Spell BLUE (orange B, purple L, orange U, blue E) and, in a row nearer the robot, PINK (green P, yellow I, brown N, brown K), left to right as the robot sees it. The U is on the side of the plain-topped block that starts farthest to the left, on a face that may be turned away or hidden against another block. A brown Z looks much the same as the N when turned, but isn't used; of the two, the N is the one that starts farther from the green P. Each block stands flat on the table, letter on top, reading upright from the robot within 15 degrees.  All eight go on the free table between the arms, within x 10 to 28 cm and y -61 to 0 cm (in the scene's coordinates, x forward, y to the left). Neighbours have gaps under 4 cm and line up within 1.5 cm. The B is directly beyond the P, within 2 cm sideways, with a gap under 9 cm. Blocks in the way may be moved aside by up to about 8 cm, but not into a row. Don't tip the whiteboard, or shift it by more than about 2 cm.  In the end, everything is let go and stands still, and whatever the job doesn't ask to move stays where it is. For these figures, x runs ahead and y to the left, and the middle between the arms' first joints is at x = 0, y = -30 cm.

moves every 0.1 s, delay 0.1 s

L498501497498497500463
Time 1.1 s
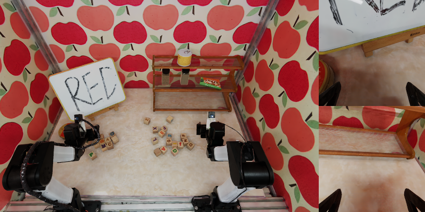C550 R572699385514540591599485491095 L406704382496550586599492509095

L496501494495495499463
L497501482489489499481
L498497473484484499500
L502492464479479498500
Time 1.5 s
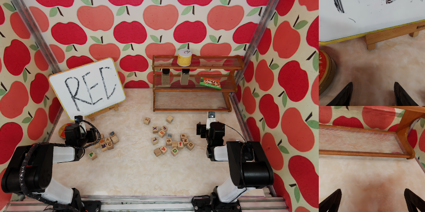C550 R572699385514540591599485491095 L406706378493557582599493514059

L501494456474475496500
L501501449470473494500
L501507442467472493500
L503510438465472490500
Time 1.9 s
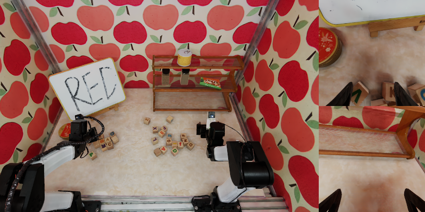C550 R572699385514540591599485491095 L410702370483573567594493532059

L506508437465473488500
L507504438467474487500
L508503439468475486500
L508507445471479486500
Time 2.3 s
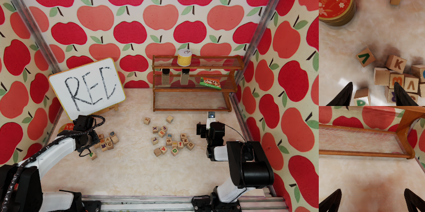C550 R572699385514540591599485491095 L413702358481589542585494552059

L508509451475482487500
L505509462481487491500
L502508472486491495500
L499504483492494498500
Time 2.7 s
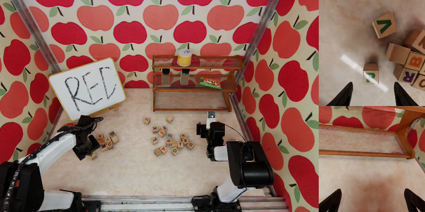C550 R572699385514540591599485491095 L416705345488598516574498567059

L498502489495496499500
L497501492496497500500
L496501494497498501500
L496501494497498501500
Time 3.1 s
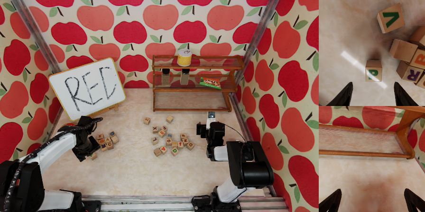C550 R572699385514540591599485491095 L417705343489599513573499569059

L496500494497498501500
L496501494497498501500
L496501494497498501500
L496501494497498501500
L496501494497498501500
L496501494497498501500
L496500494497498501500
L497500495
L498499497
L499499498
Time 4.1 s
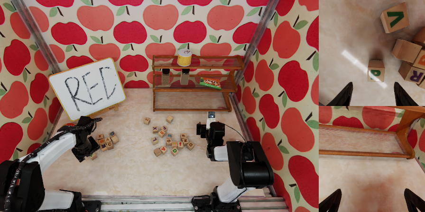C550 R572699385514540591599485491095 L416706342489599512572500570059

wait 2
L500499501499502500500
L500500502499504500500
L501503507500505500500
L502505512501506500500
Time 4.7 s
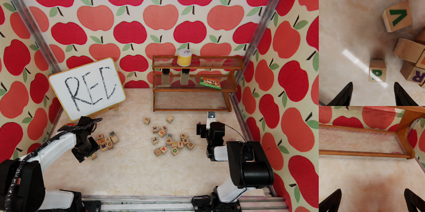C550 R572699385514540591599485491095 L416706342489599510572501569059

L502510513501506499500
L502515514503505499500
L502518511503503499500
L502522507503503499500
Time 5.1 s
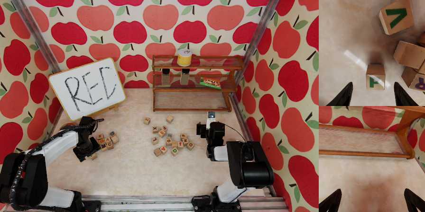C550 R572699385514540591599485491095 L416709343489599508574503567059

L502520503
L502515503
L501508506503501499500
L500504507
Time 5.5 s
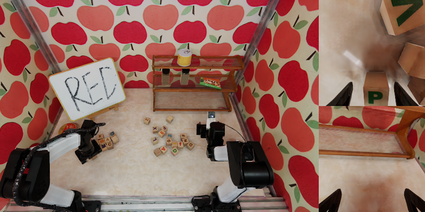C550 R572699385514540591599485491095 L416716343489599509575503566059

L500502505
L501501503
L501501503
L502501502
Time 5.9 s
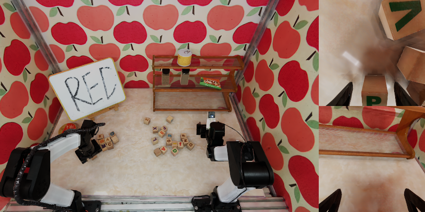C550 R572699385514540591599485491095 L416716344489599510574502567059

L502501502
L501501502
L501501502
L501501502
L502501502
L501501502
L501501501
L501501501
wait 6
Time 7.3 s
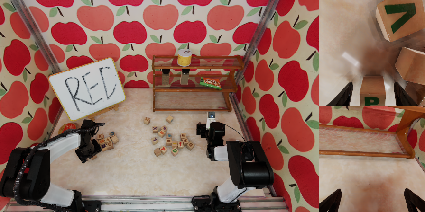C550 R572699385514540591599485491095 L416716345489599511575501566059

hold
hold
hold
hold
L500500500500500501460
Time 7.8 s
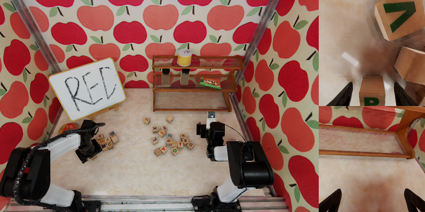C550 R572699385514540591599485491095 L416716345490599511575501566059

L500500500500500501461
L500500500500500501480
L500500499500500501490
L500500500500500501490
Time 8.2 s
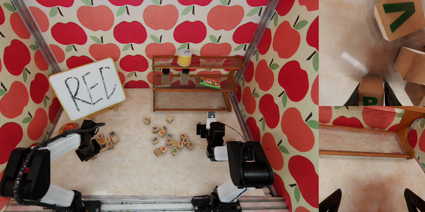C550 R572699385514540591599485491095 L416716345490599511575500566030

L500500500500500501490
L500491498
L500481496498500501490
L500465497499501501490
L501450500
L509453495502507500490
L515465485501512500490
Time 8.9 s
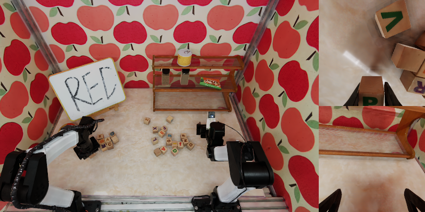C550 R572699385514540591599485491095 L416708345490599511576500565030

L529482462499524500490
L540490446498532500490
L547495436499538501490
L549496435500538501490
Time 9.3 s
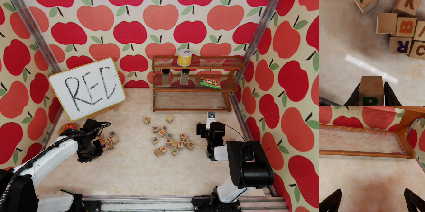C550 R572699385514540591599485491095 L427702335493599516590499543030

L539507446500532501490
L527516456499525502490
L511526475499512502490
L507528490502505501490
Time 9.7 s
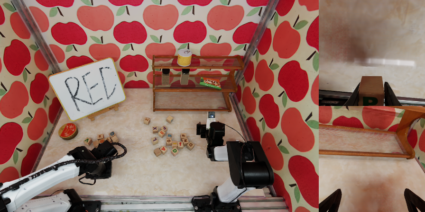C550 R572699385514540591599485491095 L440706317498599515600501504030

L504524501503500499490
L504520505504499499490
L505511506504499498490
L504505506504499498490
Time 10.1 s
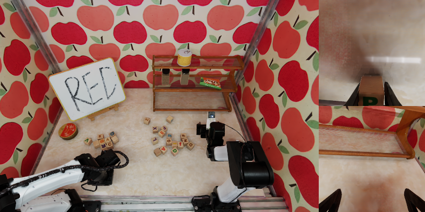C550 R572699385514540591599485491095 L440715314497599513600503501030

L505500506504499498490
L505499505503500498490
L504498503
L502498502
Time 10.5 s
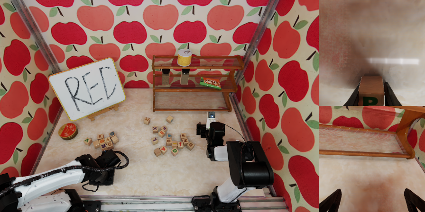C550 R572699385514540591599485491095 L441716315499599514600501501030

L501499501
L501499501
L501499501
L501498501
L501498501
L501498501
L501498501
L501498502
L500498502
L500498502
L501498502
L501498501
L501498501
L500498502
L500498502
L500498502
L501498501
L501498501
L500498502
L500498502
L500498502
L501498502
L500498502
L500498502501499500517
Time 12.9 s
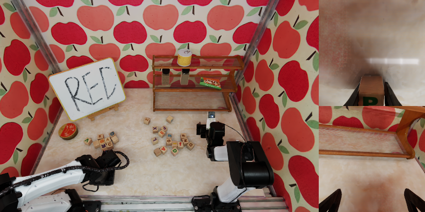C550 R572699385514540591599485491095 L441716315499599515600501501030

L500498502501499500517
L501498501501499500513
L501498501
L500498502
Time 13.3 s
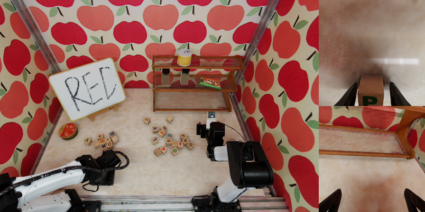C550 R572699385514540591599485491095 L441716315499599515600501501046

L500498502
L499489501
L499479499500501501500
L501465500500503500500
L503453502500505499500
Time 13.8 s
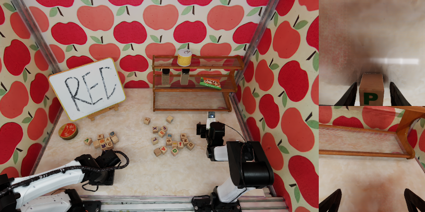C550 R572699385514540591599485491095 L441714315499599515600501501046

L497462507499515500500
L490475511496524502500
L478489526494537503500
L474493541493549503500
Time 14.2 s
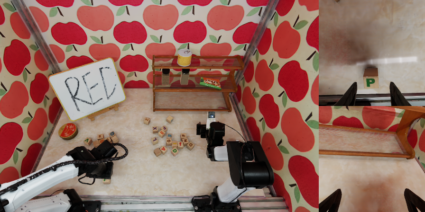C550 R572699385514540591599485491095 L440704319501599515599500490046

L472494558494557502500
L474493568496563500500
L471493575497565501500
L467493577498564502500
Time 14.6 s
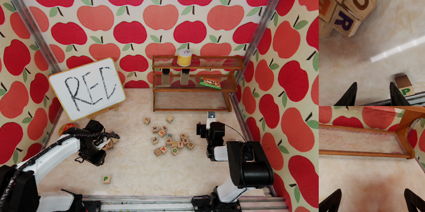C550 R572699385514540591599485491095 L428704336500600502587501452046

L471496568499556502500
L476499555499547502500
L485502532498533502500
L492503515497520501500
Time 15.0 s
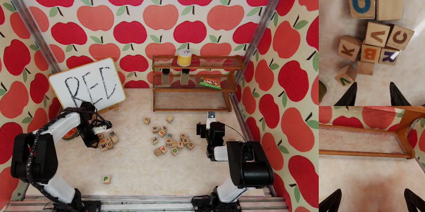C550 R572699385514540591599485491095 L418704358499600500555501417046

L497502503497511500500
L499500501498505499500
L500498502
L501497503500501498500
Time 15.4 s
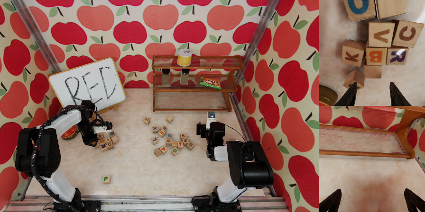C550 R572699385514540591599485491095 L417706360497600499544500410046

L501497503
L501497503
L501497503
L501497503
L502497503
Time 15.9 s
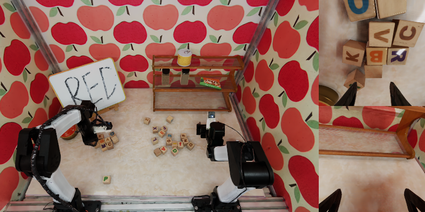C550 R572699385514540591599485491095 L416706360497600499544500410046

L502498501
L502500499
L502500498
L502500498
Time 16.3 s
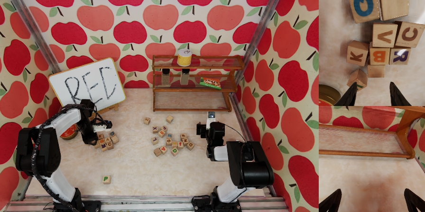C550 R572699385514540591599485491095 L416705361498600499544500410046

L502500498
L502500498
L502500498
L502500499
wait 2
L502500498
L503500497
L504500496
L505500495
L506502495
L506505495
L504510496
L504515496
L504520497
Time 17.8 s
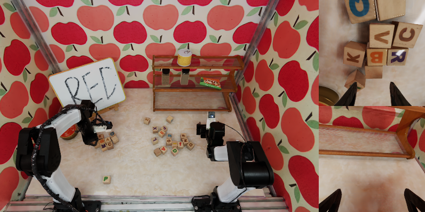C550 R572699385514540591599485491095 L417706360499600498544499410046

L504523499
L504523499
L504522499
L504518499
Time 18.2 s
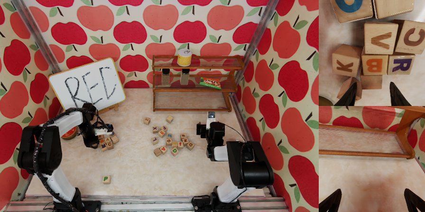C550 R572699385514540591599485491095 L417712359499600497544498410046

L504514499
L504510500
L504507501501500499500
L504506500
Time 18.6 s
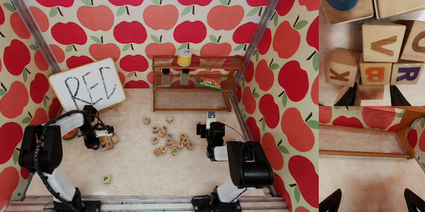C550 R572699385514540591599485491095 L417715359499600498544499410046

L503505498
L503505498
L503505497
L503505497
L503505497
L503505497
L504505497
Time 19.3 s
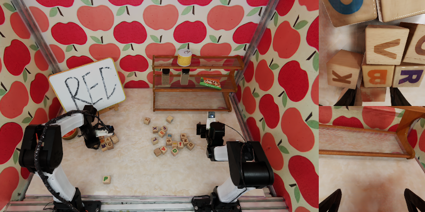C550 R572699385514540591599485491095 L417715360499600499544499410046

L503504497
L503504497
L502503497
L502503497
L502503497
L502503497
L502503497
L502503497
L502502498
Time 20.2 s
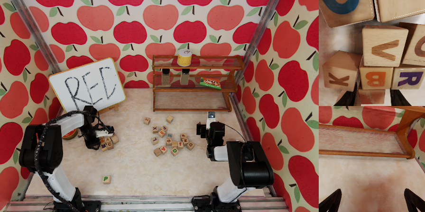C550 R572699385514540591599485491095 L417716360499600498543499410046

hold
hold
hold
L500500500500500500473
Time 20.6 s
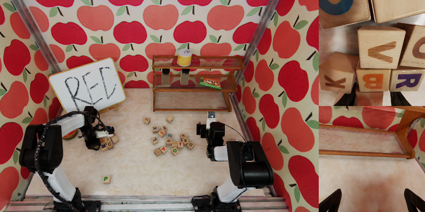C550 R572699385514540591599485491095 L418716359499600498543498410046

L500500500500500500473
L500500500500500500486
L500500500500500500491
L500500500500500500491
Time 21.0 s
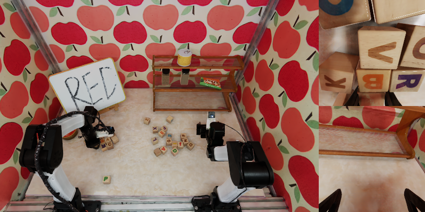C550 R572699385514540591599485491095 L418716359500600498543498410030

L500500500500500500491
L500494500
L500488499
L499477500
L499466501
L499462504
L499462504503501500490
L499472501
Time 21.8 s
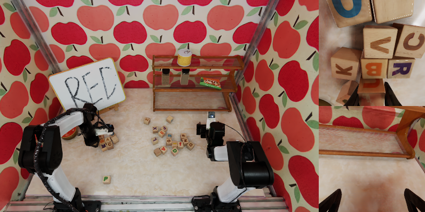C550 R572699385514540591599485491095 L418712360499600497543497410030

L499480498
L499485498
L499486500
L499486502
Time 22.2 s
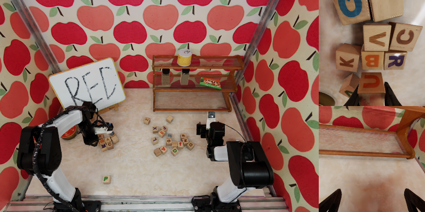C550 R572699385514540591599485491095 L418708359499600496543497410030

L499486503503500500490
L499486503503500500490
L499486503503500500490
L499486504503500500490
L499486504504500500490
L499488504504500500490
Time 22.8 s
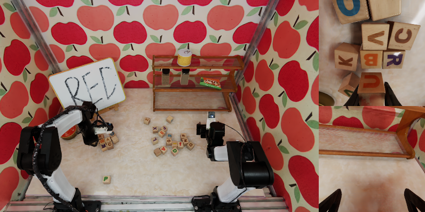C550 R572699385514540591599485491095 L418707359499600496543496410030

L500490503
L499491502
L499492502
L499492502
L500492502
L500492502
L499492502
L499492502
L499492502
L499492502
L499492502
L500493502
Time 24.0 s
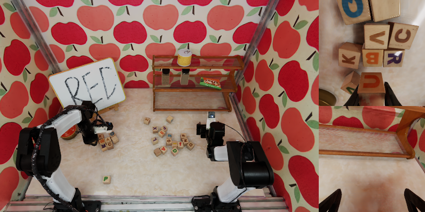C550 R572699385514540591599485491095 L418706359500600497543498410030

L500495502
L500497502
L499499501
L500499501
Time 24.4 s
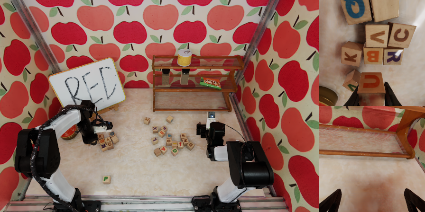C550 R572699385514540591599485491095 L418705359500600499543499410030

L504496500500502498490
L508493498500503495490
L518488495503505489490
L528484492507507483490
L540486487510510477490
L548493481510512472490
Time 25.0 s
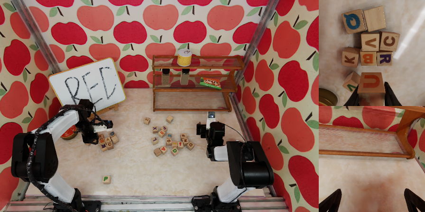C550 R572699385514540591599485491095 L422700358510599503541499409030

L553499480510513469490
L555500484511513467490
L556498486512513466490
L557495488512513465490
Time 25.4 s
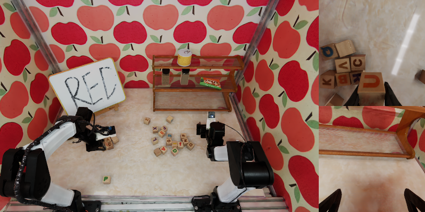C550 R572699385514540591599485491095 L436700349537593508531496405030

L557493488511513464490
L556491488510512463490
L555490488510512463490
L555489489510511462490
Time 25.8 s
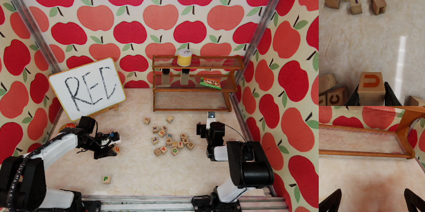C550 R572699385514540591599485491095 L451700342565575508519495402030

L552496489509511464490
L549503490508511465490
L539513493507509472490
L529520496506507478490
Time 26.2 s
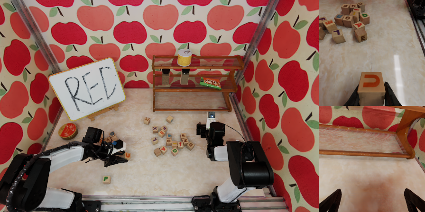C550 R572699385514540591599485491095 L466704335585552503507494400030

L518516502507504485490
L511512505507503490490
L507504506507502493490
L504503502505502495490
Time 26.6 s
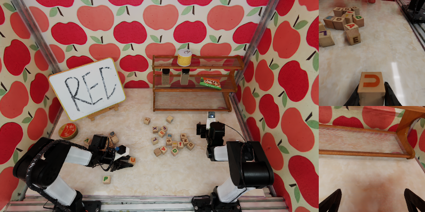C550 R572699385514540591599485491095 L470711335591542501504494400030

L503502499504502496490
L501503498503502497490
L501504497501501498490
L501503496
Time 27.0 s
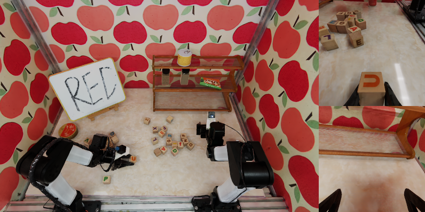C550 R572699385514540591599485491095 L471711336591540502503498400030

L501504495
L500504495
L500504495
L500504495
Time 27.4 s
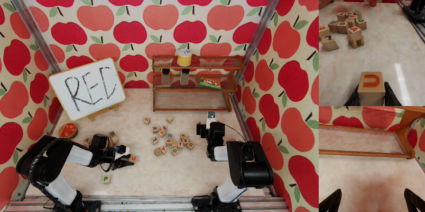C550 R572699385514540591599485491095 L471711336592540503504499400030

L500504495
L500504495
L501504495
L501504496
L501502498
hold
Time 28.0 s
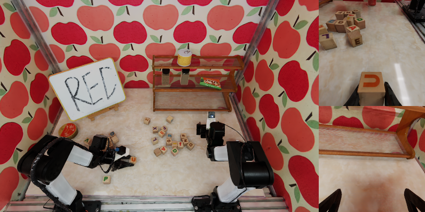C550 R572699385514540591599485491095 L471712335592540502503498400030

hold
hold
L501505498
L500509498
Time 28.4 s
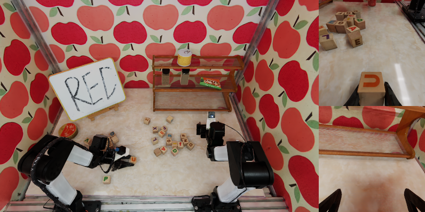C550 R572699385514540591599485491095 L471712335592539502503499400030

L500510498
L500509499
L501504501501501499522
L500502501501500500522
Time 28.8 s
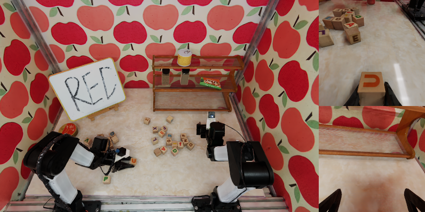C550 R572699385514540591599485491095 L471715335592539501502497400033

L500502500501500500515
hold
hold
hold
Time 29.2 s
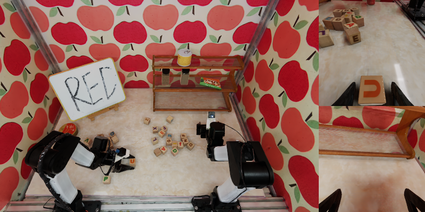C550 R572699385514540591599485491095 L471715335592538501502498400050

L499492499499500501500
L499483498
L499467499498500501500
L499456502499499501500
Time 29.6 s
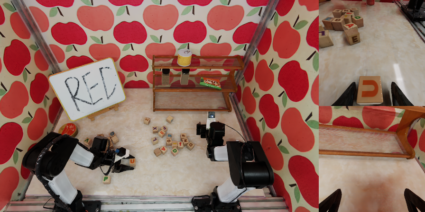C550 R572699385514540591599485491095 L471712334592539501502498400050

L498464506499496503500
L495478506497494505500
L486496510493485512500
L478504518493477518500
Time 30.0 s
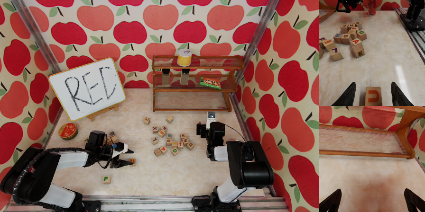C550 R572699385514540591599485491095 L471701336592539504504500400050

L468504527493468523500
L460505532492461526500
L454506535489457528500
L451505536487455528500
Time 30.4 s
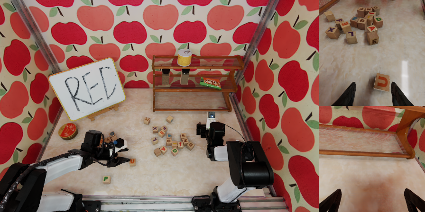C550 R572699385514540591599485491095 L464702341580556524530498405050

L450503536485454527500
L449503532483454526500
L449502529481455524500
L449502526479455523500
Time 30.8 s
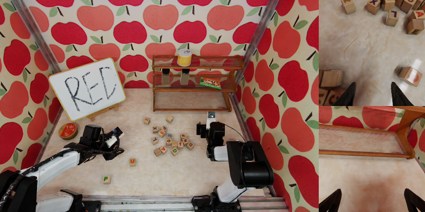C550 R572699385514540591599485491095 L453702351551576541566497425050

L449504523477455521500
L449503521476456519500
L450501518474456516500
L449500517473456514500
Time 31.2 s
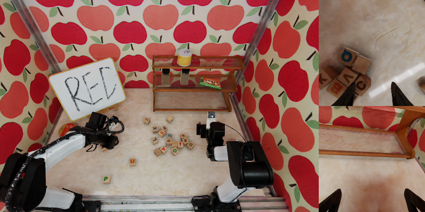C550 R572699385514540591599485491095 L442702361521591535590496456050

L450498515473457511500
L452498513472458509500
L459501509474464506500
L465504507477469503500
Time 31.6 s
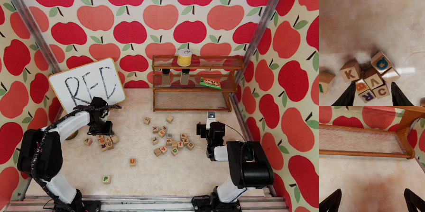C550 R572699385514540591599485491095 L431703372506598516600495496050

L474507496482479503500
L481507491486487503500
L488504488491494503500
L491500490494497503500
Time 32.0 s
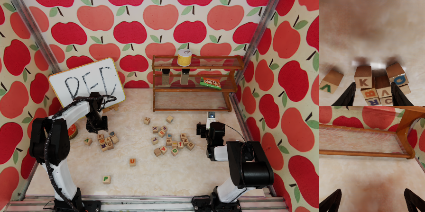C550 R572699385514540591599485491095 L425706375504600502598496517050

L491497495496498504500
L490497496497498505500
L489497497498498505500
L490497497498498505500
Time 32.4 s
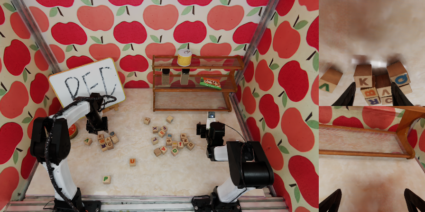C550 R572699385514540591599485491095 L425707374504600500598496518050

L490497497498498504500
L490496497498498504500
L490497497498499504500
L490497497498499504500
L490497497498498504500
L490497497498499504500
L490497497498499504500
L490496497498498504500
L490497497498498504500
L490497497498499505500
L490497497498499505500
L490497497498498504500
L490496497498498504500
L490497497498499504500
L490497497498499504500
L490497497498499504500
L490497497498498504500
L490497497498499504500
L491496498498499504500
L492497498498499504500
L492497498499499504500
L492497498499499504500
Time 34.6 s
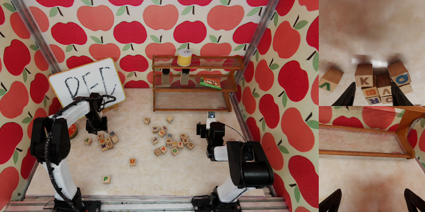C550 R572699385514540591599485491095 L425707374504600500598496518050

L492497498499499504500
L491497499499500504506
L490497500499500504506
L488497500498500504500
L486497499498500504500
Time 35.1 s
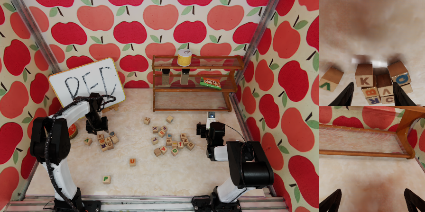C550 R572699385514540591599485491095 L424707374504600500598496518056

L487501500498501504500
L489505499498501504500
L491512499499501504500
L492517500499501504500
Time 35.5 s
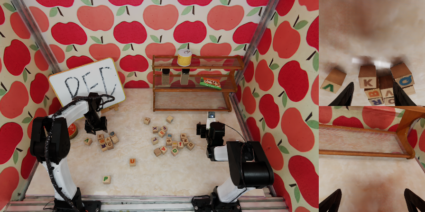C550 R572699385514540591599485491095 L423707374504600499598497519056

L491522498499501504500
L491525498498500504500
L491522497498500504500
L492517498499500504500
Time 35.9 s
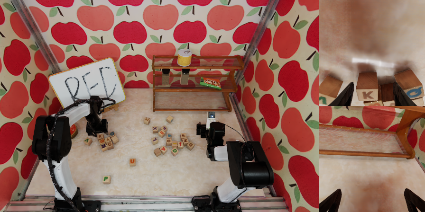C550 R572699385514540591599485491095 L423713373504600498598497518056

L492510499500500504500
L492505500501500504500
L492503500500500504500
L492503498499500504500
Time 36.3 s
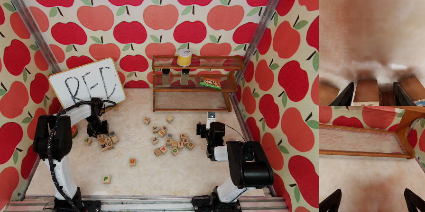C550 R572699385514540591599485491095 L423716374504600499598497518056

L492502497499500504500
L492502497498500504500
L492502497498500504500
L492502496498500504500
L492502496498500504500
L492502496498500504500
L492502497498500504500
L492502497498500504500
L493501497499500503500
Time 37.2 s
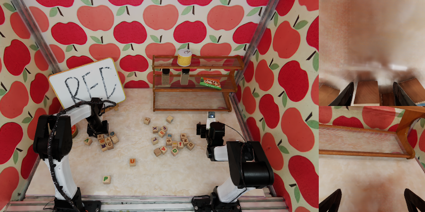C550 R572699385514540591599485491095 L423716374503600499598497518056

L493501497499500503500
L494500497499500503500
L494500497499500503500
L494500497
L495500497
L495501497
L495500497
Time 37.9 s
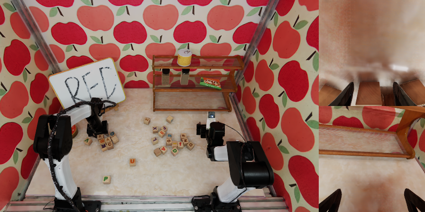C550 R572699385514540591599485491095 L422717374502600499598499518056

L496500497
L496500497
L496500496
L496500497
L497500497
L498500497
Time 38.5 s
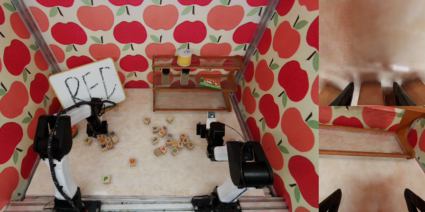C550 R572699385514540591599485491095 L421717374501600499598499518056

L498500498
L498500498
L498500498499500501464
L498500498499500501464
L498500498499500501480
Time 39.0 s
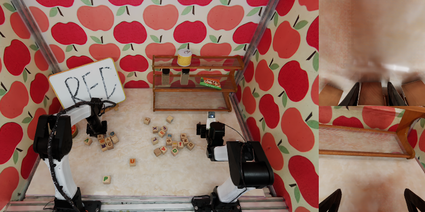C550 R572699385514540591599485491095 L421717374501600499598499518035

L498500498499500501490
L498500499500500501490
L499500499500500500490
L499490498
L499480496498500500490
L499465497
L499450501501499500490
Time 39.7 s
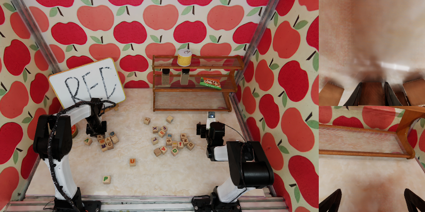C550 R572699385514540591599485491095 L421716373500600497598500519030

L502453501
L504460497503499500490
L517473481
L529481469500499500490
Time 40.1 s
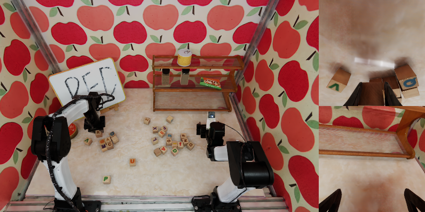C550 R572699385514540591599485491095 L421706374500600498598500519030

L546486455500500500490
L556487448501501500490
L560489446
L559489448503499499490
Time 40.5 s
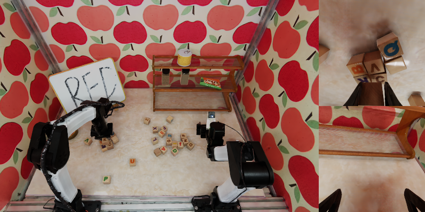C550 R572699385514540591599485491095 L436704359499600495599502514030

L559491451504498499490
L558492450503497499490
L559493450503497499490
L558493449503497498490
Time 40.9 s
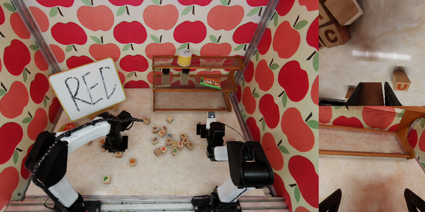C550 R572699385514540591599485491095 L456703342497600496600503507030

L557494450503497498490
L556494451503498497490
L548503461502498497490
L543512472502498497490
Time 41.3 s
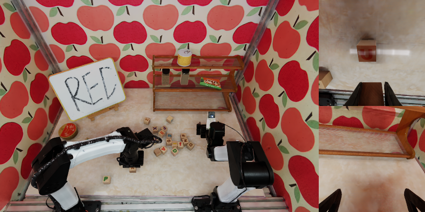C550 R572699385514540591599485491095 L474703324497600498600503500030

L529523486502497497490
L519528494501497497490
L510525498501497498490
L505523499
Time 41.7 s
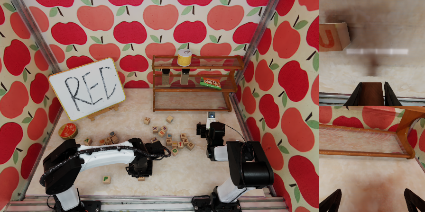C550 R572699385514540591599485491095 L482711318498600498600502500030

L504515499
L502509498
L504503499
L504502499501500499490
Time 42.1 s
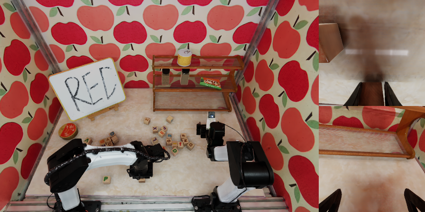C550 R572699385514540591599485491095 L483715319498600499600502501030

L503501499
L502501498
L501501498
L500501498
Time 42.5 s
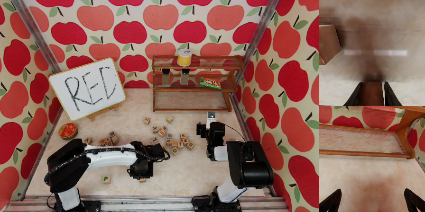C550 R572699385514540591599485491095 L483716319499600499600501501030

L500501498
L500501498
L500501498
L500501498
L500501498
L500501498
L500500498
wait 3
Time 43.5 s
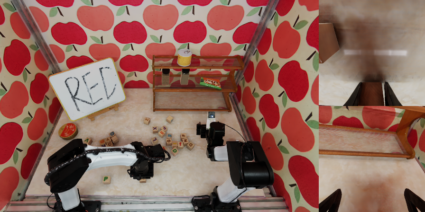C550 R572699385514540591599485491095 L484716319499600499600501501030

hold
L499500500500500500517
L499500500500500500517
L499500500500500500512
hold
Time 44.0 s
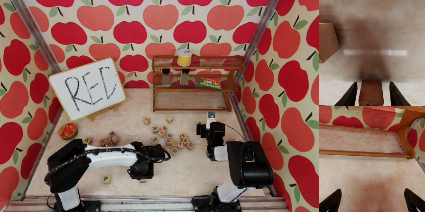C550 R572699385514540591599485491095 L484716319499600499600501502046

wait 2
L498490500
L498480499500500501500
L498465501
L501451504502500499500
L494454509505498498500
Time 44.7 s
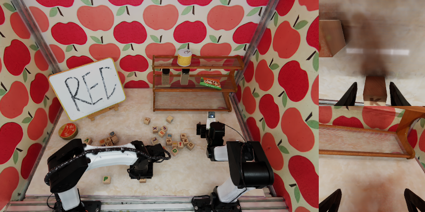C550 R572699385514540591599485491095 L482714318497600498600504501046

L483464512506496500500
L463478520509492502500
L450488531512488503500
L438492537515485503464
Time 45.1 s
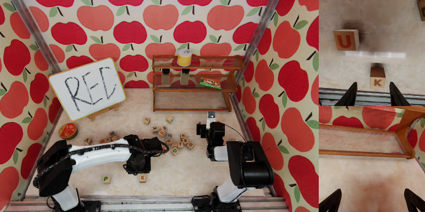C550 R572699385514540591599485491095 L478704322498600504600502506046

L439491542518485502464
L442490545520486501481
L443490547520486502500
L443491547520486503500
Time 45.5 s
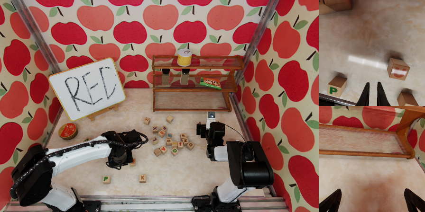C550 R572699385514540591599485491095 L456703332490598516596505526009

L444491548520487504500
L451495542518489505500
L458497538516490504500
L473500528513494503500
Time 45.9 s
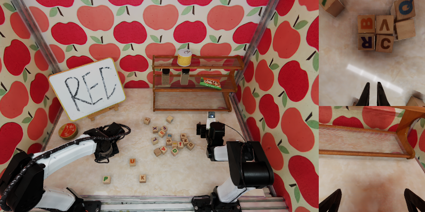C550 R572699385514540591599485491095 L437704344481594527590505544009

L484501520510497501500
L495499514508500500500
L499497511506501500500
L501495510505501499500
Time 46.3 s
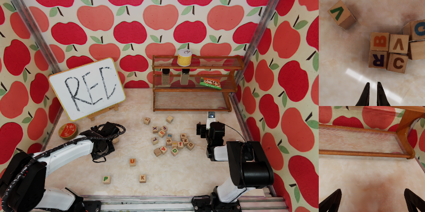C550 R572699385514540591599485491095 L432707347478592531588505548009

L501495509505500498500
L501495508504500499500
L500495507504500499500
L500495506504500499500
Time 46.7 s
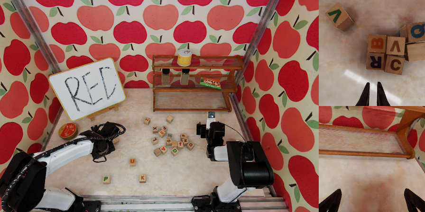C550 R572699385514540591599485491095 L432707348479592533588503548009

L500495506503500499500
L500495506503500499500
L500495506503500499500
L500495506503500499500
L500495506503500499500
L500495506503500499500
L500495505503500499500
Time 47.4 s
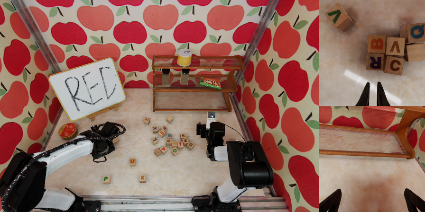C550 R572699385514540591599485491095 L432707348479592533588503548009

L501495504
L501496503
L500496503
L500496503
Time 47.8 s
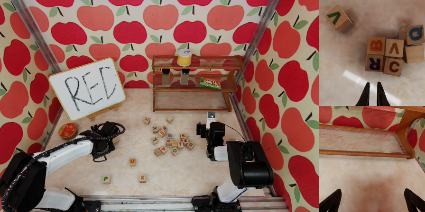C550 R572699385514540591599485491095 L432706349479592534588502548009

L500496502
L500496502
L501496502
L500496502
L500496502
L500496502
L501496502
L501496502
L500497502
L500497502
L500497502
L501502502
L501507502
L501516502
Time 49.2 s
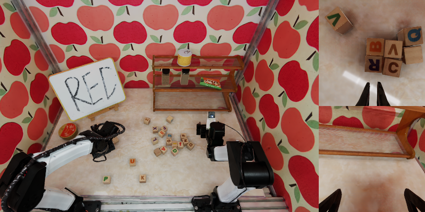C550 R572699385514540591599485491095 L432706350479592534588502548009

L500525501
L501527501499501501500
L501524501
L500514505500502500500
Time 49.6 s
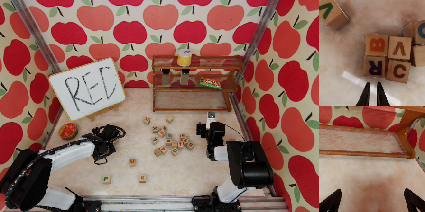C550 R572699385514540591599485491095 L432713349479592534588502548009

L499508508
L496505513
L494505516
L493504519
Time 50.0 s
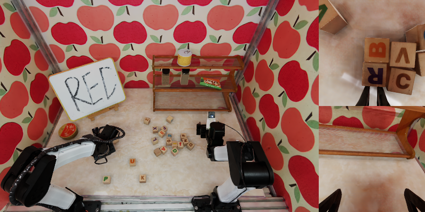C550 R572699385514540591599485491095 L430715351479591535588502548009

L495500523
L498498523500503498500
L500499520500502498500
L502500515501502498500
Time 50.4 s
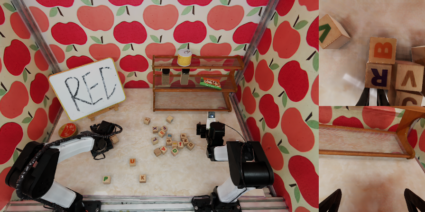C550 R572699385514540591599485491095 L426715356478591534587503549009

L504500512501502498500
L505490507
L505481503500500498500
L506467501499501498500
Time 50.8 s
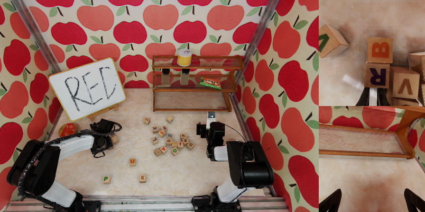C550 R572699385514540591599485491095 L426715359478591535588503548009

L506456499499502498500
L506463501496503496540
L504476501491504495540
L499493505483505492531
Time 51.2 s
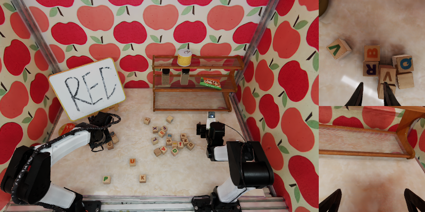C550 R572699385514540591599485492095 L427702362481591537588499547038

L495502509477506490511
L494506514474507488505
L495506515472507487500
L498507512475507487500
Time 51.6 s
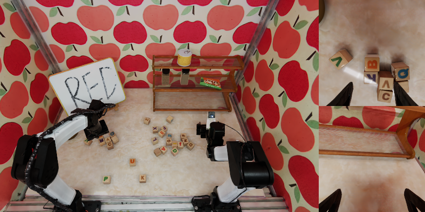C550 R572699385514540591599485492095 L423701369489597521588500547058

L499510509478506488500
L502514497482505491500
L504515492485503494500
L506512489489502496500
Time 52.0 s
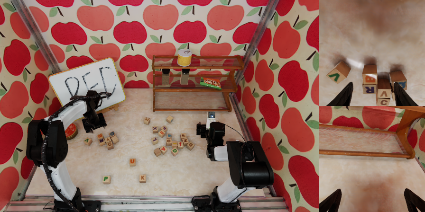C550 R572699385514540591599485492095 L420703375498600506590500544058

L506508491493501497500
L504504496496501497500
L503503498497500498500
L503503498497500498500
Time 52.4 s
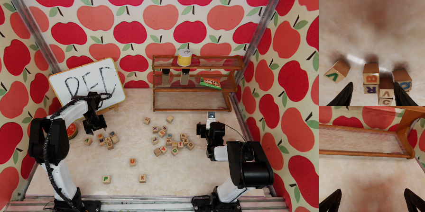C550 R572699385514540591599485492095 L421705374499600501590501543058

L503503498497500498500
L503503498497500498500
L503503498497500498500
L503503498497500498500
L503503498497500498500
L503503498497500498500
L502502498
L502501498
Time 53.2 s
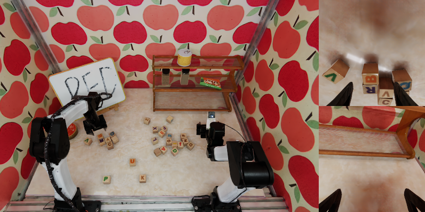C550 R572699385514540591599485492095 L421706374500600499590500543058

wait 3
L501504498
L500507497
L500515496
L500522496
L499527496
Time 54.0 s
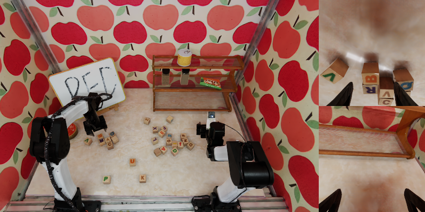C550 R572699385514540591599485492095 L421707373500600498590501543058

L500528499
L500524500
L500520500
L500513501
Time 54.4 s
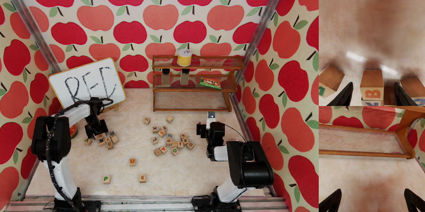C550 R572699385514540591599485492095 L421714371500600496590501543058

L500508502
L500506501
L500506499
L500505499
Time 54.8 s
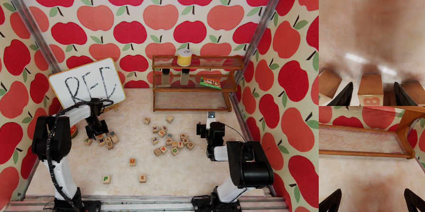C550 R572699385514540591599485492095 L421715372500600498590501543058

L500505499
L500505498
L500505498
L500505498
L500505498
L500505498
L500505498
L500504498
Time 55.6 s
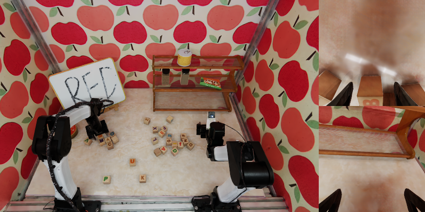C550 R572699385514540591599485492095 L421716372501600498590500543058

L500502499
hold
hold
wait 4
L500500500500500500461
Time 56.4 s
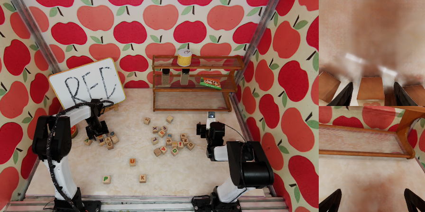C550 R572699385514540591599485492095 L421717372501600498590501543058

L500500500500500500461
L500500500500500500480
L500500500500500500489
L500500500500500501489
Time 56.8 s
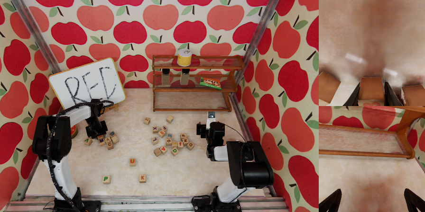C550 R572699385514540591599485492095 L421717372501600498590500543031

L500500500500500501489
L499490499
L499480498
L499464499
L500449502501501500490
L501449504503505500490
L502456502504509500490
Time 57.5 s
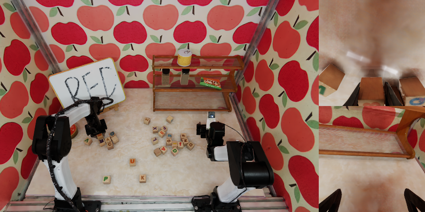C550 R572699385514540591599485492095 L421713371500600495590502543031

L505471487502521500490
L509480477500533500490
L515484468501547500490
L520486464501557500490
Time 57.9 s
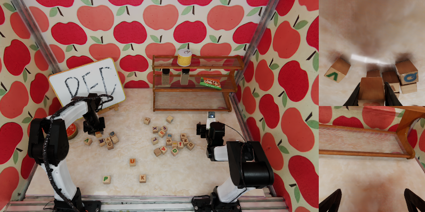C550 R572699385514540591599485492095 L421706371501600497596500530031

L522487463502562500490
L522487467503564499490
L520488468504564499490
L520489469504565498490
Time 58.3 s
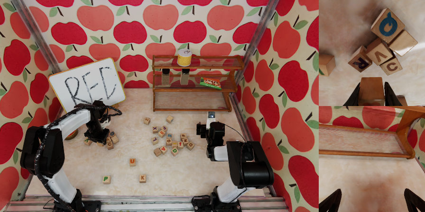C550 R572699385514540591599485492095 L429704356499600494594498466031

L520490469504565498490
L521490470504564498490
L521491471504562498490
L521492472505560497490
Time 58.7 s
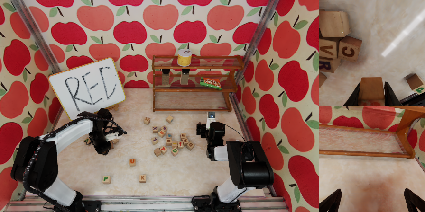C550 R572699385514540591599485492095 L435704344498600494555496417030

L517502478505550497490
L515511484505540498490
L510521493504525498490
L508525500505514498490
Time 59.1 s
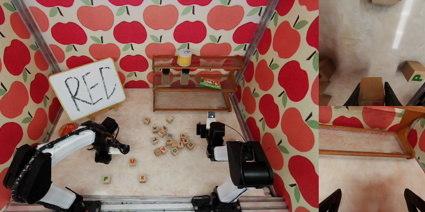C550 R572699385514540591599485492095 L440707334497600495510495401030

L506522505505507498490
L506520506504504498490
L505512506503502498490
L505506505503501499490
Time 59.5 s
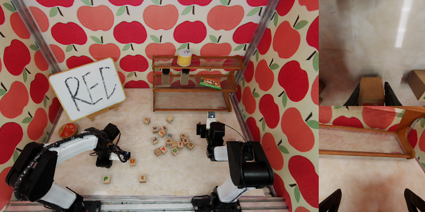C550 R572699385514540591599485492095 L440715333497600496503496400030

L505501505503501498490
L505500504503501499490
L504499503
L503499502
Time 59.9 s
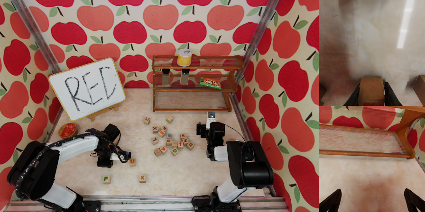C550 R572699385514540591599485492095 L440716335498600498502498400030

L503498501
L502498501
L502498501
L502498500
L503498501
L502498500
L502498501
L502498501
L502498500
L503498501
L502498501
L502498500
L502498500
L503498501
L503498501
L502498501
L502498501
L503498501
L502498501
L502498501
L503498501
L503498501
L502498501
R494501499499496500463 L502498501501500499517
R488502499497491500463 L502498501501500499517
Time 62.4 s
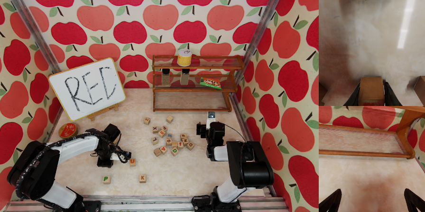C550 R572699385514540591599485492086 L441716335498600498502498400032

R473505493492480500481 L503498500501500499512
R460506488488469501500 L503498500
R446502484484458500500 L502490499
R437502481481450499500 L502483498500500500500
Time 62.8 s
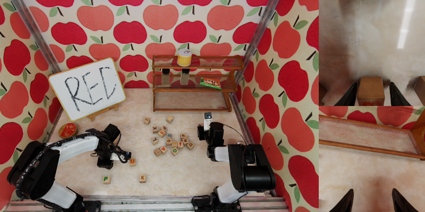C550 R566700383501545589599486506058 L441716335498600498502498400046

R433503477479446496500 L502467498
R431508471478444493500 L502451499500498500500
R432511466477443490500 L498442501502490499500
R430514463476442488500 L492442498502482499500
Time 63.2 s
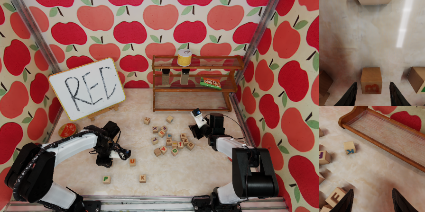C550 R550697382465557574585486551058 L441711335498600497502497400046

R434518461476444484500 L480457492500468500500
R439518458477445481500 L469470491499455500500
R442516456480446479500 L462482491499446500500
R445514456482446478500 L461487492500441500500
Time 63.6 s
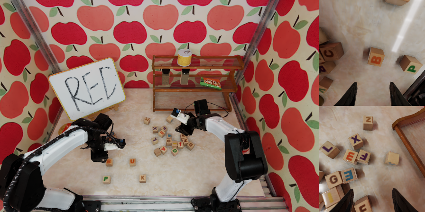C550 R526697378444576533536487592058 L435698336499600500533500406046

R448512457486447477500 L461491491500440500500
R453512460489448475500 L461494489500439500500
R461515464492455477500 L461495490500440500500
R469518468493462479500 L462495491501441500500
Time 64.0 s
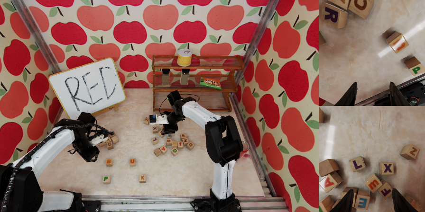C550 R503698373453588501482490598058 L422696334499600499581500442046

R487522471492475483500 L467494492501448500500
R500522475492484487500 L472495493502455500500
R509518479492492490500 L482495494502470500500
R510512484493496493500 L490495495502482500500
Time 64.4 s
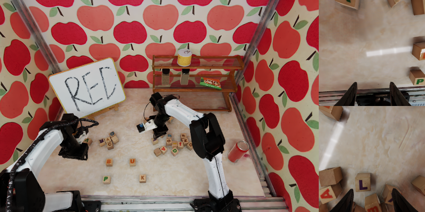C550 R494702368466593489456494590058 L410696333500600498599500490046

R507509488494498496500 L497494496501491500500
R506508489494499497500 L499494496500496500500
R505508489493499497500 L500494496
R505508489493499497500 L500495497
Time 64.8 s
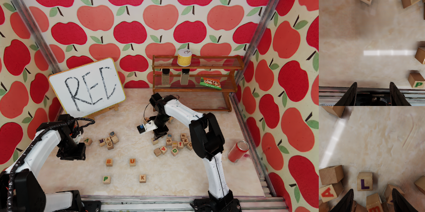C550 R495703368467594489455495589058 L409696332500600498600500499046

R505508489493499497500 L500494498
R505507489494499497500 L500494499
R505506489494499497500 L500494499
R505505490495499498500 L500494499
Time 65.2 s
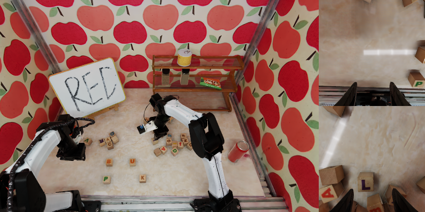C550 R495704368468594488455496589058 L409696332500600497600500499046

R504504491495499498500 L500494499
R504504491495499498500 L500494499
R504504491495499498500 L500495499
R504504491495499498500 L500495501
R504504491495499498500 L500496501
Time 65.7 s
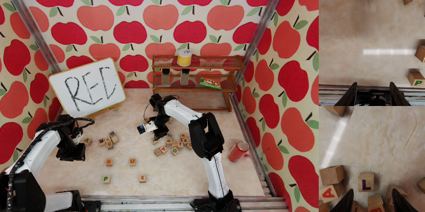C550 R495704367468594487455497589058 L409696331500600497600500500046

R503503492496499498500 L499497502
R502502495497499499500 L499497502
R500500497 L499497502
L500497502
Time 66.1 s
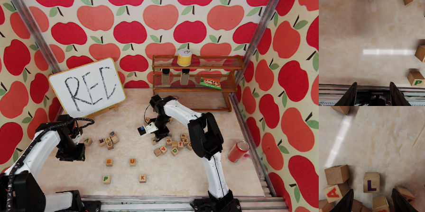C550 R496705366470594484454501589058 L409696331500600497600500501046

R499498499 L500497502
R499498500 L500497502
R499498500 L500497503
R499498500 L500497503
R498498500 L500497503
R498498500 L500498502
R498498500 L500498502
L500498502
L500499502
L500499502
hold
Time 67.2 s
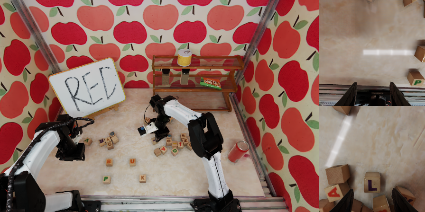C550 R497705366471594484454501589058 L409695331500600498600500501046

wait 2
R499504498
R499507497500499500500
R499515497
R499523496
R499528496
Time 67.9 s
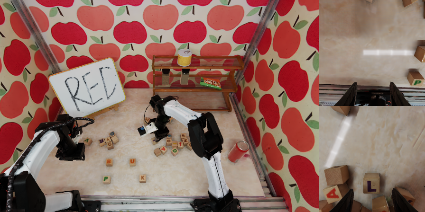C550 R496706366470594483454501589058 L409695331500600498600500501046

R499530497
R498524498
R498519498
R497512500
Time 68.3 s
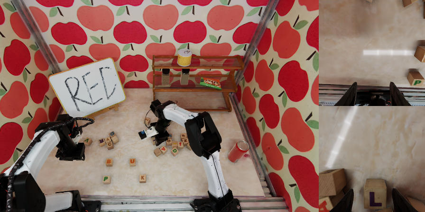C550 R497714364471594482454502589058 L409695331500600498600500501046

R497508500
R498506499
R499505498
R499504497
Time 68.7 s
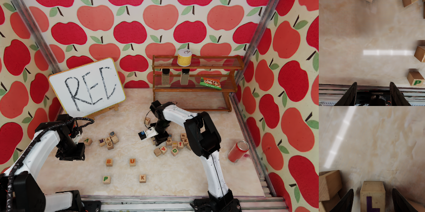C550 R496715365470594483453501589058 L409695331500600498600500501046

R499504497
R500504497
R500504497
R501504497
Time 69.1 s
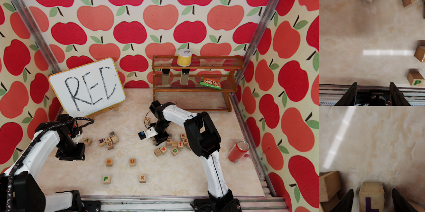C550 R496715365470594484453500588058 L409695331500600498600500501046

R501504497
R501504497
R501504497
R501504497
R501504497
R501503497
R500502498
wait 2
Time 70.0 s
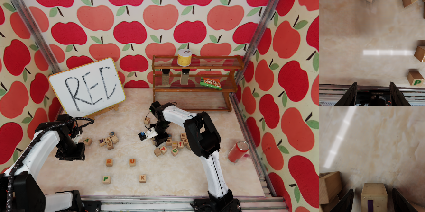C550 R496716365470594483453501588058 L409695331500600498600500501046

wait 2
R500500499500500500461
R500500500500500500461
R500500500500500500480
R500499500500500500490
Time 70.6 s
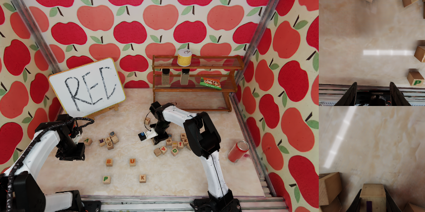C550 R496716364470594483453501588029 L409695331500600498600500501046

R500499500500500500490
R500499500500500500490
R501490500
R501482499
R501466500499502499490
R500450502500504499490
R494445502501515499490
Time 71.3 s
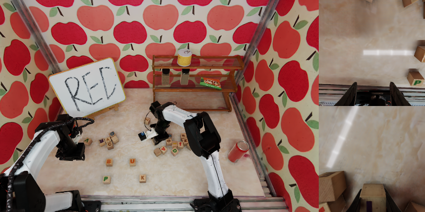C550 R496714364471594481453503588029 L409695331500600498600500501046

R490447497501525499490
R480459488501543499490
R471469486502557499490
R465480483503568500490
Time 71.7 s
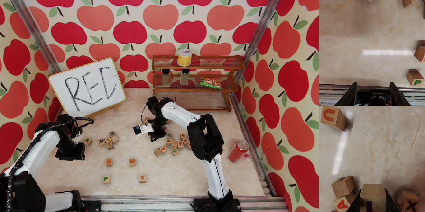C550 R492703361470594487475505597029 L409695331500600498600500501046

R460484486505575500490
R457483492508580503490
R455480496510582505490
R457479495511584505490
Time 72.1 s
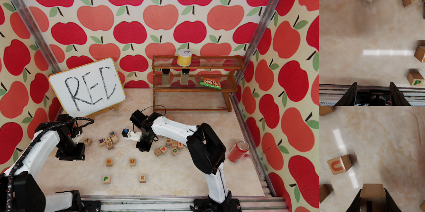C550 R480704348475597504533505594029 L409695331500600498600500501046

R458479492511585505490
R456480492510583505490
R458488489509581504490
R468503491507568502490
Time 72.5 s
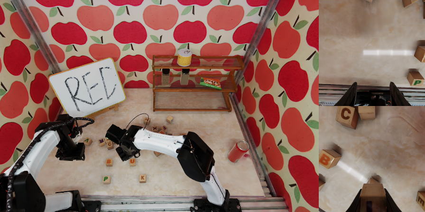C550 R463701340484596524584501554029 L409695331500600498600500501046

R478514494507556501490
R496523502506538499490
R505526508506523498490
R508520513507514499490
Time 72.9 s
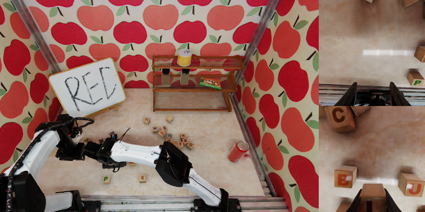C550 R453709333497596528599499511029 L409695331500600498600500501046

R506518514507508500490
R502511515507506501490
R500506515507505501490
R497500515507504502490
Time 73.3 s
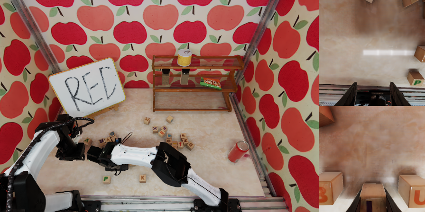C550 R455716332502596528600497505029 L409695331500600498600500501046

R497497514507503502490
R499497513506503501490
R501497513506503500490
R501497513506503500490
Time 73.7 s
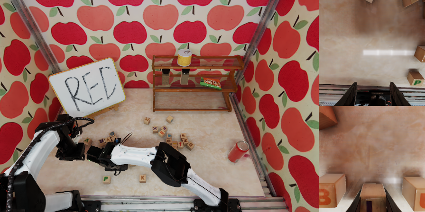C550 R454716332500596529600498505029 L409695331500600498600500501046

R501497513506503500490
R501497513506503500490
R501497514506503500490
R501497513506503500490
R501497512506503500490
R501497511505503500490
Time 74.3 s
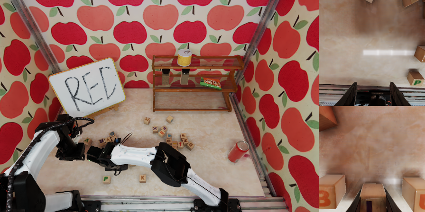C550 R454716333500596530600498505029 L409695331500600498600500501046

R501497511505503500490
R500497510505503501490
R500497510505503501490
R501497510504502500490
R501497510504502500490
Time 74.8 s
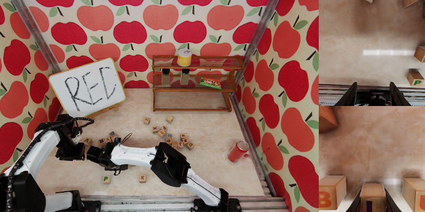C550 R454716333500595530600498505029 L409695331500600498600500501046

R502497510504502500490
R502497510504502500490
R502497509504502500490
R502497509504502500490
R502497509504502500490
R501497510504502500490
R502497510504502500490
R501497509504502500490
R501497508504502500490
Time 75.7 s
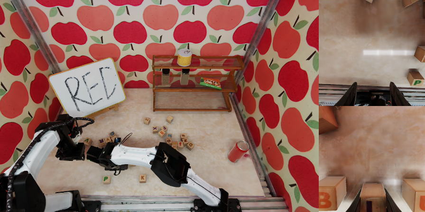C550 R454716334500595531600498504029 L409695331500600498600500501046

R501497508503502500490
R501498508503502500490
R501498508503502500490
R501498508503502500490
R501498510503502500490
R501497510503502500490
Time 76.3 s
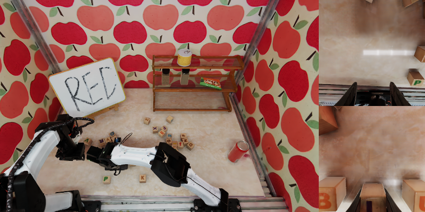C550 R454716334500595531600498504029 L409695331500600498600500501046

R501497510503502501490
R500497507
R500497504
R500497503
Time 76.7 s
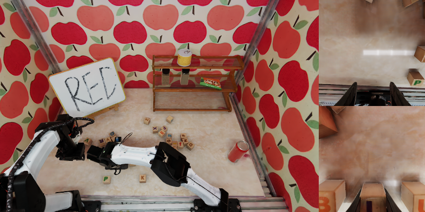C550 R455716335501595532600498504029 L409695331500600498600500501046

R501497503
R501497503
R500497503
R501497503
R501497503
R501497503
R501497502
R501497503
R501497502
R501497502
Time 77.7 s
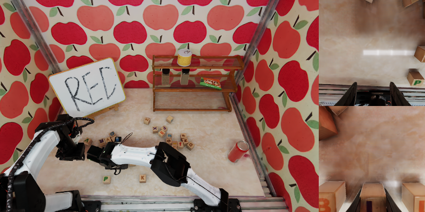C550 R454716335501594533600498503029 L409695331500600498600500501046

R501497502
R501497502
R501497502
R501497501
R500497501
R500497500
R500497500
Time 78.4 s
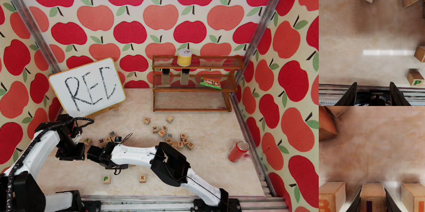C550 R455716336501594534600498503029 L409695331500600498600500501046

R500497500
R500497500
R500497500
R500497500
R500497500
R500497500
R500497500
R500498500500500500517
R500498500500500500517
R500498500500500500513
R499497500
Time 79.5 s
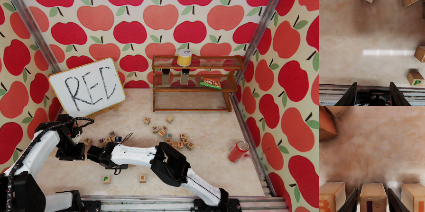C550 R455716336501594534600498502045 L409695331500600498600500501046

R499498501
R499497501
R499488500
R500478500500500500500
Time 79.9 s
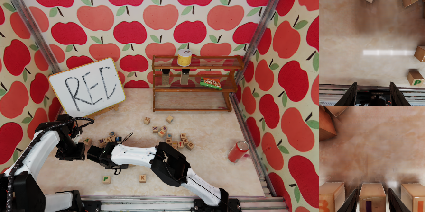C550 R455716336501594534600498502046 L409695331500600498600500501046

R499463500499499501500
R495449501
R505452505499499502495
R517460508498499501495
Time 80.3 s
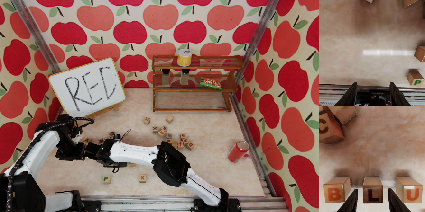C550 R454708336501594534600498502045 L409695331500600498600500501046

R541475518497499500500
R556485527496500501500
R566490534495500502500
R563490538496500505500
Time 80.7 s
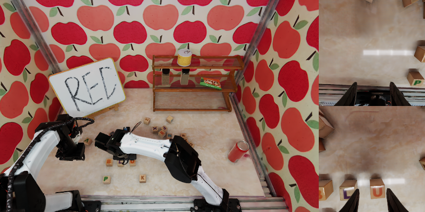C550 R470702342507595531600493499041 L409695331500600498600500501046

R559491539497498507500
R558492537497497507500
R557493537497497507500
R557493538498497507500
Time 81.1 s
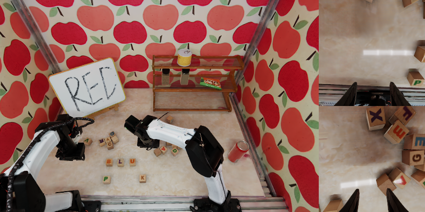C550 R496701355509596526599493492041 L409695331500600498600500501046

R550498534498497506500
R542503530499497506500
R522508520500496506500
R508511511500495506500
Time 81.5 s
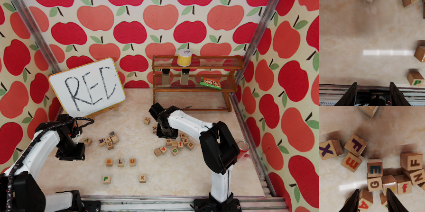C550 R516703366509597523599494486041 L409695331500600498600500501046

R496506506501495506500
R491502504501495506500
R489498504502497505500
R491498504502497505500
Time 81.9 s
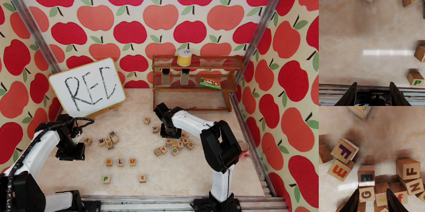C550 R519706368508597523599495487041 L409695331500600498600500501046

R492498504502498504500
R492498503502498504500
R492497502501498504500
R493497502501498504500
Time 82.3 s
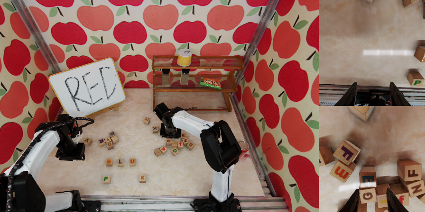C550 R519706368507597524599496488041 L409695331500600498600500501046

R493497502501498504500
R493497501501498503500
R493497501501498503500
R493497502501498504500
R494497502501498504500
R493497502501498503500
R493497501501498503500
R493497501501498503500
R494497502501498503500
R494497502501498503500
R494497502501498503500
R493497501501498503500
R493497502501498503500
R494497502501498503500
R495497502501498503500
R494497502501498503500
R494497501501498503500
R494497501501498503500
R494497501501498503500
R495498501500498503500
R495498501500498503500
R495498501500498503500
R495497501500498503500
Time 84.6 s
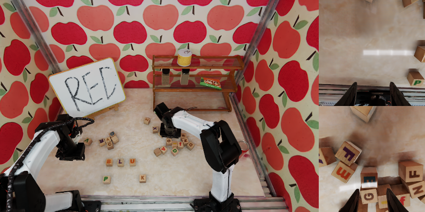C550 R518706369506597524599497488041 L409695331500600498600500501046

R495497500500498503500
R493498500499498503500
R492498501497497504500
R492498502496497504500
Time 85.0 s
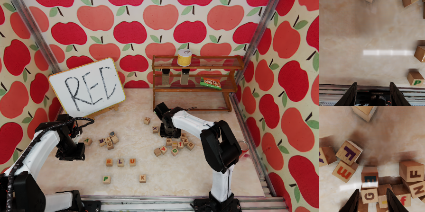C550 R518706369505597524599497488041 L409695331500600498600500501046

R492497504494497504500
R495501503494498502500
R498508501493499501500
R500515498494499500500
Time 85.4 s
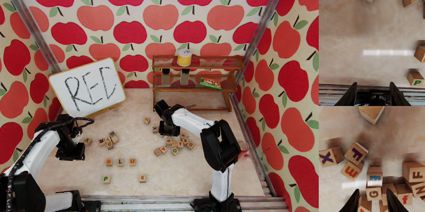C550 R516704370502598522599500490041 L409695331500600498600500501046

R499519499495499500500
R498521501497499501500
R498525501
R499527500
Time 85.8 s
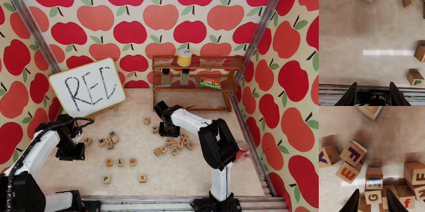C550 R516706369503598519599499490041 L409695331500600498600500501046

R499527500
R498522501
R498519501
R498514503
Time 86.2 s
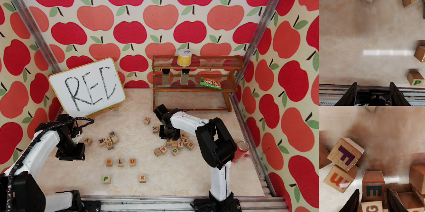C550 R517713369503598519600499490041 L409695331500600498600500501046

R499511503499500500500
R499510502
R500509501
R500508501
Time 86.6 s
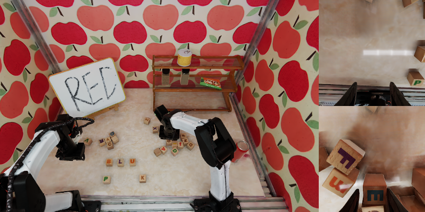C550 R517714369503598519600499490041 L409695331500600498600500501046

R500508501
R500508501
R500508501
R500508501
R500507501
R499503502
R499500502
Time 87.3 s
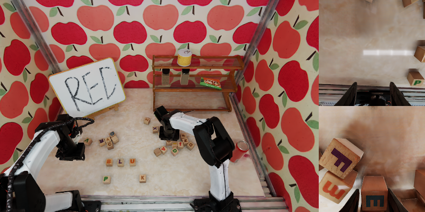C550 R517716369504598518599498490041 L409695331500600498600500501046

R499499502
R499499502
R499499501
R499499501
R498499501
R498499501
R498499501
R499499501
R499499501
R498499501
R498499501
R498499501
R499499501
R499499501
R498499501
R499499501500499501478
R499499501500499501478
R498499501500499501488
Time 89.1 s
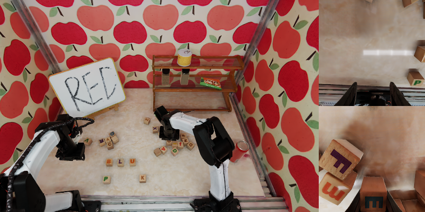C550 R517716369503598518599498490030 L409695331500600498600500501046

R498499501500500501490
R499499501500500501490
R499499501500500501490
R499490500
R500480499499500500490
R499464499499499501490
R498451500
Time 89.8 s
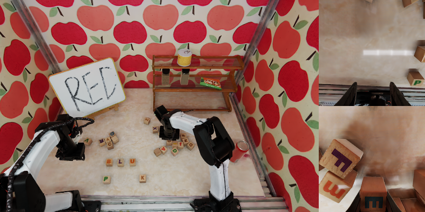C550 R517714369504598517599498490029 L409695331500600498600500501046

R496454498501495502490
R495460494501491502490
R490473483500478501490
R483482474499467500490
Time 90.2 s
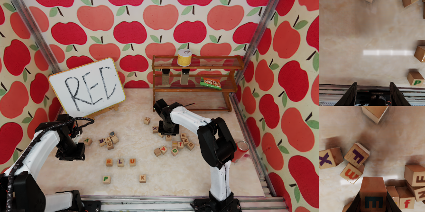C550 R516705370502598518600499495029 L409695331500600498600500501046

R472486464499453501490
R464489455499442501490
R460490453500437502490
R459489456501435504490
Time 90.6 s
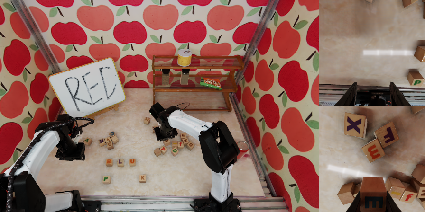C550 R510703363498599515596498529029 L409695331500600498600500501046

R457489458502435505490
R456488460503435506490
R457489459502436506490
R459490457501438505490
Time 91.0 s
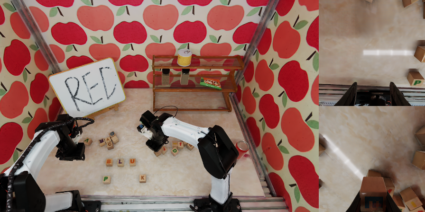C550 R497703349488599508553500585029 L409695331500600498600500501046

R466500463501449504490
R471509469500459504490
R481522480499474503490
R488531487498485502490
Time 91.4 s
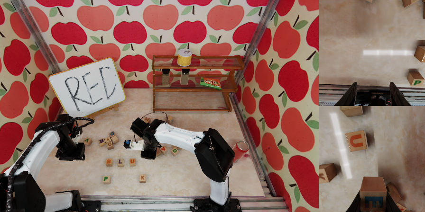C550 R488703339483598503511499599029 L409695331500600498600500501046

R495531490498492501490
R495526491498495502490
R494515492498496503490
R494509492498497503490
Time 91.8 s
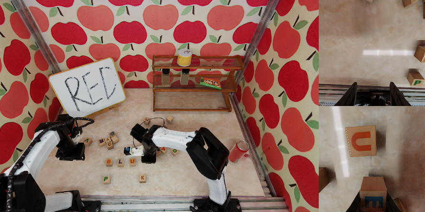C550 R488713338484599500501500600029 L409695331500600498600500501046

R494504493499498502490
R495503494
R496503493
R497503492
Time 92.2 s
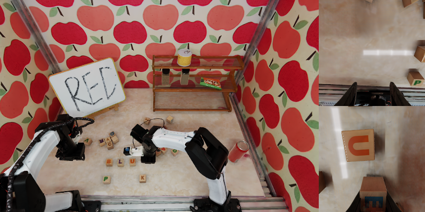C550 R487714338482598501500499600029 L409695331500600498600500501046

R497502492
R497501492
R497501492
R497501492
R497501492
R497501492
R497501492
R498501493
R499501494
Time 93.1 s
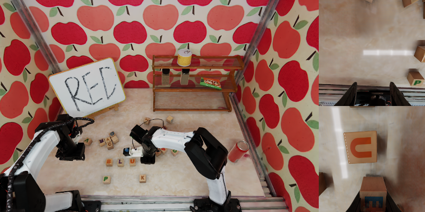C550 R486715338482598500499499600029 L409695331500600498600500501046

R500501496
R501501497
R501501497
R501501497
R501501497
R501501497
R501501497
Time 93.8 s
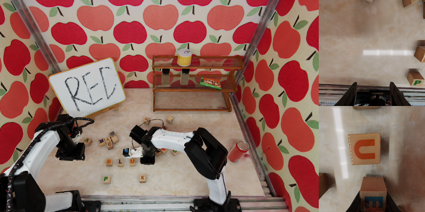C550 R486715337482598500499500600029 L409695331500600498600500501046

hold
hold
hold
hold
R499499500500500500517
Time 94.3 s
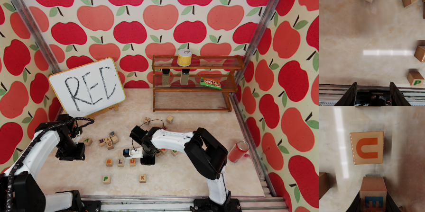C550 R486715336482598499499501600029 L409695331500600498600500501046

R499499500500500501517
R499499500500500501513
hold
hold
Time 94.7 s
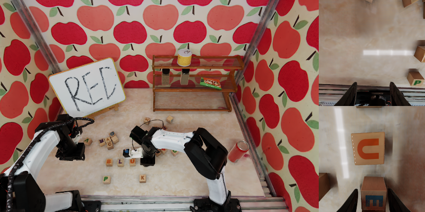C550 R486715336482598499498501600045 L409695331500600498600500501046

hold
R501490501
R502480500500500499500
R503466501501502499500
R501452504502503500500
R506455511503511499500
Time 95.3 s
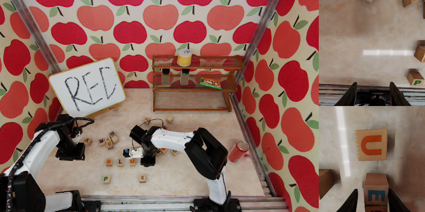C550 R487712336484599497499503600046 L409695331500600498600500501046

R514464515503518497500
R533480523500533491500
R548488531499545486500
R558489541497555484460
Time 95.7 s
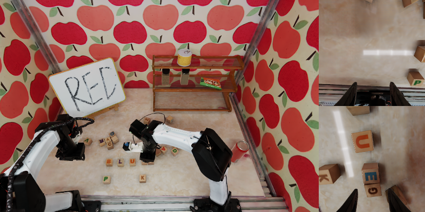C550 R488705337485599499509502600046 L409695331500600498600500501046

R561490543496559483460
R561494540491561484481
R561499535487561485500
R561499533484560486500
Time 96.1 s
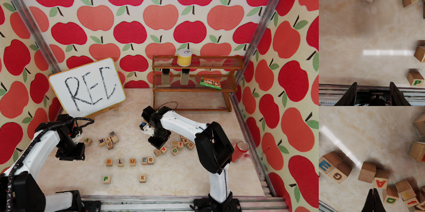C550 R505702353497600498566503575002 L409695331500600498600500501046

R560498532483559488500
R552500528485551491500
R545503522486544493500
R531505509488530495500
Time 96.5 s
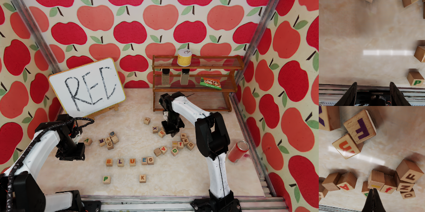C550 R520703366501599486595503532002 L409695331500600498600500501046

R520506501490519496500
R511504495492510497500
R507502495495505497500
R506500498497503497500
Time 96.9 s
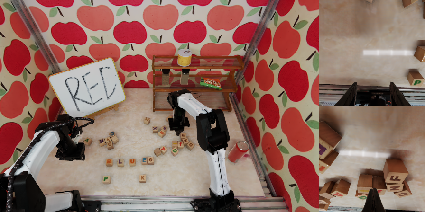C550 R528705369500597477600502507002 L409695331500600498600500501046

R506499501499501497500
R506499501499501497500
R506499501499501497500
R506499501499501497500
R506499501499501497500
R506499501499501497500
R506499500499501497500
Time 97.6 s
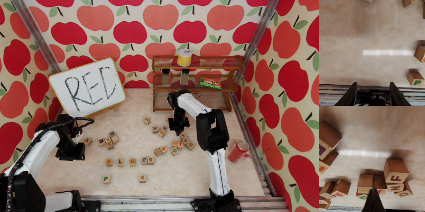C550 R528705369500597477600502507002 L409695331500600498600500501046

R505500499498501498500
R504500499
R504500500
R504500500
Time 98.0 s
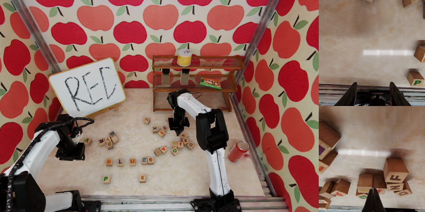C550 R528705369500597475600502507002 L409695331500600498600500501046

R504500500
R504500500
R504500500
R504500500
R504500500
R504500500
R504500500
R504500500
R503500500
hold
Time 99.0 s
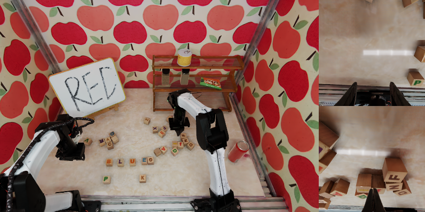C550 R528705369501597475600501506002 L409695331500600498600500501046

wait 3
R500506500
R501511500501499500500
R503521500
R504529499501498499500
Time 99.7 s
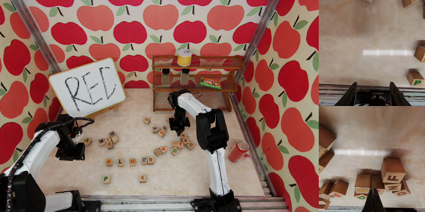C550 R529706369501597475600500506002 L409695331500600498600500501046

R504528500
R503525502
R502516500502499501500
R502510496
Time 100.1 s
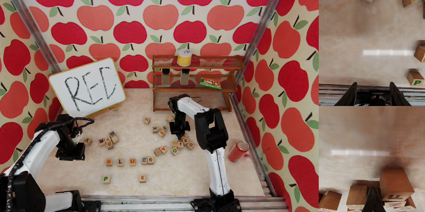C550 R530714367503597474600499506002 L409695331500600498600500501046

R501505490501500501500
R499501486
R498496484503500502500
R496493482503500503500
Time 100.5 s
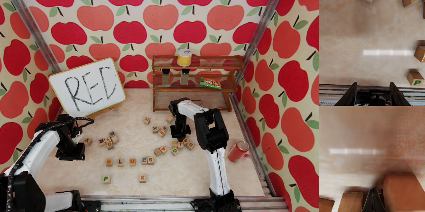C550 R532717364504596472600498506002 L409695331500600498600500501046

R496494480503500503500
R494494480503500503500
R493493482503499503500
R493493485503499503500
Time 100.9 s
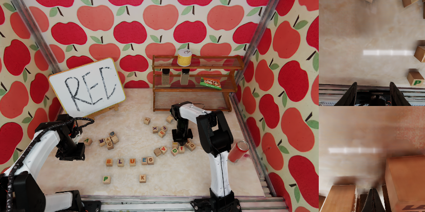C550 R534717357504596472600497505002 L409695331500600498600500501046

R492494491504499504500
R492494496505499504500
R492483498504499504500
R493473499503499503500
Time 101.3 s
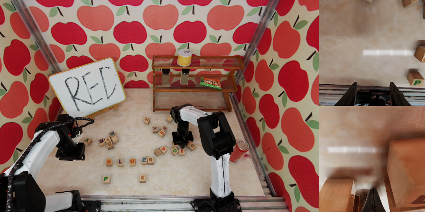C550 R534717354504596472600497505002 L409695331500600498600500501046

R493459501504499503500
R493448503504499503500
R492455503507501502540
R492466501508503501540
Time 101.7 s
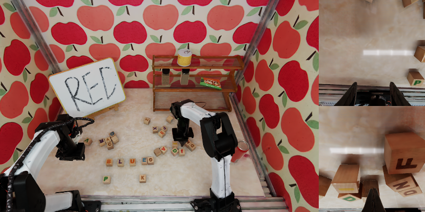C550 R533709357503597475600498504011 L409695331500600498600500501046

R487480500512505500529
R482487506517506500509
R480494509519505501505
R480499512520505501500
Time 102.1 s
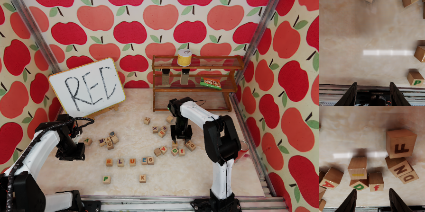C550 R529704357503599483600497500049 L409695331500600498600500501046

R485503512516504502500
R488505510512502502500
R492501508509501502500
R494498506507500502500
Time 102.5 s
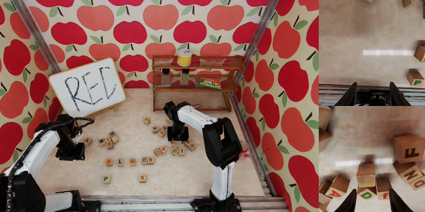C550 R526706358503600493600496496049 L409695331500600498600500501046

R493496504506499503500
R493496503506498503500
R493495502505498503500
R493494502505498503500
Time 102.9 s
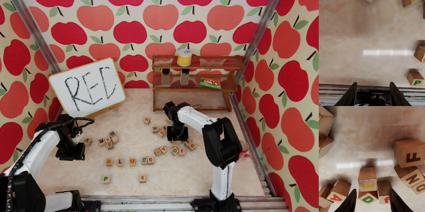C550 R526707359503600495600497495049 L409695331500600498600500501046

R493494501505498503500
R494494501504498503500
R494493501504498503500
R494493500504498503500
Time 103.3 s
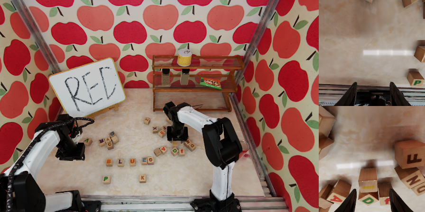C550 R526708359503600496600497495049 L409695331500600498600500501046

R494493501504498503500
R494493501504498503500
R494493500504498503500
R494493500504498503500
R494493501504498503500
R494493501504498503500
R494493500504498503500
R494493500504498503500
R494493500504498503500
R494493501504498503500
R494493501504498503500
R494493501504498502500
R495494500503498502500
R495494500503498502500
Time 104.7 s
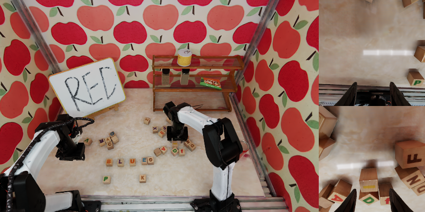C550 R525707360502600496600498495049 L409695331500600498600500501046

R496494500503499502500
R496494501503499502500
R496494501503499502500
R496494500503499502500
R496494500503499502500
R494498500503500502500
R493501499503501502500
R492508498503501502500
R492513499503500502500
R493517501503500502500
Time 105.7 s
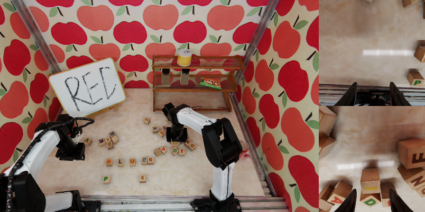C550 R525709359502600497600498495049 L409695331500600498600500501046

R494520502503500502500
R495519502
R496518501
R495513502
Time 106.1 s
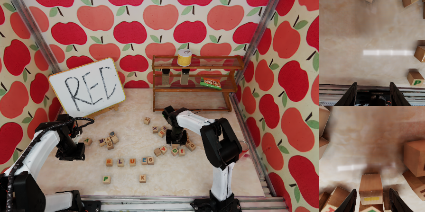C550 R525713358501600498600499494049 L409695331500600498600500501046

R495509502
R495506502
R496506501
R496506500
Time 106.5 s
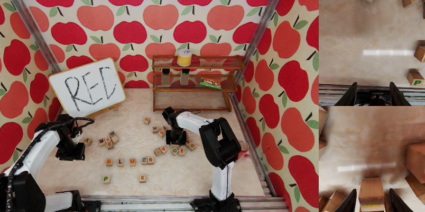C550 R524715359501600499600499494049 L409695331500600498600500501046

R496505500
R496505500
R496505499
R496505500
R496505500
R496505499
R496505500
R496505500
R496505500
R496504500
R496504500
R497504499
R498503500
R498503499
R498503499
R498503499
R498503499
R498503499
R498503499
R498503499
R498503499
R498503499
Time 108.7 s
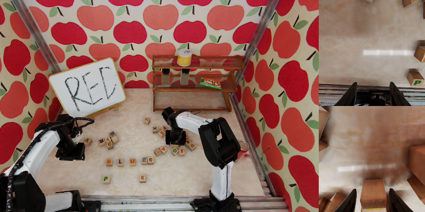C550 R524715359501600499600499494050 L409695331500600498600500501046

R499503499
R500502498
hold
hold
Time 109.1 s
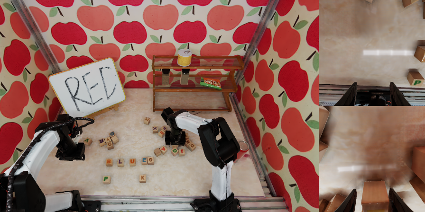C550 R523716359501600499600499494050 L409695331500600498600500501046

hold
hold
R500500500500499500469
R500499500500499500469
R499499500500499500484
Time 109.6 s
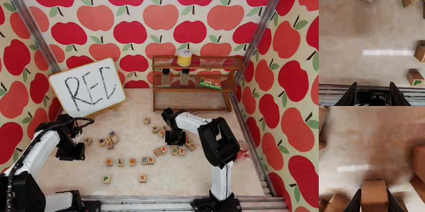C550 R523716359501600499600499494032 L409695331500600498600500501046

R500499500500499500490
R500499500500499500490
R500499500500499500490
R500490500
R501481499
R500465500
R499449502
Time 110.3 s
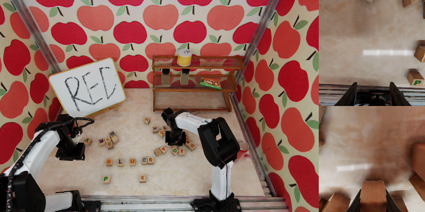C550 R524716358501600498600499495029 L409695331500600498600500501046

R495446503503496502490
R493451500503494502490
R481468487501483501490
R470480478501474500490
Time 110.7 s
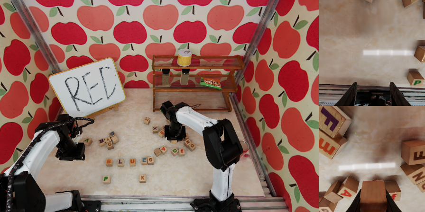C550 R522704359501600499600499497029 L409695331500600498600500501046

R454486468501463501490
R444486464502456502490
R438486463502452502490
R436487463502451502490
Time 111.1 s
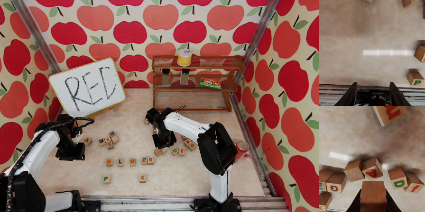C550 R507702347501600498594499534029 L409695331500600498600500501046

R437492464501450501490
R440497463500450499490
R441498462499450499490
R440496462500450499490
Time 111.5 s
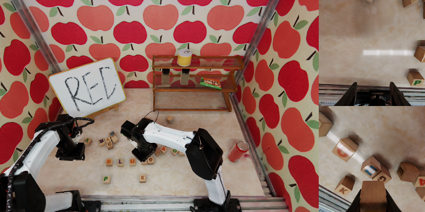C550 R484701334500600500564500577029 L409695331500600498600500501046

R440495463500451499490
R441496463500452500490
R454507470500460499490
R467517476500468498490
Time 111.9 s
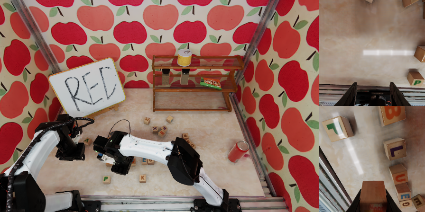C550 R462701320498600500520500598029 L409695331500600498600500501046

R485527487500480497490
R492531496500489498490
R497527502500495500490
R498525503
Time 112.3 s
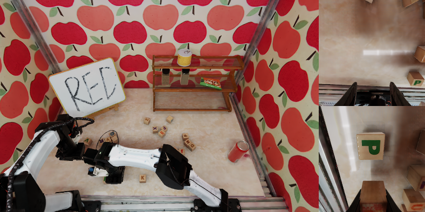C550 R457710314502600499500501600029 L409695331500600498600500501046

R498518503500498500490
R497512503
R496506504
R496502504501499502490
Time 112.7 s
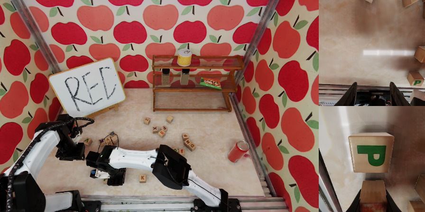C550 R457715314503600499499501600029 L409695331500600498600500501046

R497501504
R498501504
R499500503
R500500503
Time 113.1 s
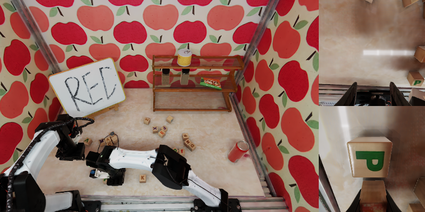C550 R456716314501600499499501600029 L409695331500600498600500501046

R500500503
R500500503
R500500503
R500500503
R500500503
R500500503
R500500502
hold
R500500501500499500517
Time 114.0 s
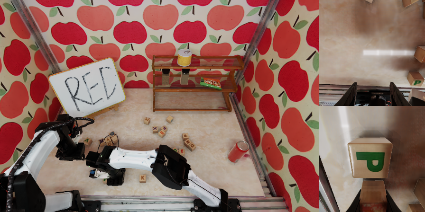C550 R456716314501600499499501600029 L409695331500600498600500501046

R500500502500500500517
R500500502500500500513
hold
hold
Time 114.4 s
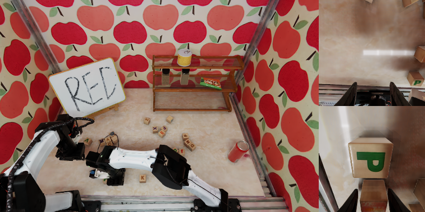C550 R456716314501600499498501600045 L409695331500600498600500501046

hold
R500490500
R501480500500500499500
R500464501500499500500
R500452502
R512460505500497500500
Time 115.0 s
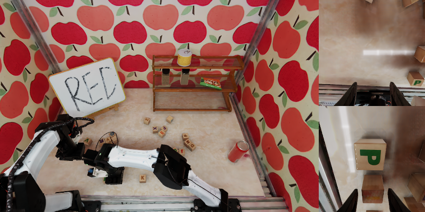C550 R455710315500600499498501600046 L409695331500600498600500501046

R524471509500496498500
R548483521500495497500
R560482534500495500500
R569480543501495503500
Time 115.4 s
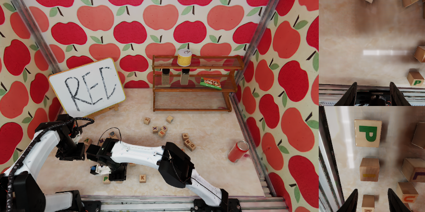C550 R464706318505600498494503600046 L409695331500600498600500501046

R566479548503495507500
R557486542503495507500
R549494535503495506500
R529500523503495505500
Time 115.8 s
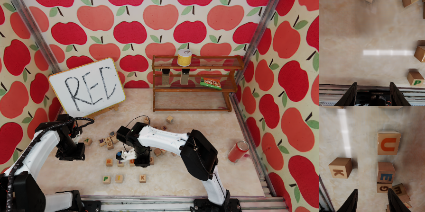C550 R488703332505600497495503600046 L409695331500600498600500501046

R516503513503496504500
R504500507503497504500
R500496503503498504500
R498492503503500504500
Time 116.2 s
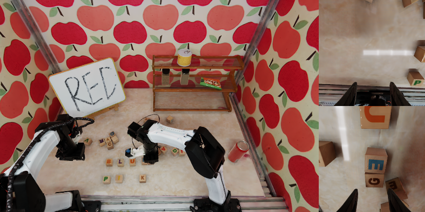C550 R494707337504600497492503600046 L409695331500600498600500501046

R497490502503500504500
R498490502502501503500
R499490501502501503500
R500490500502501503500
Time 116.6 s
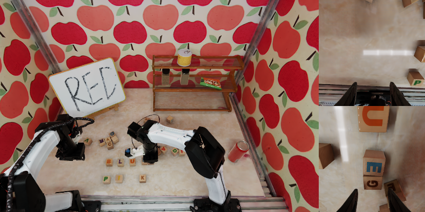C550 R493708337503600498492502600046 L409695331500600498600500501046

R500490500502501503500
R500490500502501503500
R500490500
R500489500
R501489500
R501489500
R501489499
R501489499
R501489500
R501489500
R501489500
R501489499
R501489500
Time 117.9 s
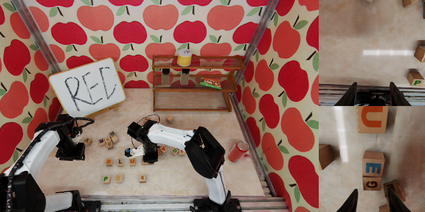C550 R493707337502600498492502600046 L409695331500600498600500501046

R500491500
R501493499
R501494499
R501494499
R501494499
R501494499
R501495500
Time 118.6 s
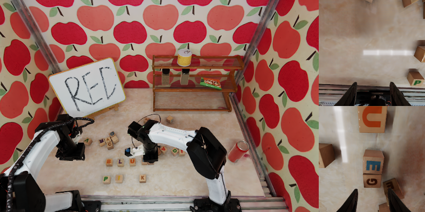C550 R493706337501600499492501600046 L409695331500600498600500501046

R500497500
hold
hold
hold
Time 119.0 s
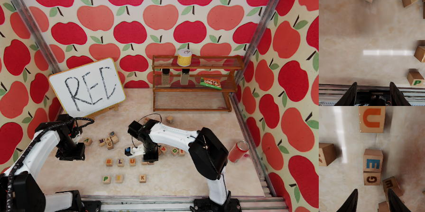C550 R493705337500600500492500600046 L409695331500600498600500501046

R500504498
R500507497
R500514497
R498518499
R498522500
R497524501
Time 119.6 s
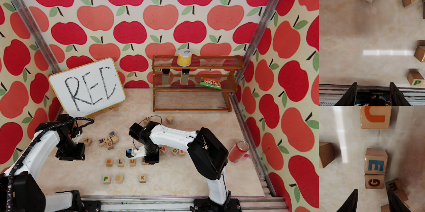C550 R494708336501600500492501600046 L409695331500600498600500501046

R497523501499500500500
R497521501
R497517501
R497515500
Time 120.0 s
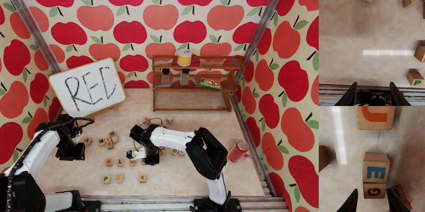C550 R494712337499600501492499600046 L409695331500600498600500501046

R498512499
R499511499
R499511499
R499511498
R499511498
R499511498
R499511498
R499510498
R499510498
R500510498
R499510498
R499511498
R499510498
R499510498
R500511498
R500511498
R500510498
R500511498
R500511498
R500511498
R499510498
R499511498
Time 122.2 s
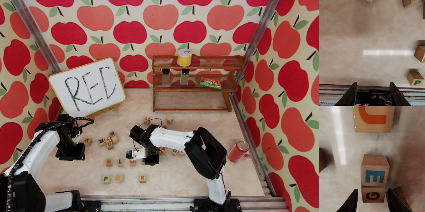C550 R494713337499600501492499600046 L409695331500600498600500501046

R499509498
R499506499
R499505499
R499505499
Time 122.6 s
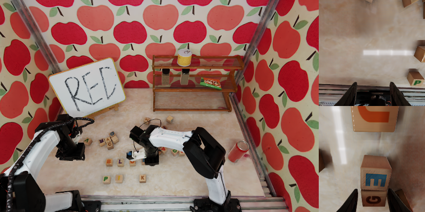C550 R494714337500600500492500600046 L409695331500600498600500501046

R499505499
R499505499
R499505499
R499503499
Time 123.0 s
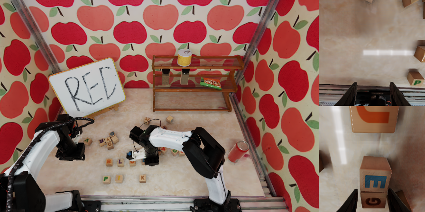C550 R494715337500600500492500600046 L409695331500600498600500501046

R498501500
hold
hold
R498500500500499501473
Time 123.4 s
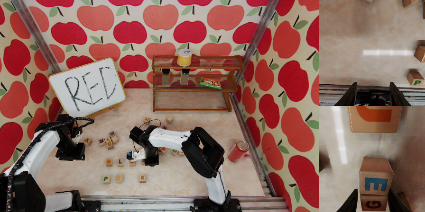C550 R494715337501600499492501600046 L409695331500600498600500501046

R498500500500499501473
R498500500500500501486
R499500499500500500491
R499500499500500500491
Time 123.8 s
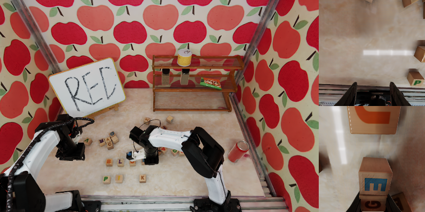C550 R494715337500600500492501600029 L409695331500600498600500501046

R500500499500500500491
R501490499
R502480498
R501465499
R499450500
R499452503501504502490
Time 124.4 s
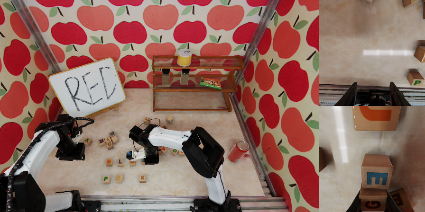C550 R494712337502600498492502600029 L409695331500600498600500501046

R502459502502508502490
R511474505501521501490
R517484509500533500490
R522486520500547501490
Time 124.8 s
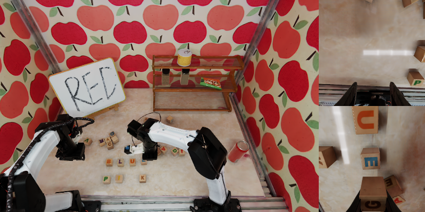C550 R493704338501600499502501600029 L409695331500600498600500501046

R526486526501557501490
R527486529502562502490
R526486529503563502490
R525486529503564502490
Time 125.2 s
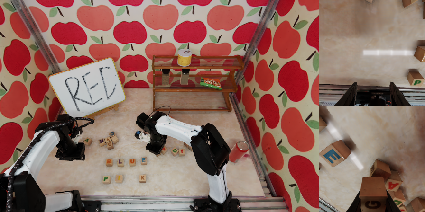C550 R502704346502600498553501585029 L409695331500600498600500501046

R524486529503564502490
R525487529503563501490
R525489527502561501490
R521501523502550500490
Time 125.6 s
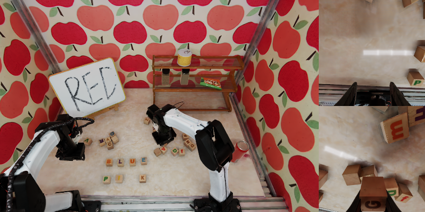C550 R510703355501600499593500538029 L409695331500600498600500501046

R517512520502540500490
R509523513501525500490
R505532508501514500490
R504531504501507500490
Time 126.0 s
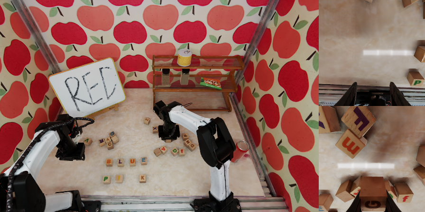C550 R515706360501600499600499502029 L409695331500600498600500501046

R502526503501504500490
R501515505502503500490
R501508505502502500490
R502504505
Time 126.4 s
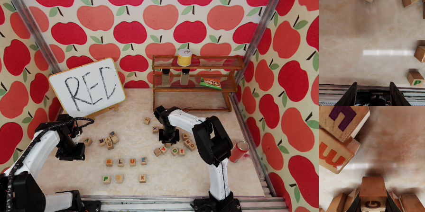C550 R515714360501600497600499498029 L409695331500600498600500501046

R502503504502501500490
R503503503
R504503502
R504502502
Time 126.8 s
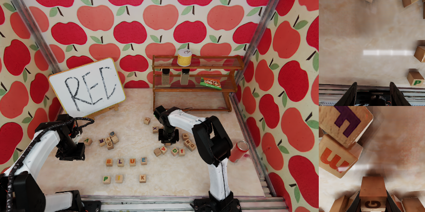C550 R515714361500600499600500498029 L409695331500600498600500501046

R504502501
R504501501
R503501500
R503501500
R503501500
R503500500
R503500500
R503500501
R502500501
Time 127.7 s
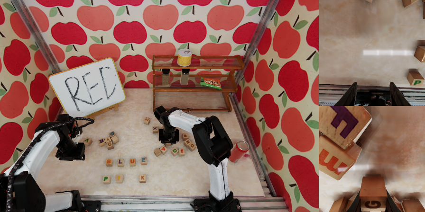C550 R515715361500600499600500498029 L409695331500600498600500501046

R502500501
R502500500
R502500500
hold
R502500501
R502499501
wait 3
R501500500500500499518
R501499500500500499518
R501500501500500499513
hold
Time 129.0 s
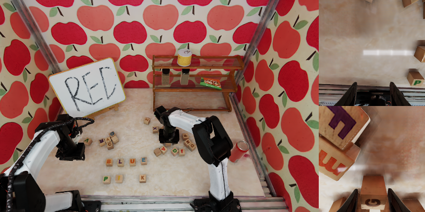C550 R515715361500600499600500498045 L409695331500600498600500501046

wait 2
R501491501
R501482500
R501469501501498499500
R501458502501496500500
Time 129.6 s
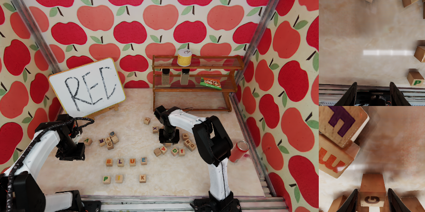C550 R516714360500600498600500498046 L409695331500600498600500501046

R511461501502485500500
R522467499502475500500
R543477497501460500500
R558485496501448500500
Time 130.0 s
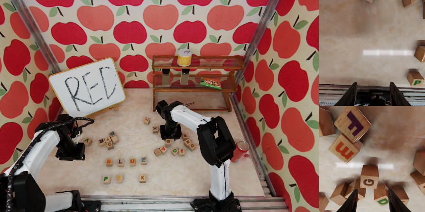C550 R517706362500600498600500506046 L409695331500600498600500501046

R562493494500447500500
R557496496501449501500
R535498499503462501500
R519499501504474501500
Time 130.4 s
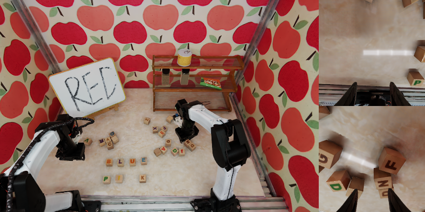C550 R539705360501600495588502548046 L409695331500600498600500501046

R506497502504484501500
R500495502504491502500
R498494502504495502500
R498493502504497501500
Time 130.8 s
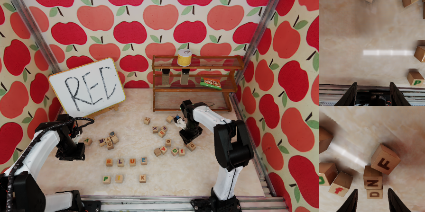C550 R542707361501600496580502560046 L409695331500600498600500501046

R498493502504498501500
R498492502504498501500
R498492501503498501500
R498492500503498501500
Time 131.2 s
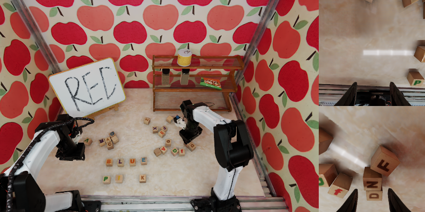C550 R542707361501600497580501561046 L409695331500600498600500501046

R498492500503498501500
R499492500503498501500
R498492500503498501500
R498492500503498501500
R499492500503498501500
R499492500503498501500
R499492500503498501500
R498492500503498501500
R499492500503498501500
R499493500503498501500
R499495500502498501500
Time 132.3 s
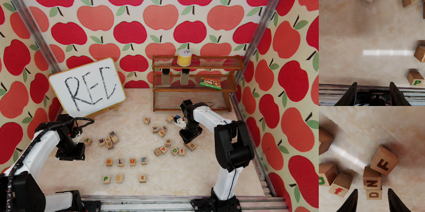C550 R542706361501600498579501561046 L409695331500600498600500501046

R499495500
R499495500
R499495500
R499495500
R499495500
R499495500
R499496500
R499497500
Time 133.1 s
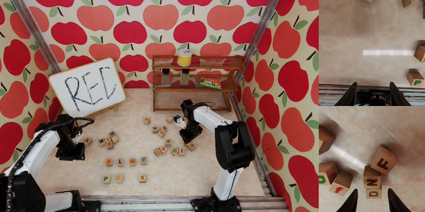C550 R542706361500600499579500562046 L409695331500600498600500501046

hold
hold
hold
R499504499500500500506
R498507500500500500506
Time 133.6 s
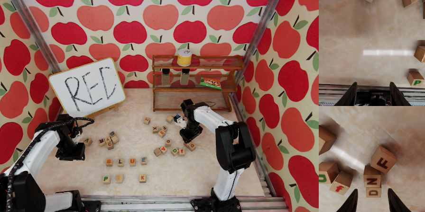C550 R542705361500600500578500562046 L409695331500600498600500501046

R497514500
R497518502
R498523502
R498527502
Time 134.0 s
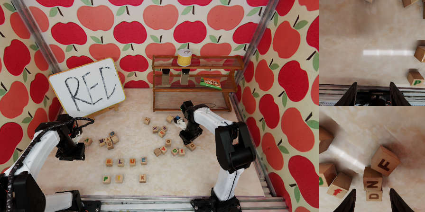C550 R542708361500600500578500562051 L409695331500600498600500501046

R499526501
R499524500
R498517502
R497512503
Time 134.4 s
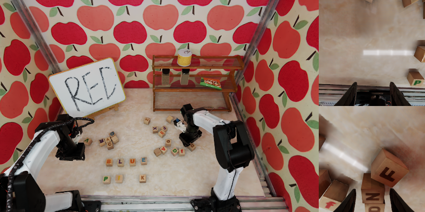C550 R542713361500600500578500562051 L409695331500600498600500501046

R496510505
R495509505
R495508506
R494506507
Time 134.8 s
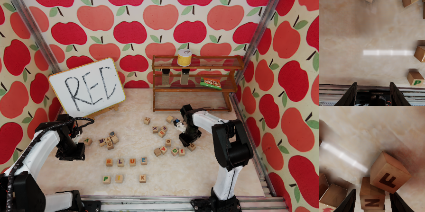C550 R542714361500600500578500562051 L409695331500600498600500501046

R495504505
R496504503
R496505502
R496505502
R496505502
R496505502
R496505502
R496504502
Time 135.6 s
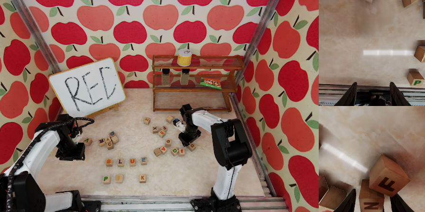C550 R542715362500600500578500562051 L409695331500600498600500501046

R498502502
hold
hold
hold
R500500501500500500468
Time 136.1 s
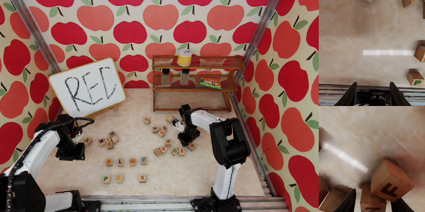C550 R541716362500600499578500562051 L409695331500600498600500501046

R500501501500500500468
R500501500500500500483
R500501500500500500490
R500501500500500500490
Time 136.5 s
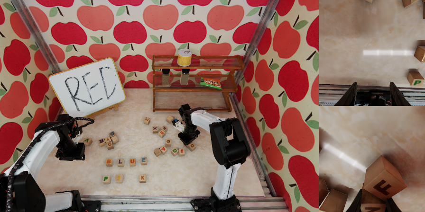C550 R541715363500600499578500562029 L409695331500600498600500501046

R500501500500500500490
R500491499
R501482498499500500490
R500466499
R501453498
R498455495
R496462491501499500490
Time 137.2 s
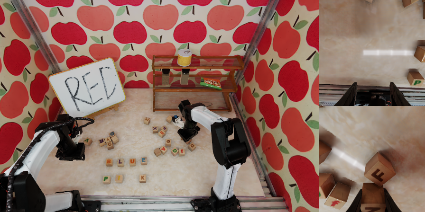C550 R540708365500600500578500562029 L409695331500600498600500501046

R482477478499494500490
R470486467498489499490
R452491458499482499490
R443493452499479499490
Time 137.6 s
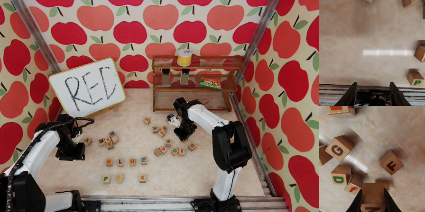C550 R532702360500600500573500569029 L409695331500600498600500501046

R438494450500477500490
R438495452501477500490
R439495453501478500490
R438494455501478500490
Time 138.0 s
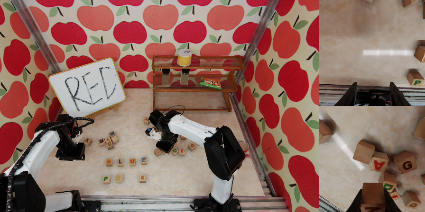C550 R510701344500600500549500587029 L409695331500600498600500501046

R436495458500477500490
R437499458499476499490
R439501457499476498490
R440502458499476498490
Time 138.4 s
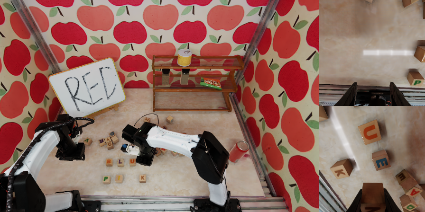C550 R486700329498600501523500597029 L409695331500600498600500501046

R453510465500480498490
R466519472499483497490
R485528484499490496490
R493532494500494498490
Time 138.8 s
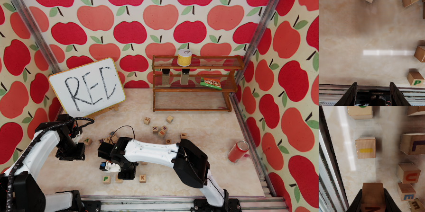C550 R469704316499600500502500600029 L409695331500600498600500501046

R499528500500497499490
R502526501
R502520502
R504515502
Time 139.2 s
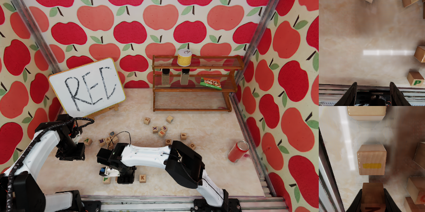C550 R468712315501600499499501600029 L409695331500600498600500501046

R503509502
R502506502
R503505502
R504505501
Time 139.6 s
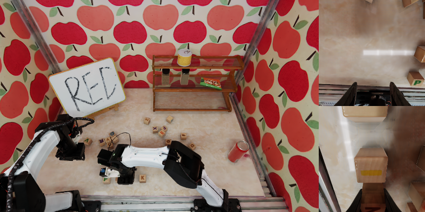C550 R468714315500600500499500600029 L409695331500600498600500501046

R504504502
R504503502
R504503502
R504503502
R504503502
R504503502
R504503501
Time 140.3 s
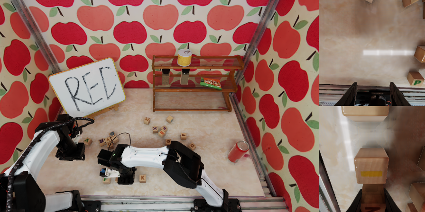C550 R468714315500600500499500600029 L409695331500600498600500501046

R503503500
R503503499
R503503499
R503503500
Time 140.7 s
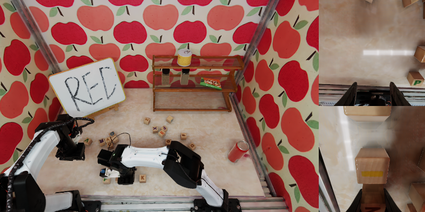C550 R468714315500600499498501600029 L409695331500600498600500501046

R503503500
R503503500
R503503499
R503503499
R503503499
R502502500
R502502500
R502502500
R502501500
R502501500
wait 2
R501501500500500500518
R501501500500501500518
R501500500500501500512
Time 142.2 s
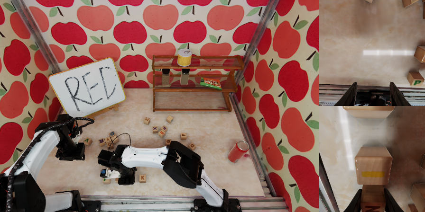C550 R468715315501600499497501600039 L409695331500600498600500501046

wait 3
R501491500
R501482499
R501465500500502500500
R499449501500503501500
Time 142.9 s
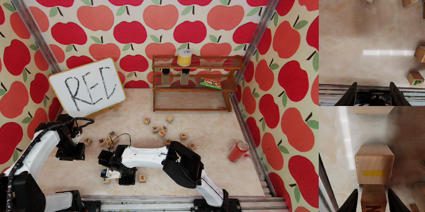C550 R469715315503600499497501600046 L409695331500600498600500501046

R502444504501511503500
R510448505501519503500
R531462508501535501500
R543472513501547501500
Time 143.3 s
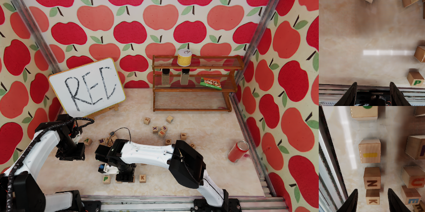C550 R469704316502600499507501600046 L409695331500600498600500501046

R554481515501557501500
R554485517501561502500
R549486518503563503500
R547487519503563504500
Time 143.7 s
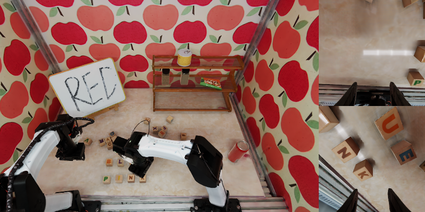C550 R488701320505600498556499583046 L409695331500600498600500501046

R546488518504562504500
R547489518504561504500
R540489516504554504500
R535490514504546504500
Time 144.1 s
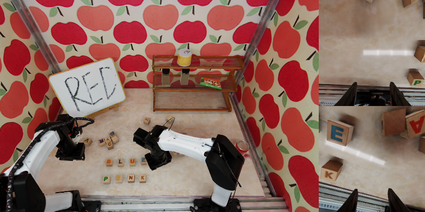C550 R505700326505600497593496536046 L409695331500600498600500501046

R521491510503531503500
R512492506502520503500
R502492504502510503500
R499493503503505504500
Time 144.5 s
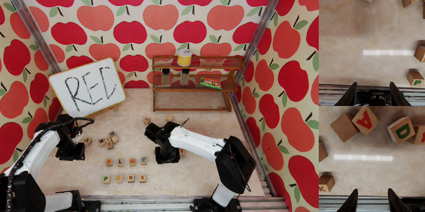C550 R512699329504600497600496507046 L409695331500600498600500501046

R498492502503503504500
R499492502502502504500
R499491502502502503500
R499491501502502503500
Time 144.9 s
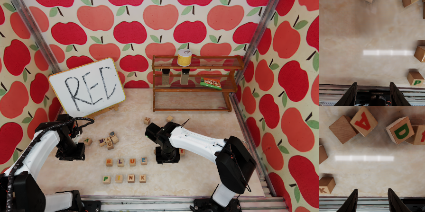C550 R512699329503600498600497504046 L409695331500600498600500501046

R499491501502502503500
R499491501502502503500
R499491501502502503500
R499491501502502503500
R499493501502502503500
R500495501
hold
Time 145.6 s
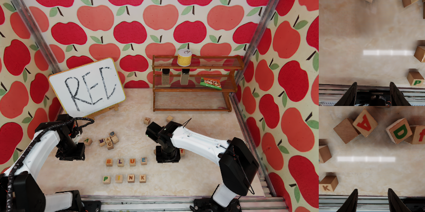C550 R512697329501600500600499503046 L409695331500600498600500501046

hold
hold
hold
hold
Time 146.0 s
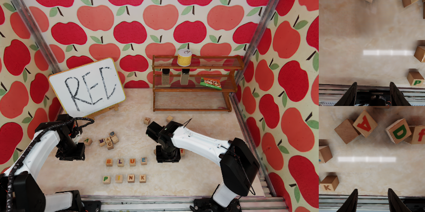C550 R512697329500600500600500503046 L409695331500600498600500501046

hold
hold
hold
hold
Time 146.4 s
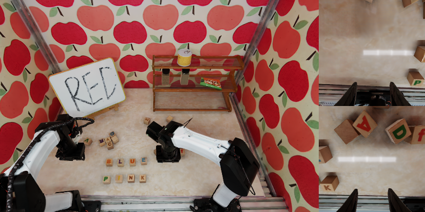C550 R512697329500600500600500502046 L409695331500600498600500501046

hold
hold
hold
hold
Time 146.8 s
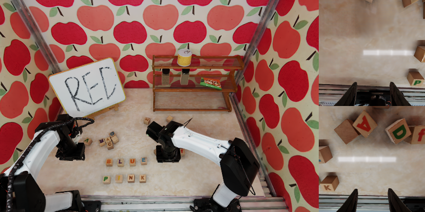C550 R512697329500600500600500502046 L409695331500600498600500501046

done
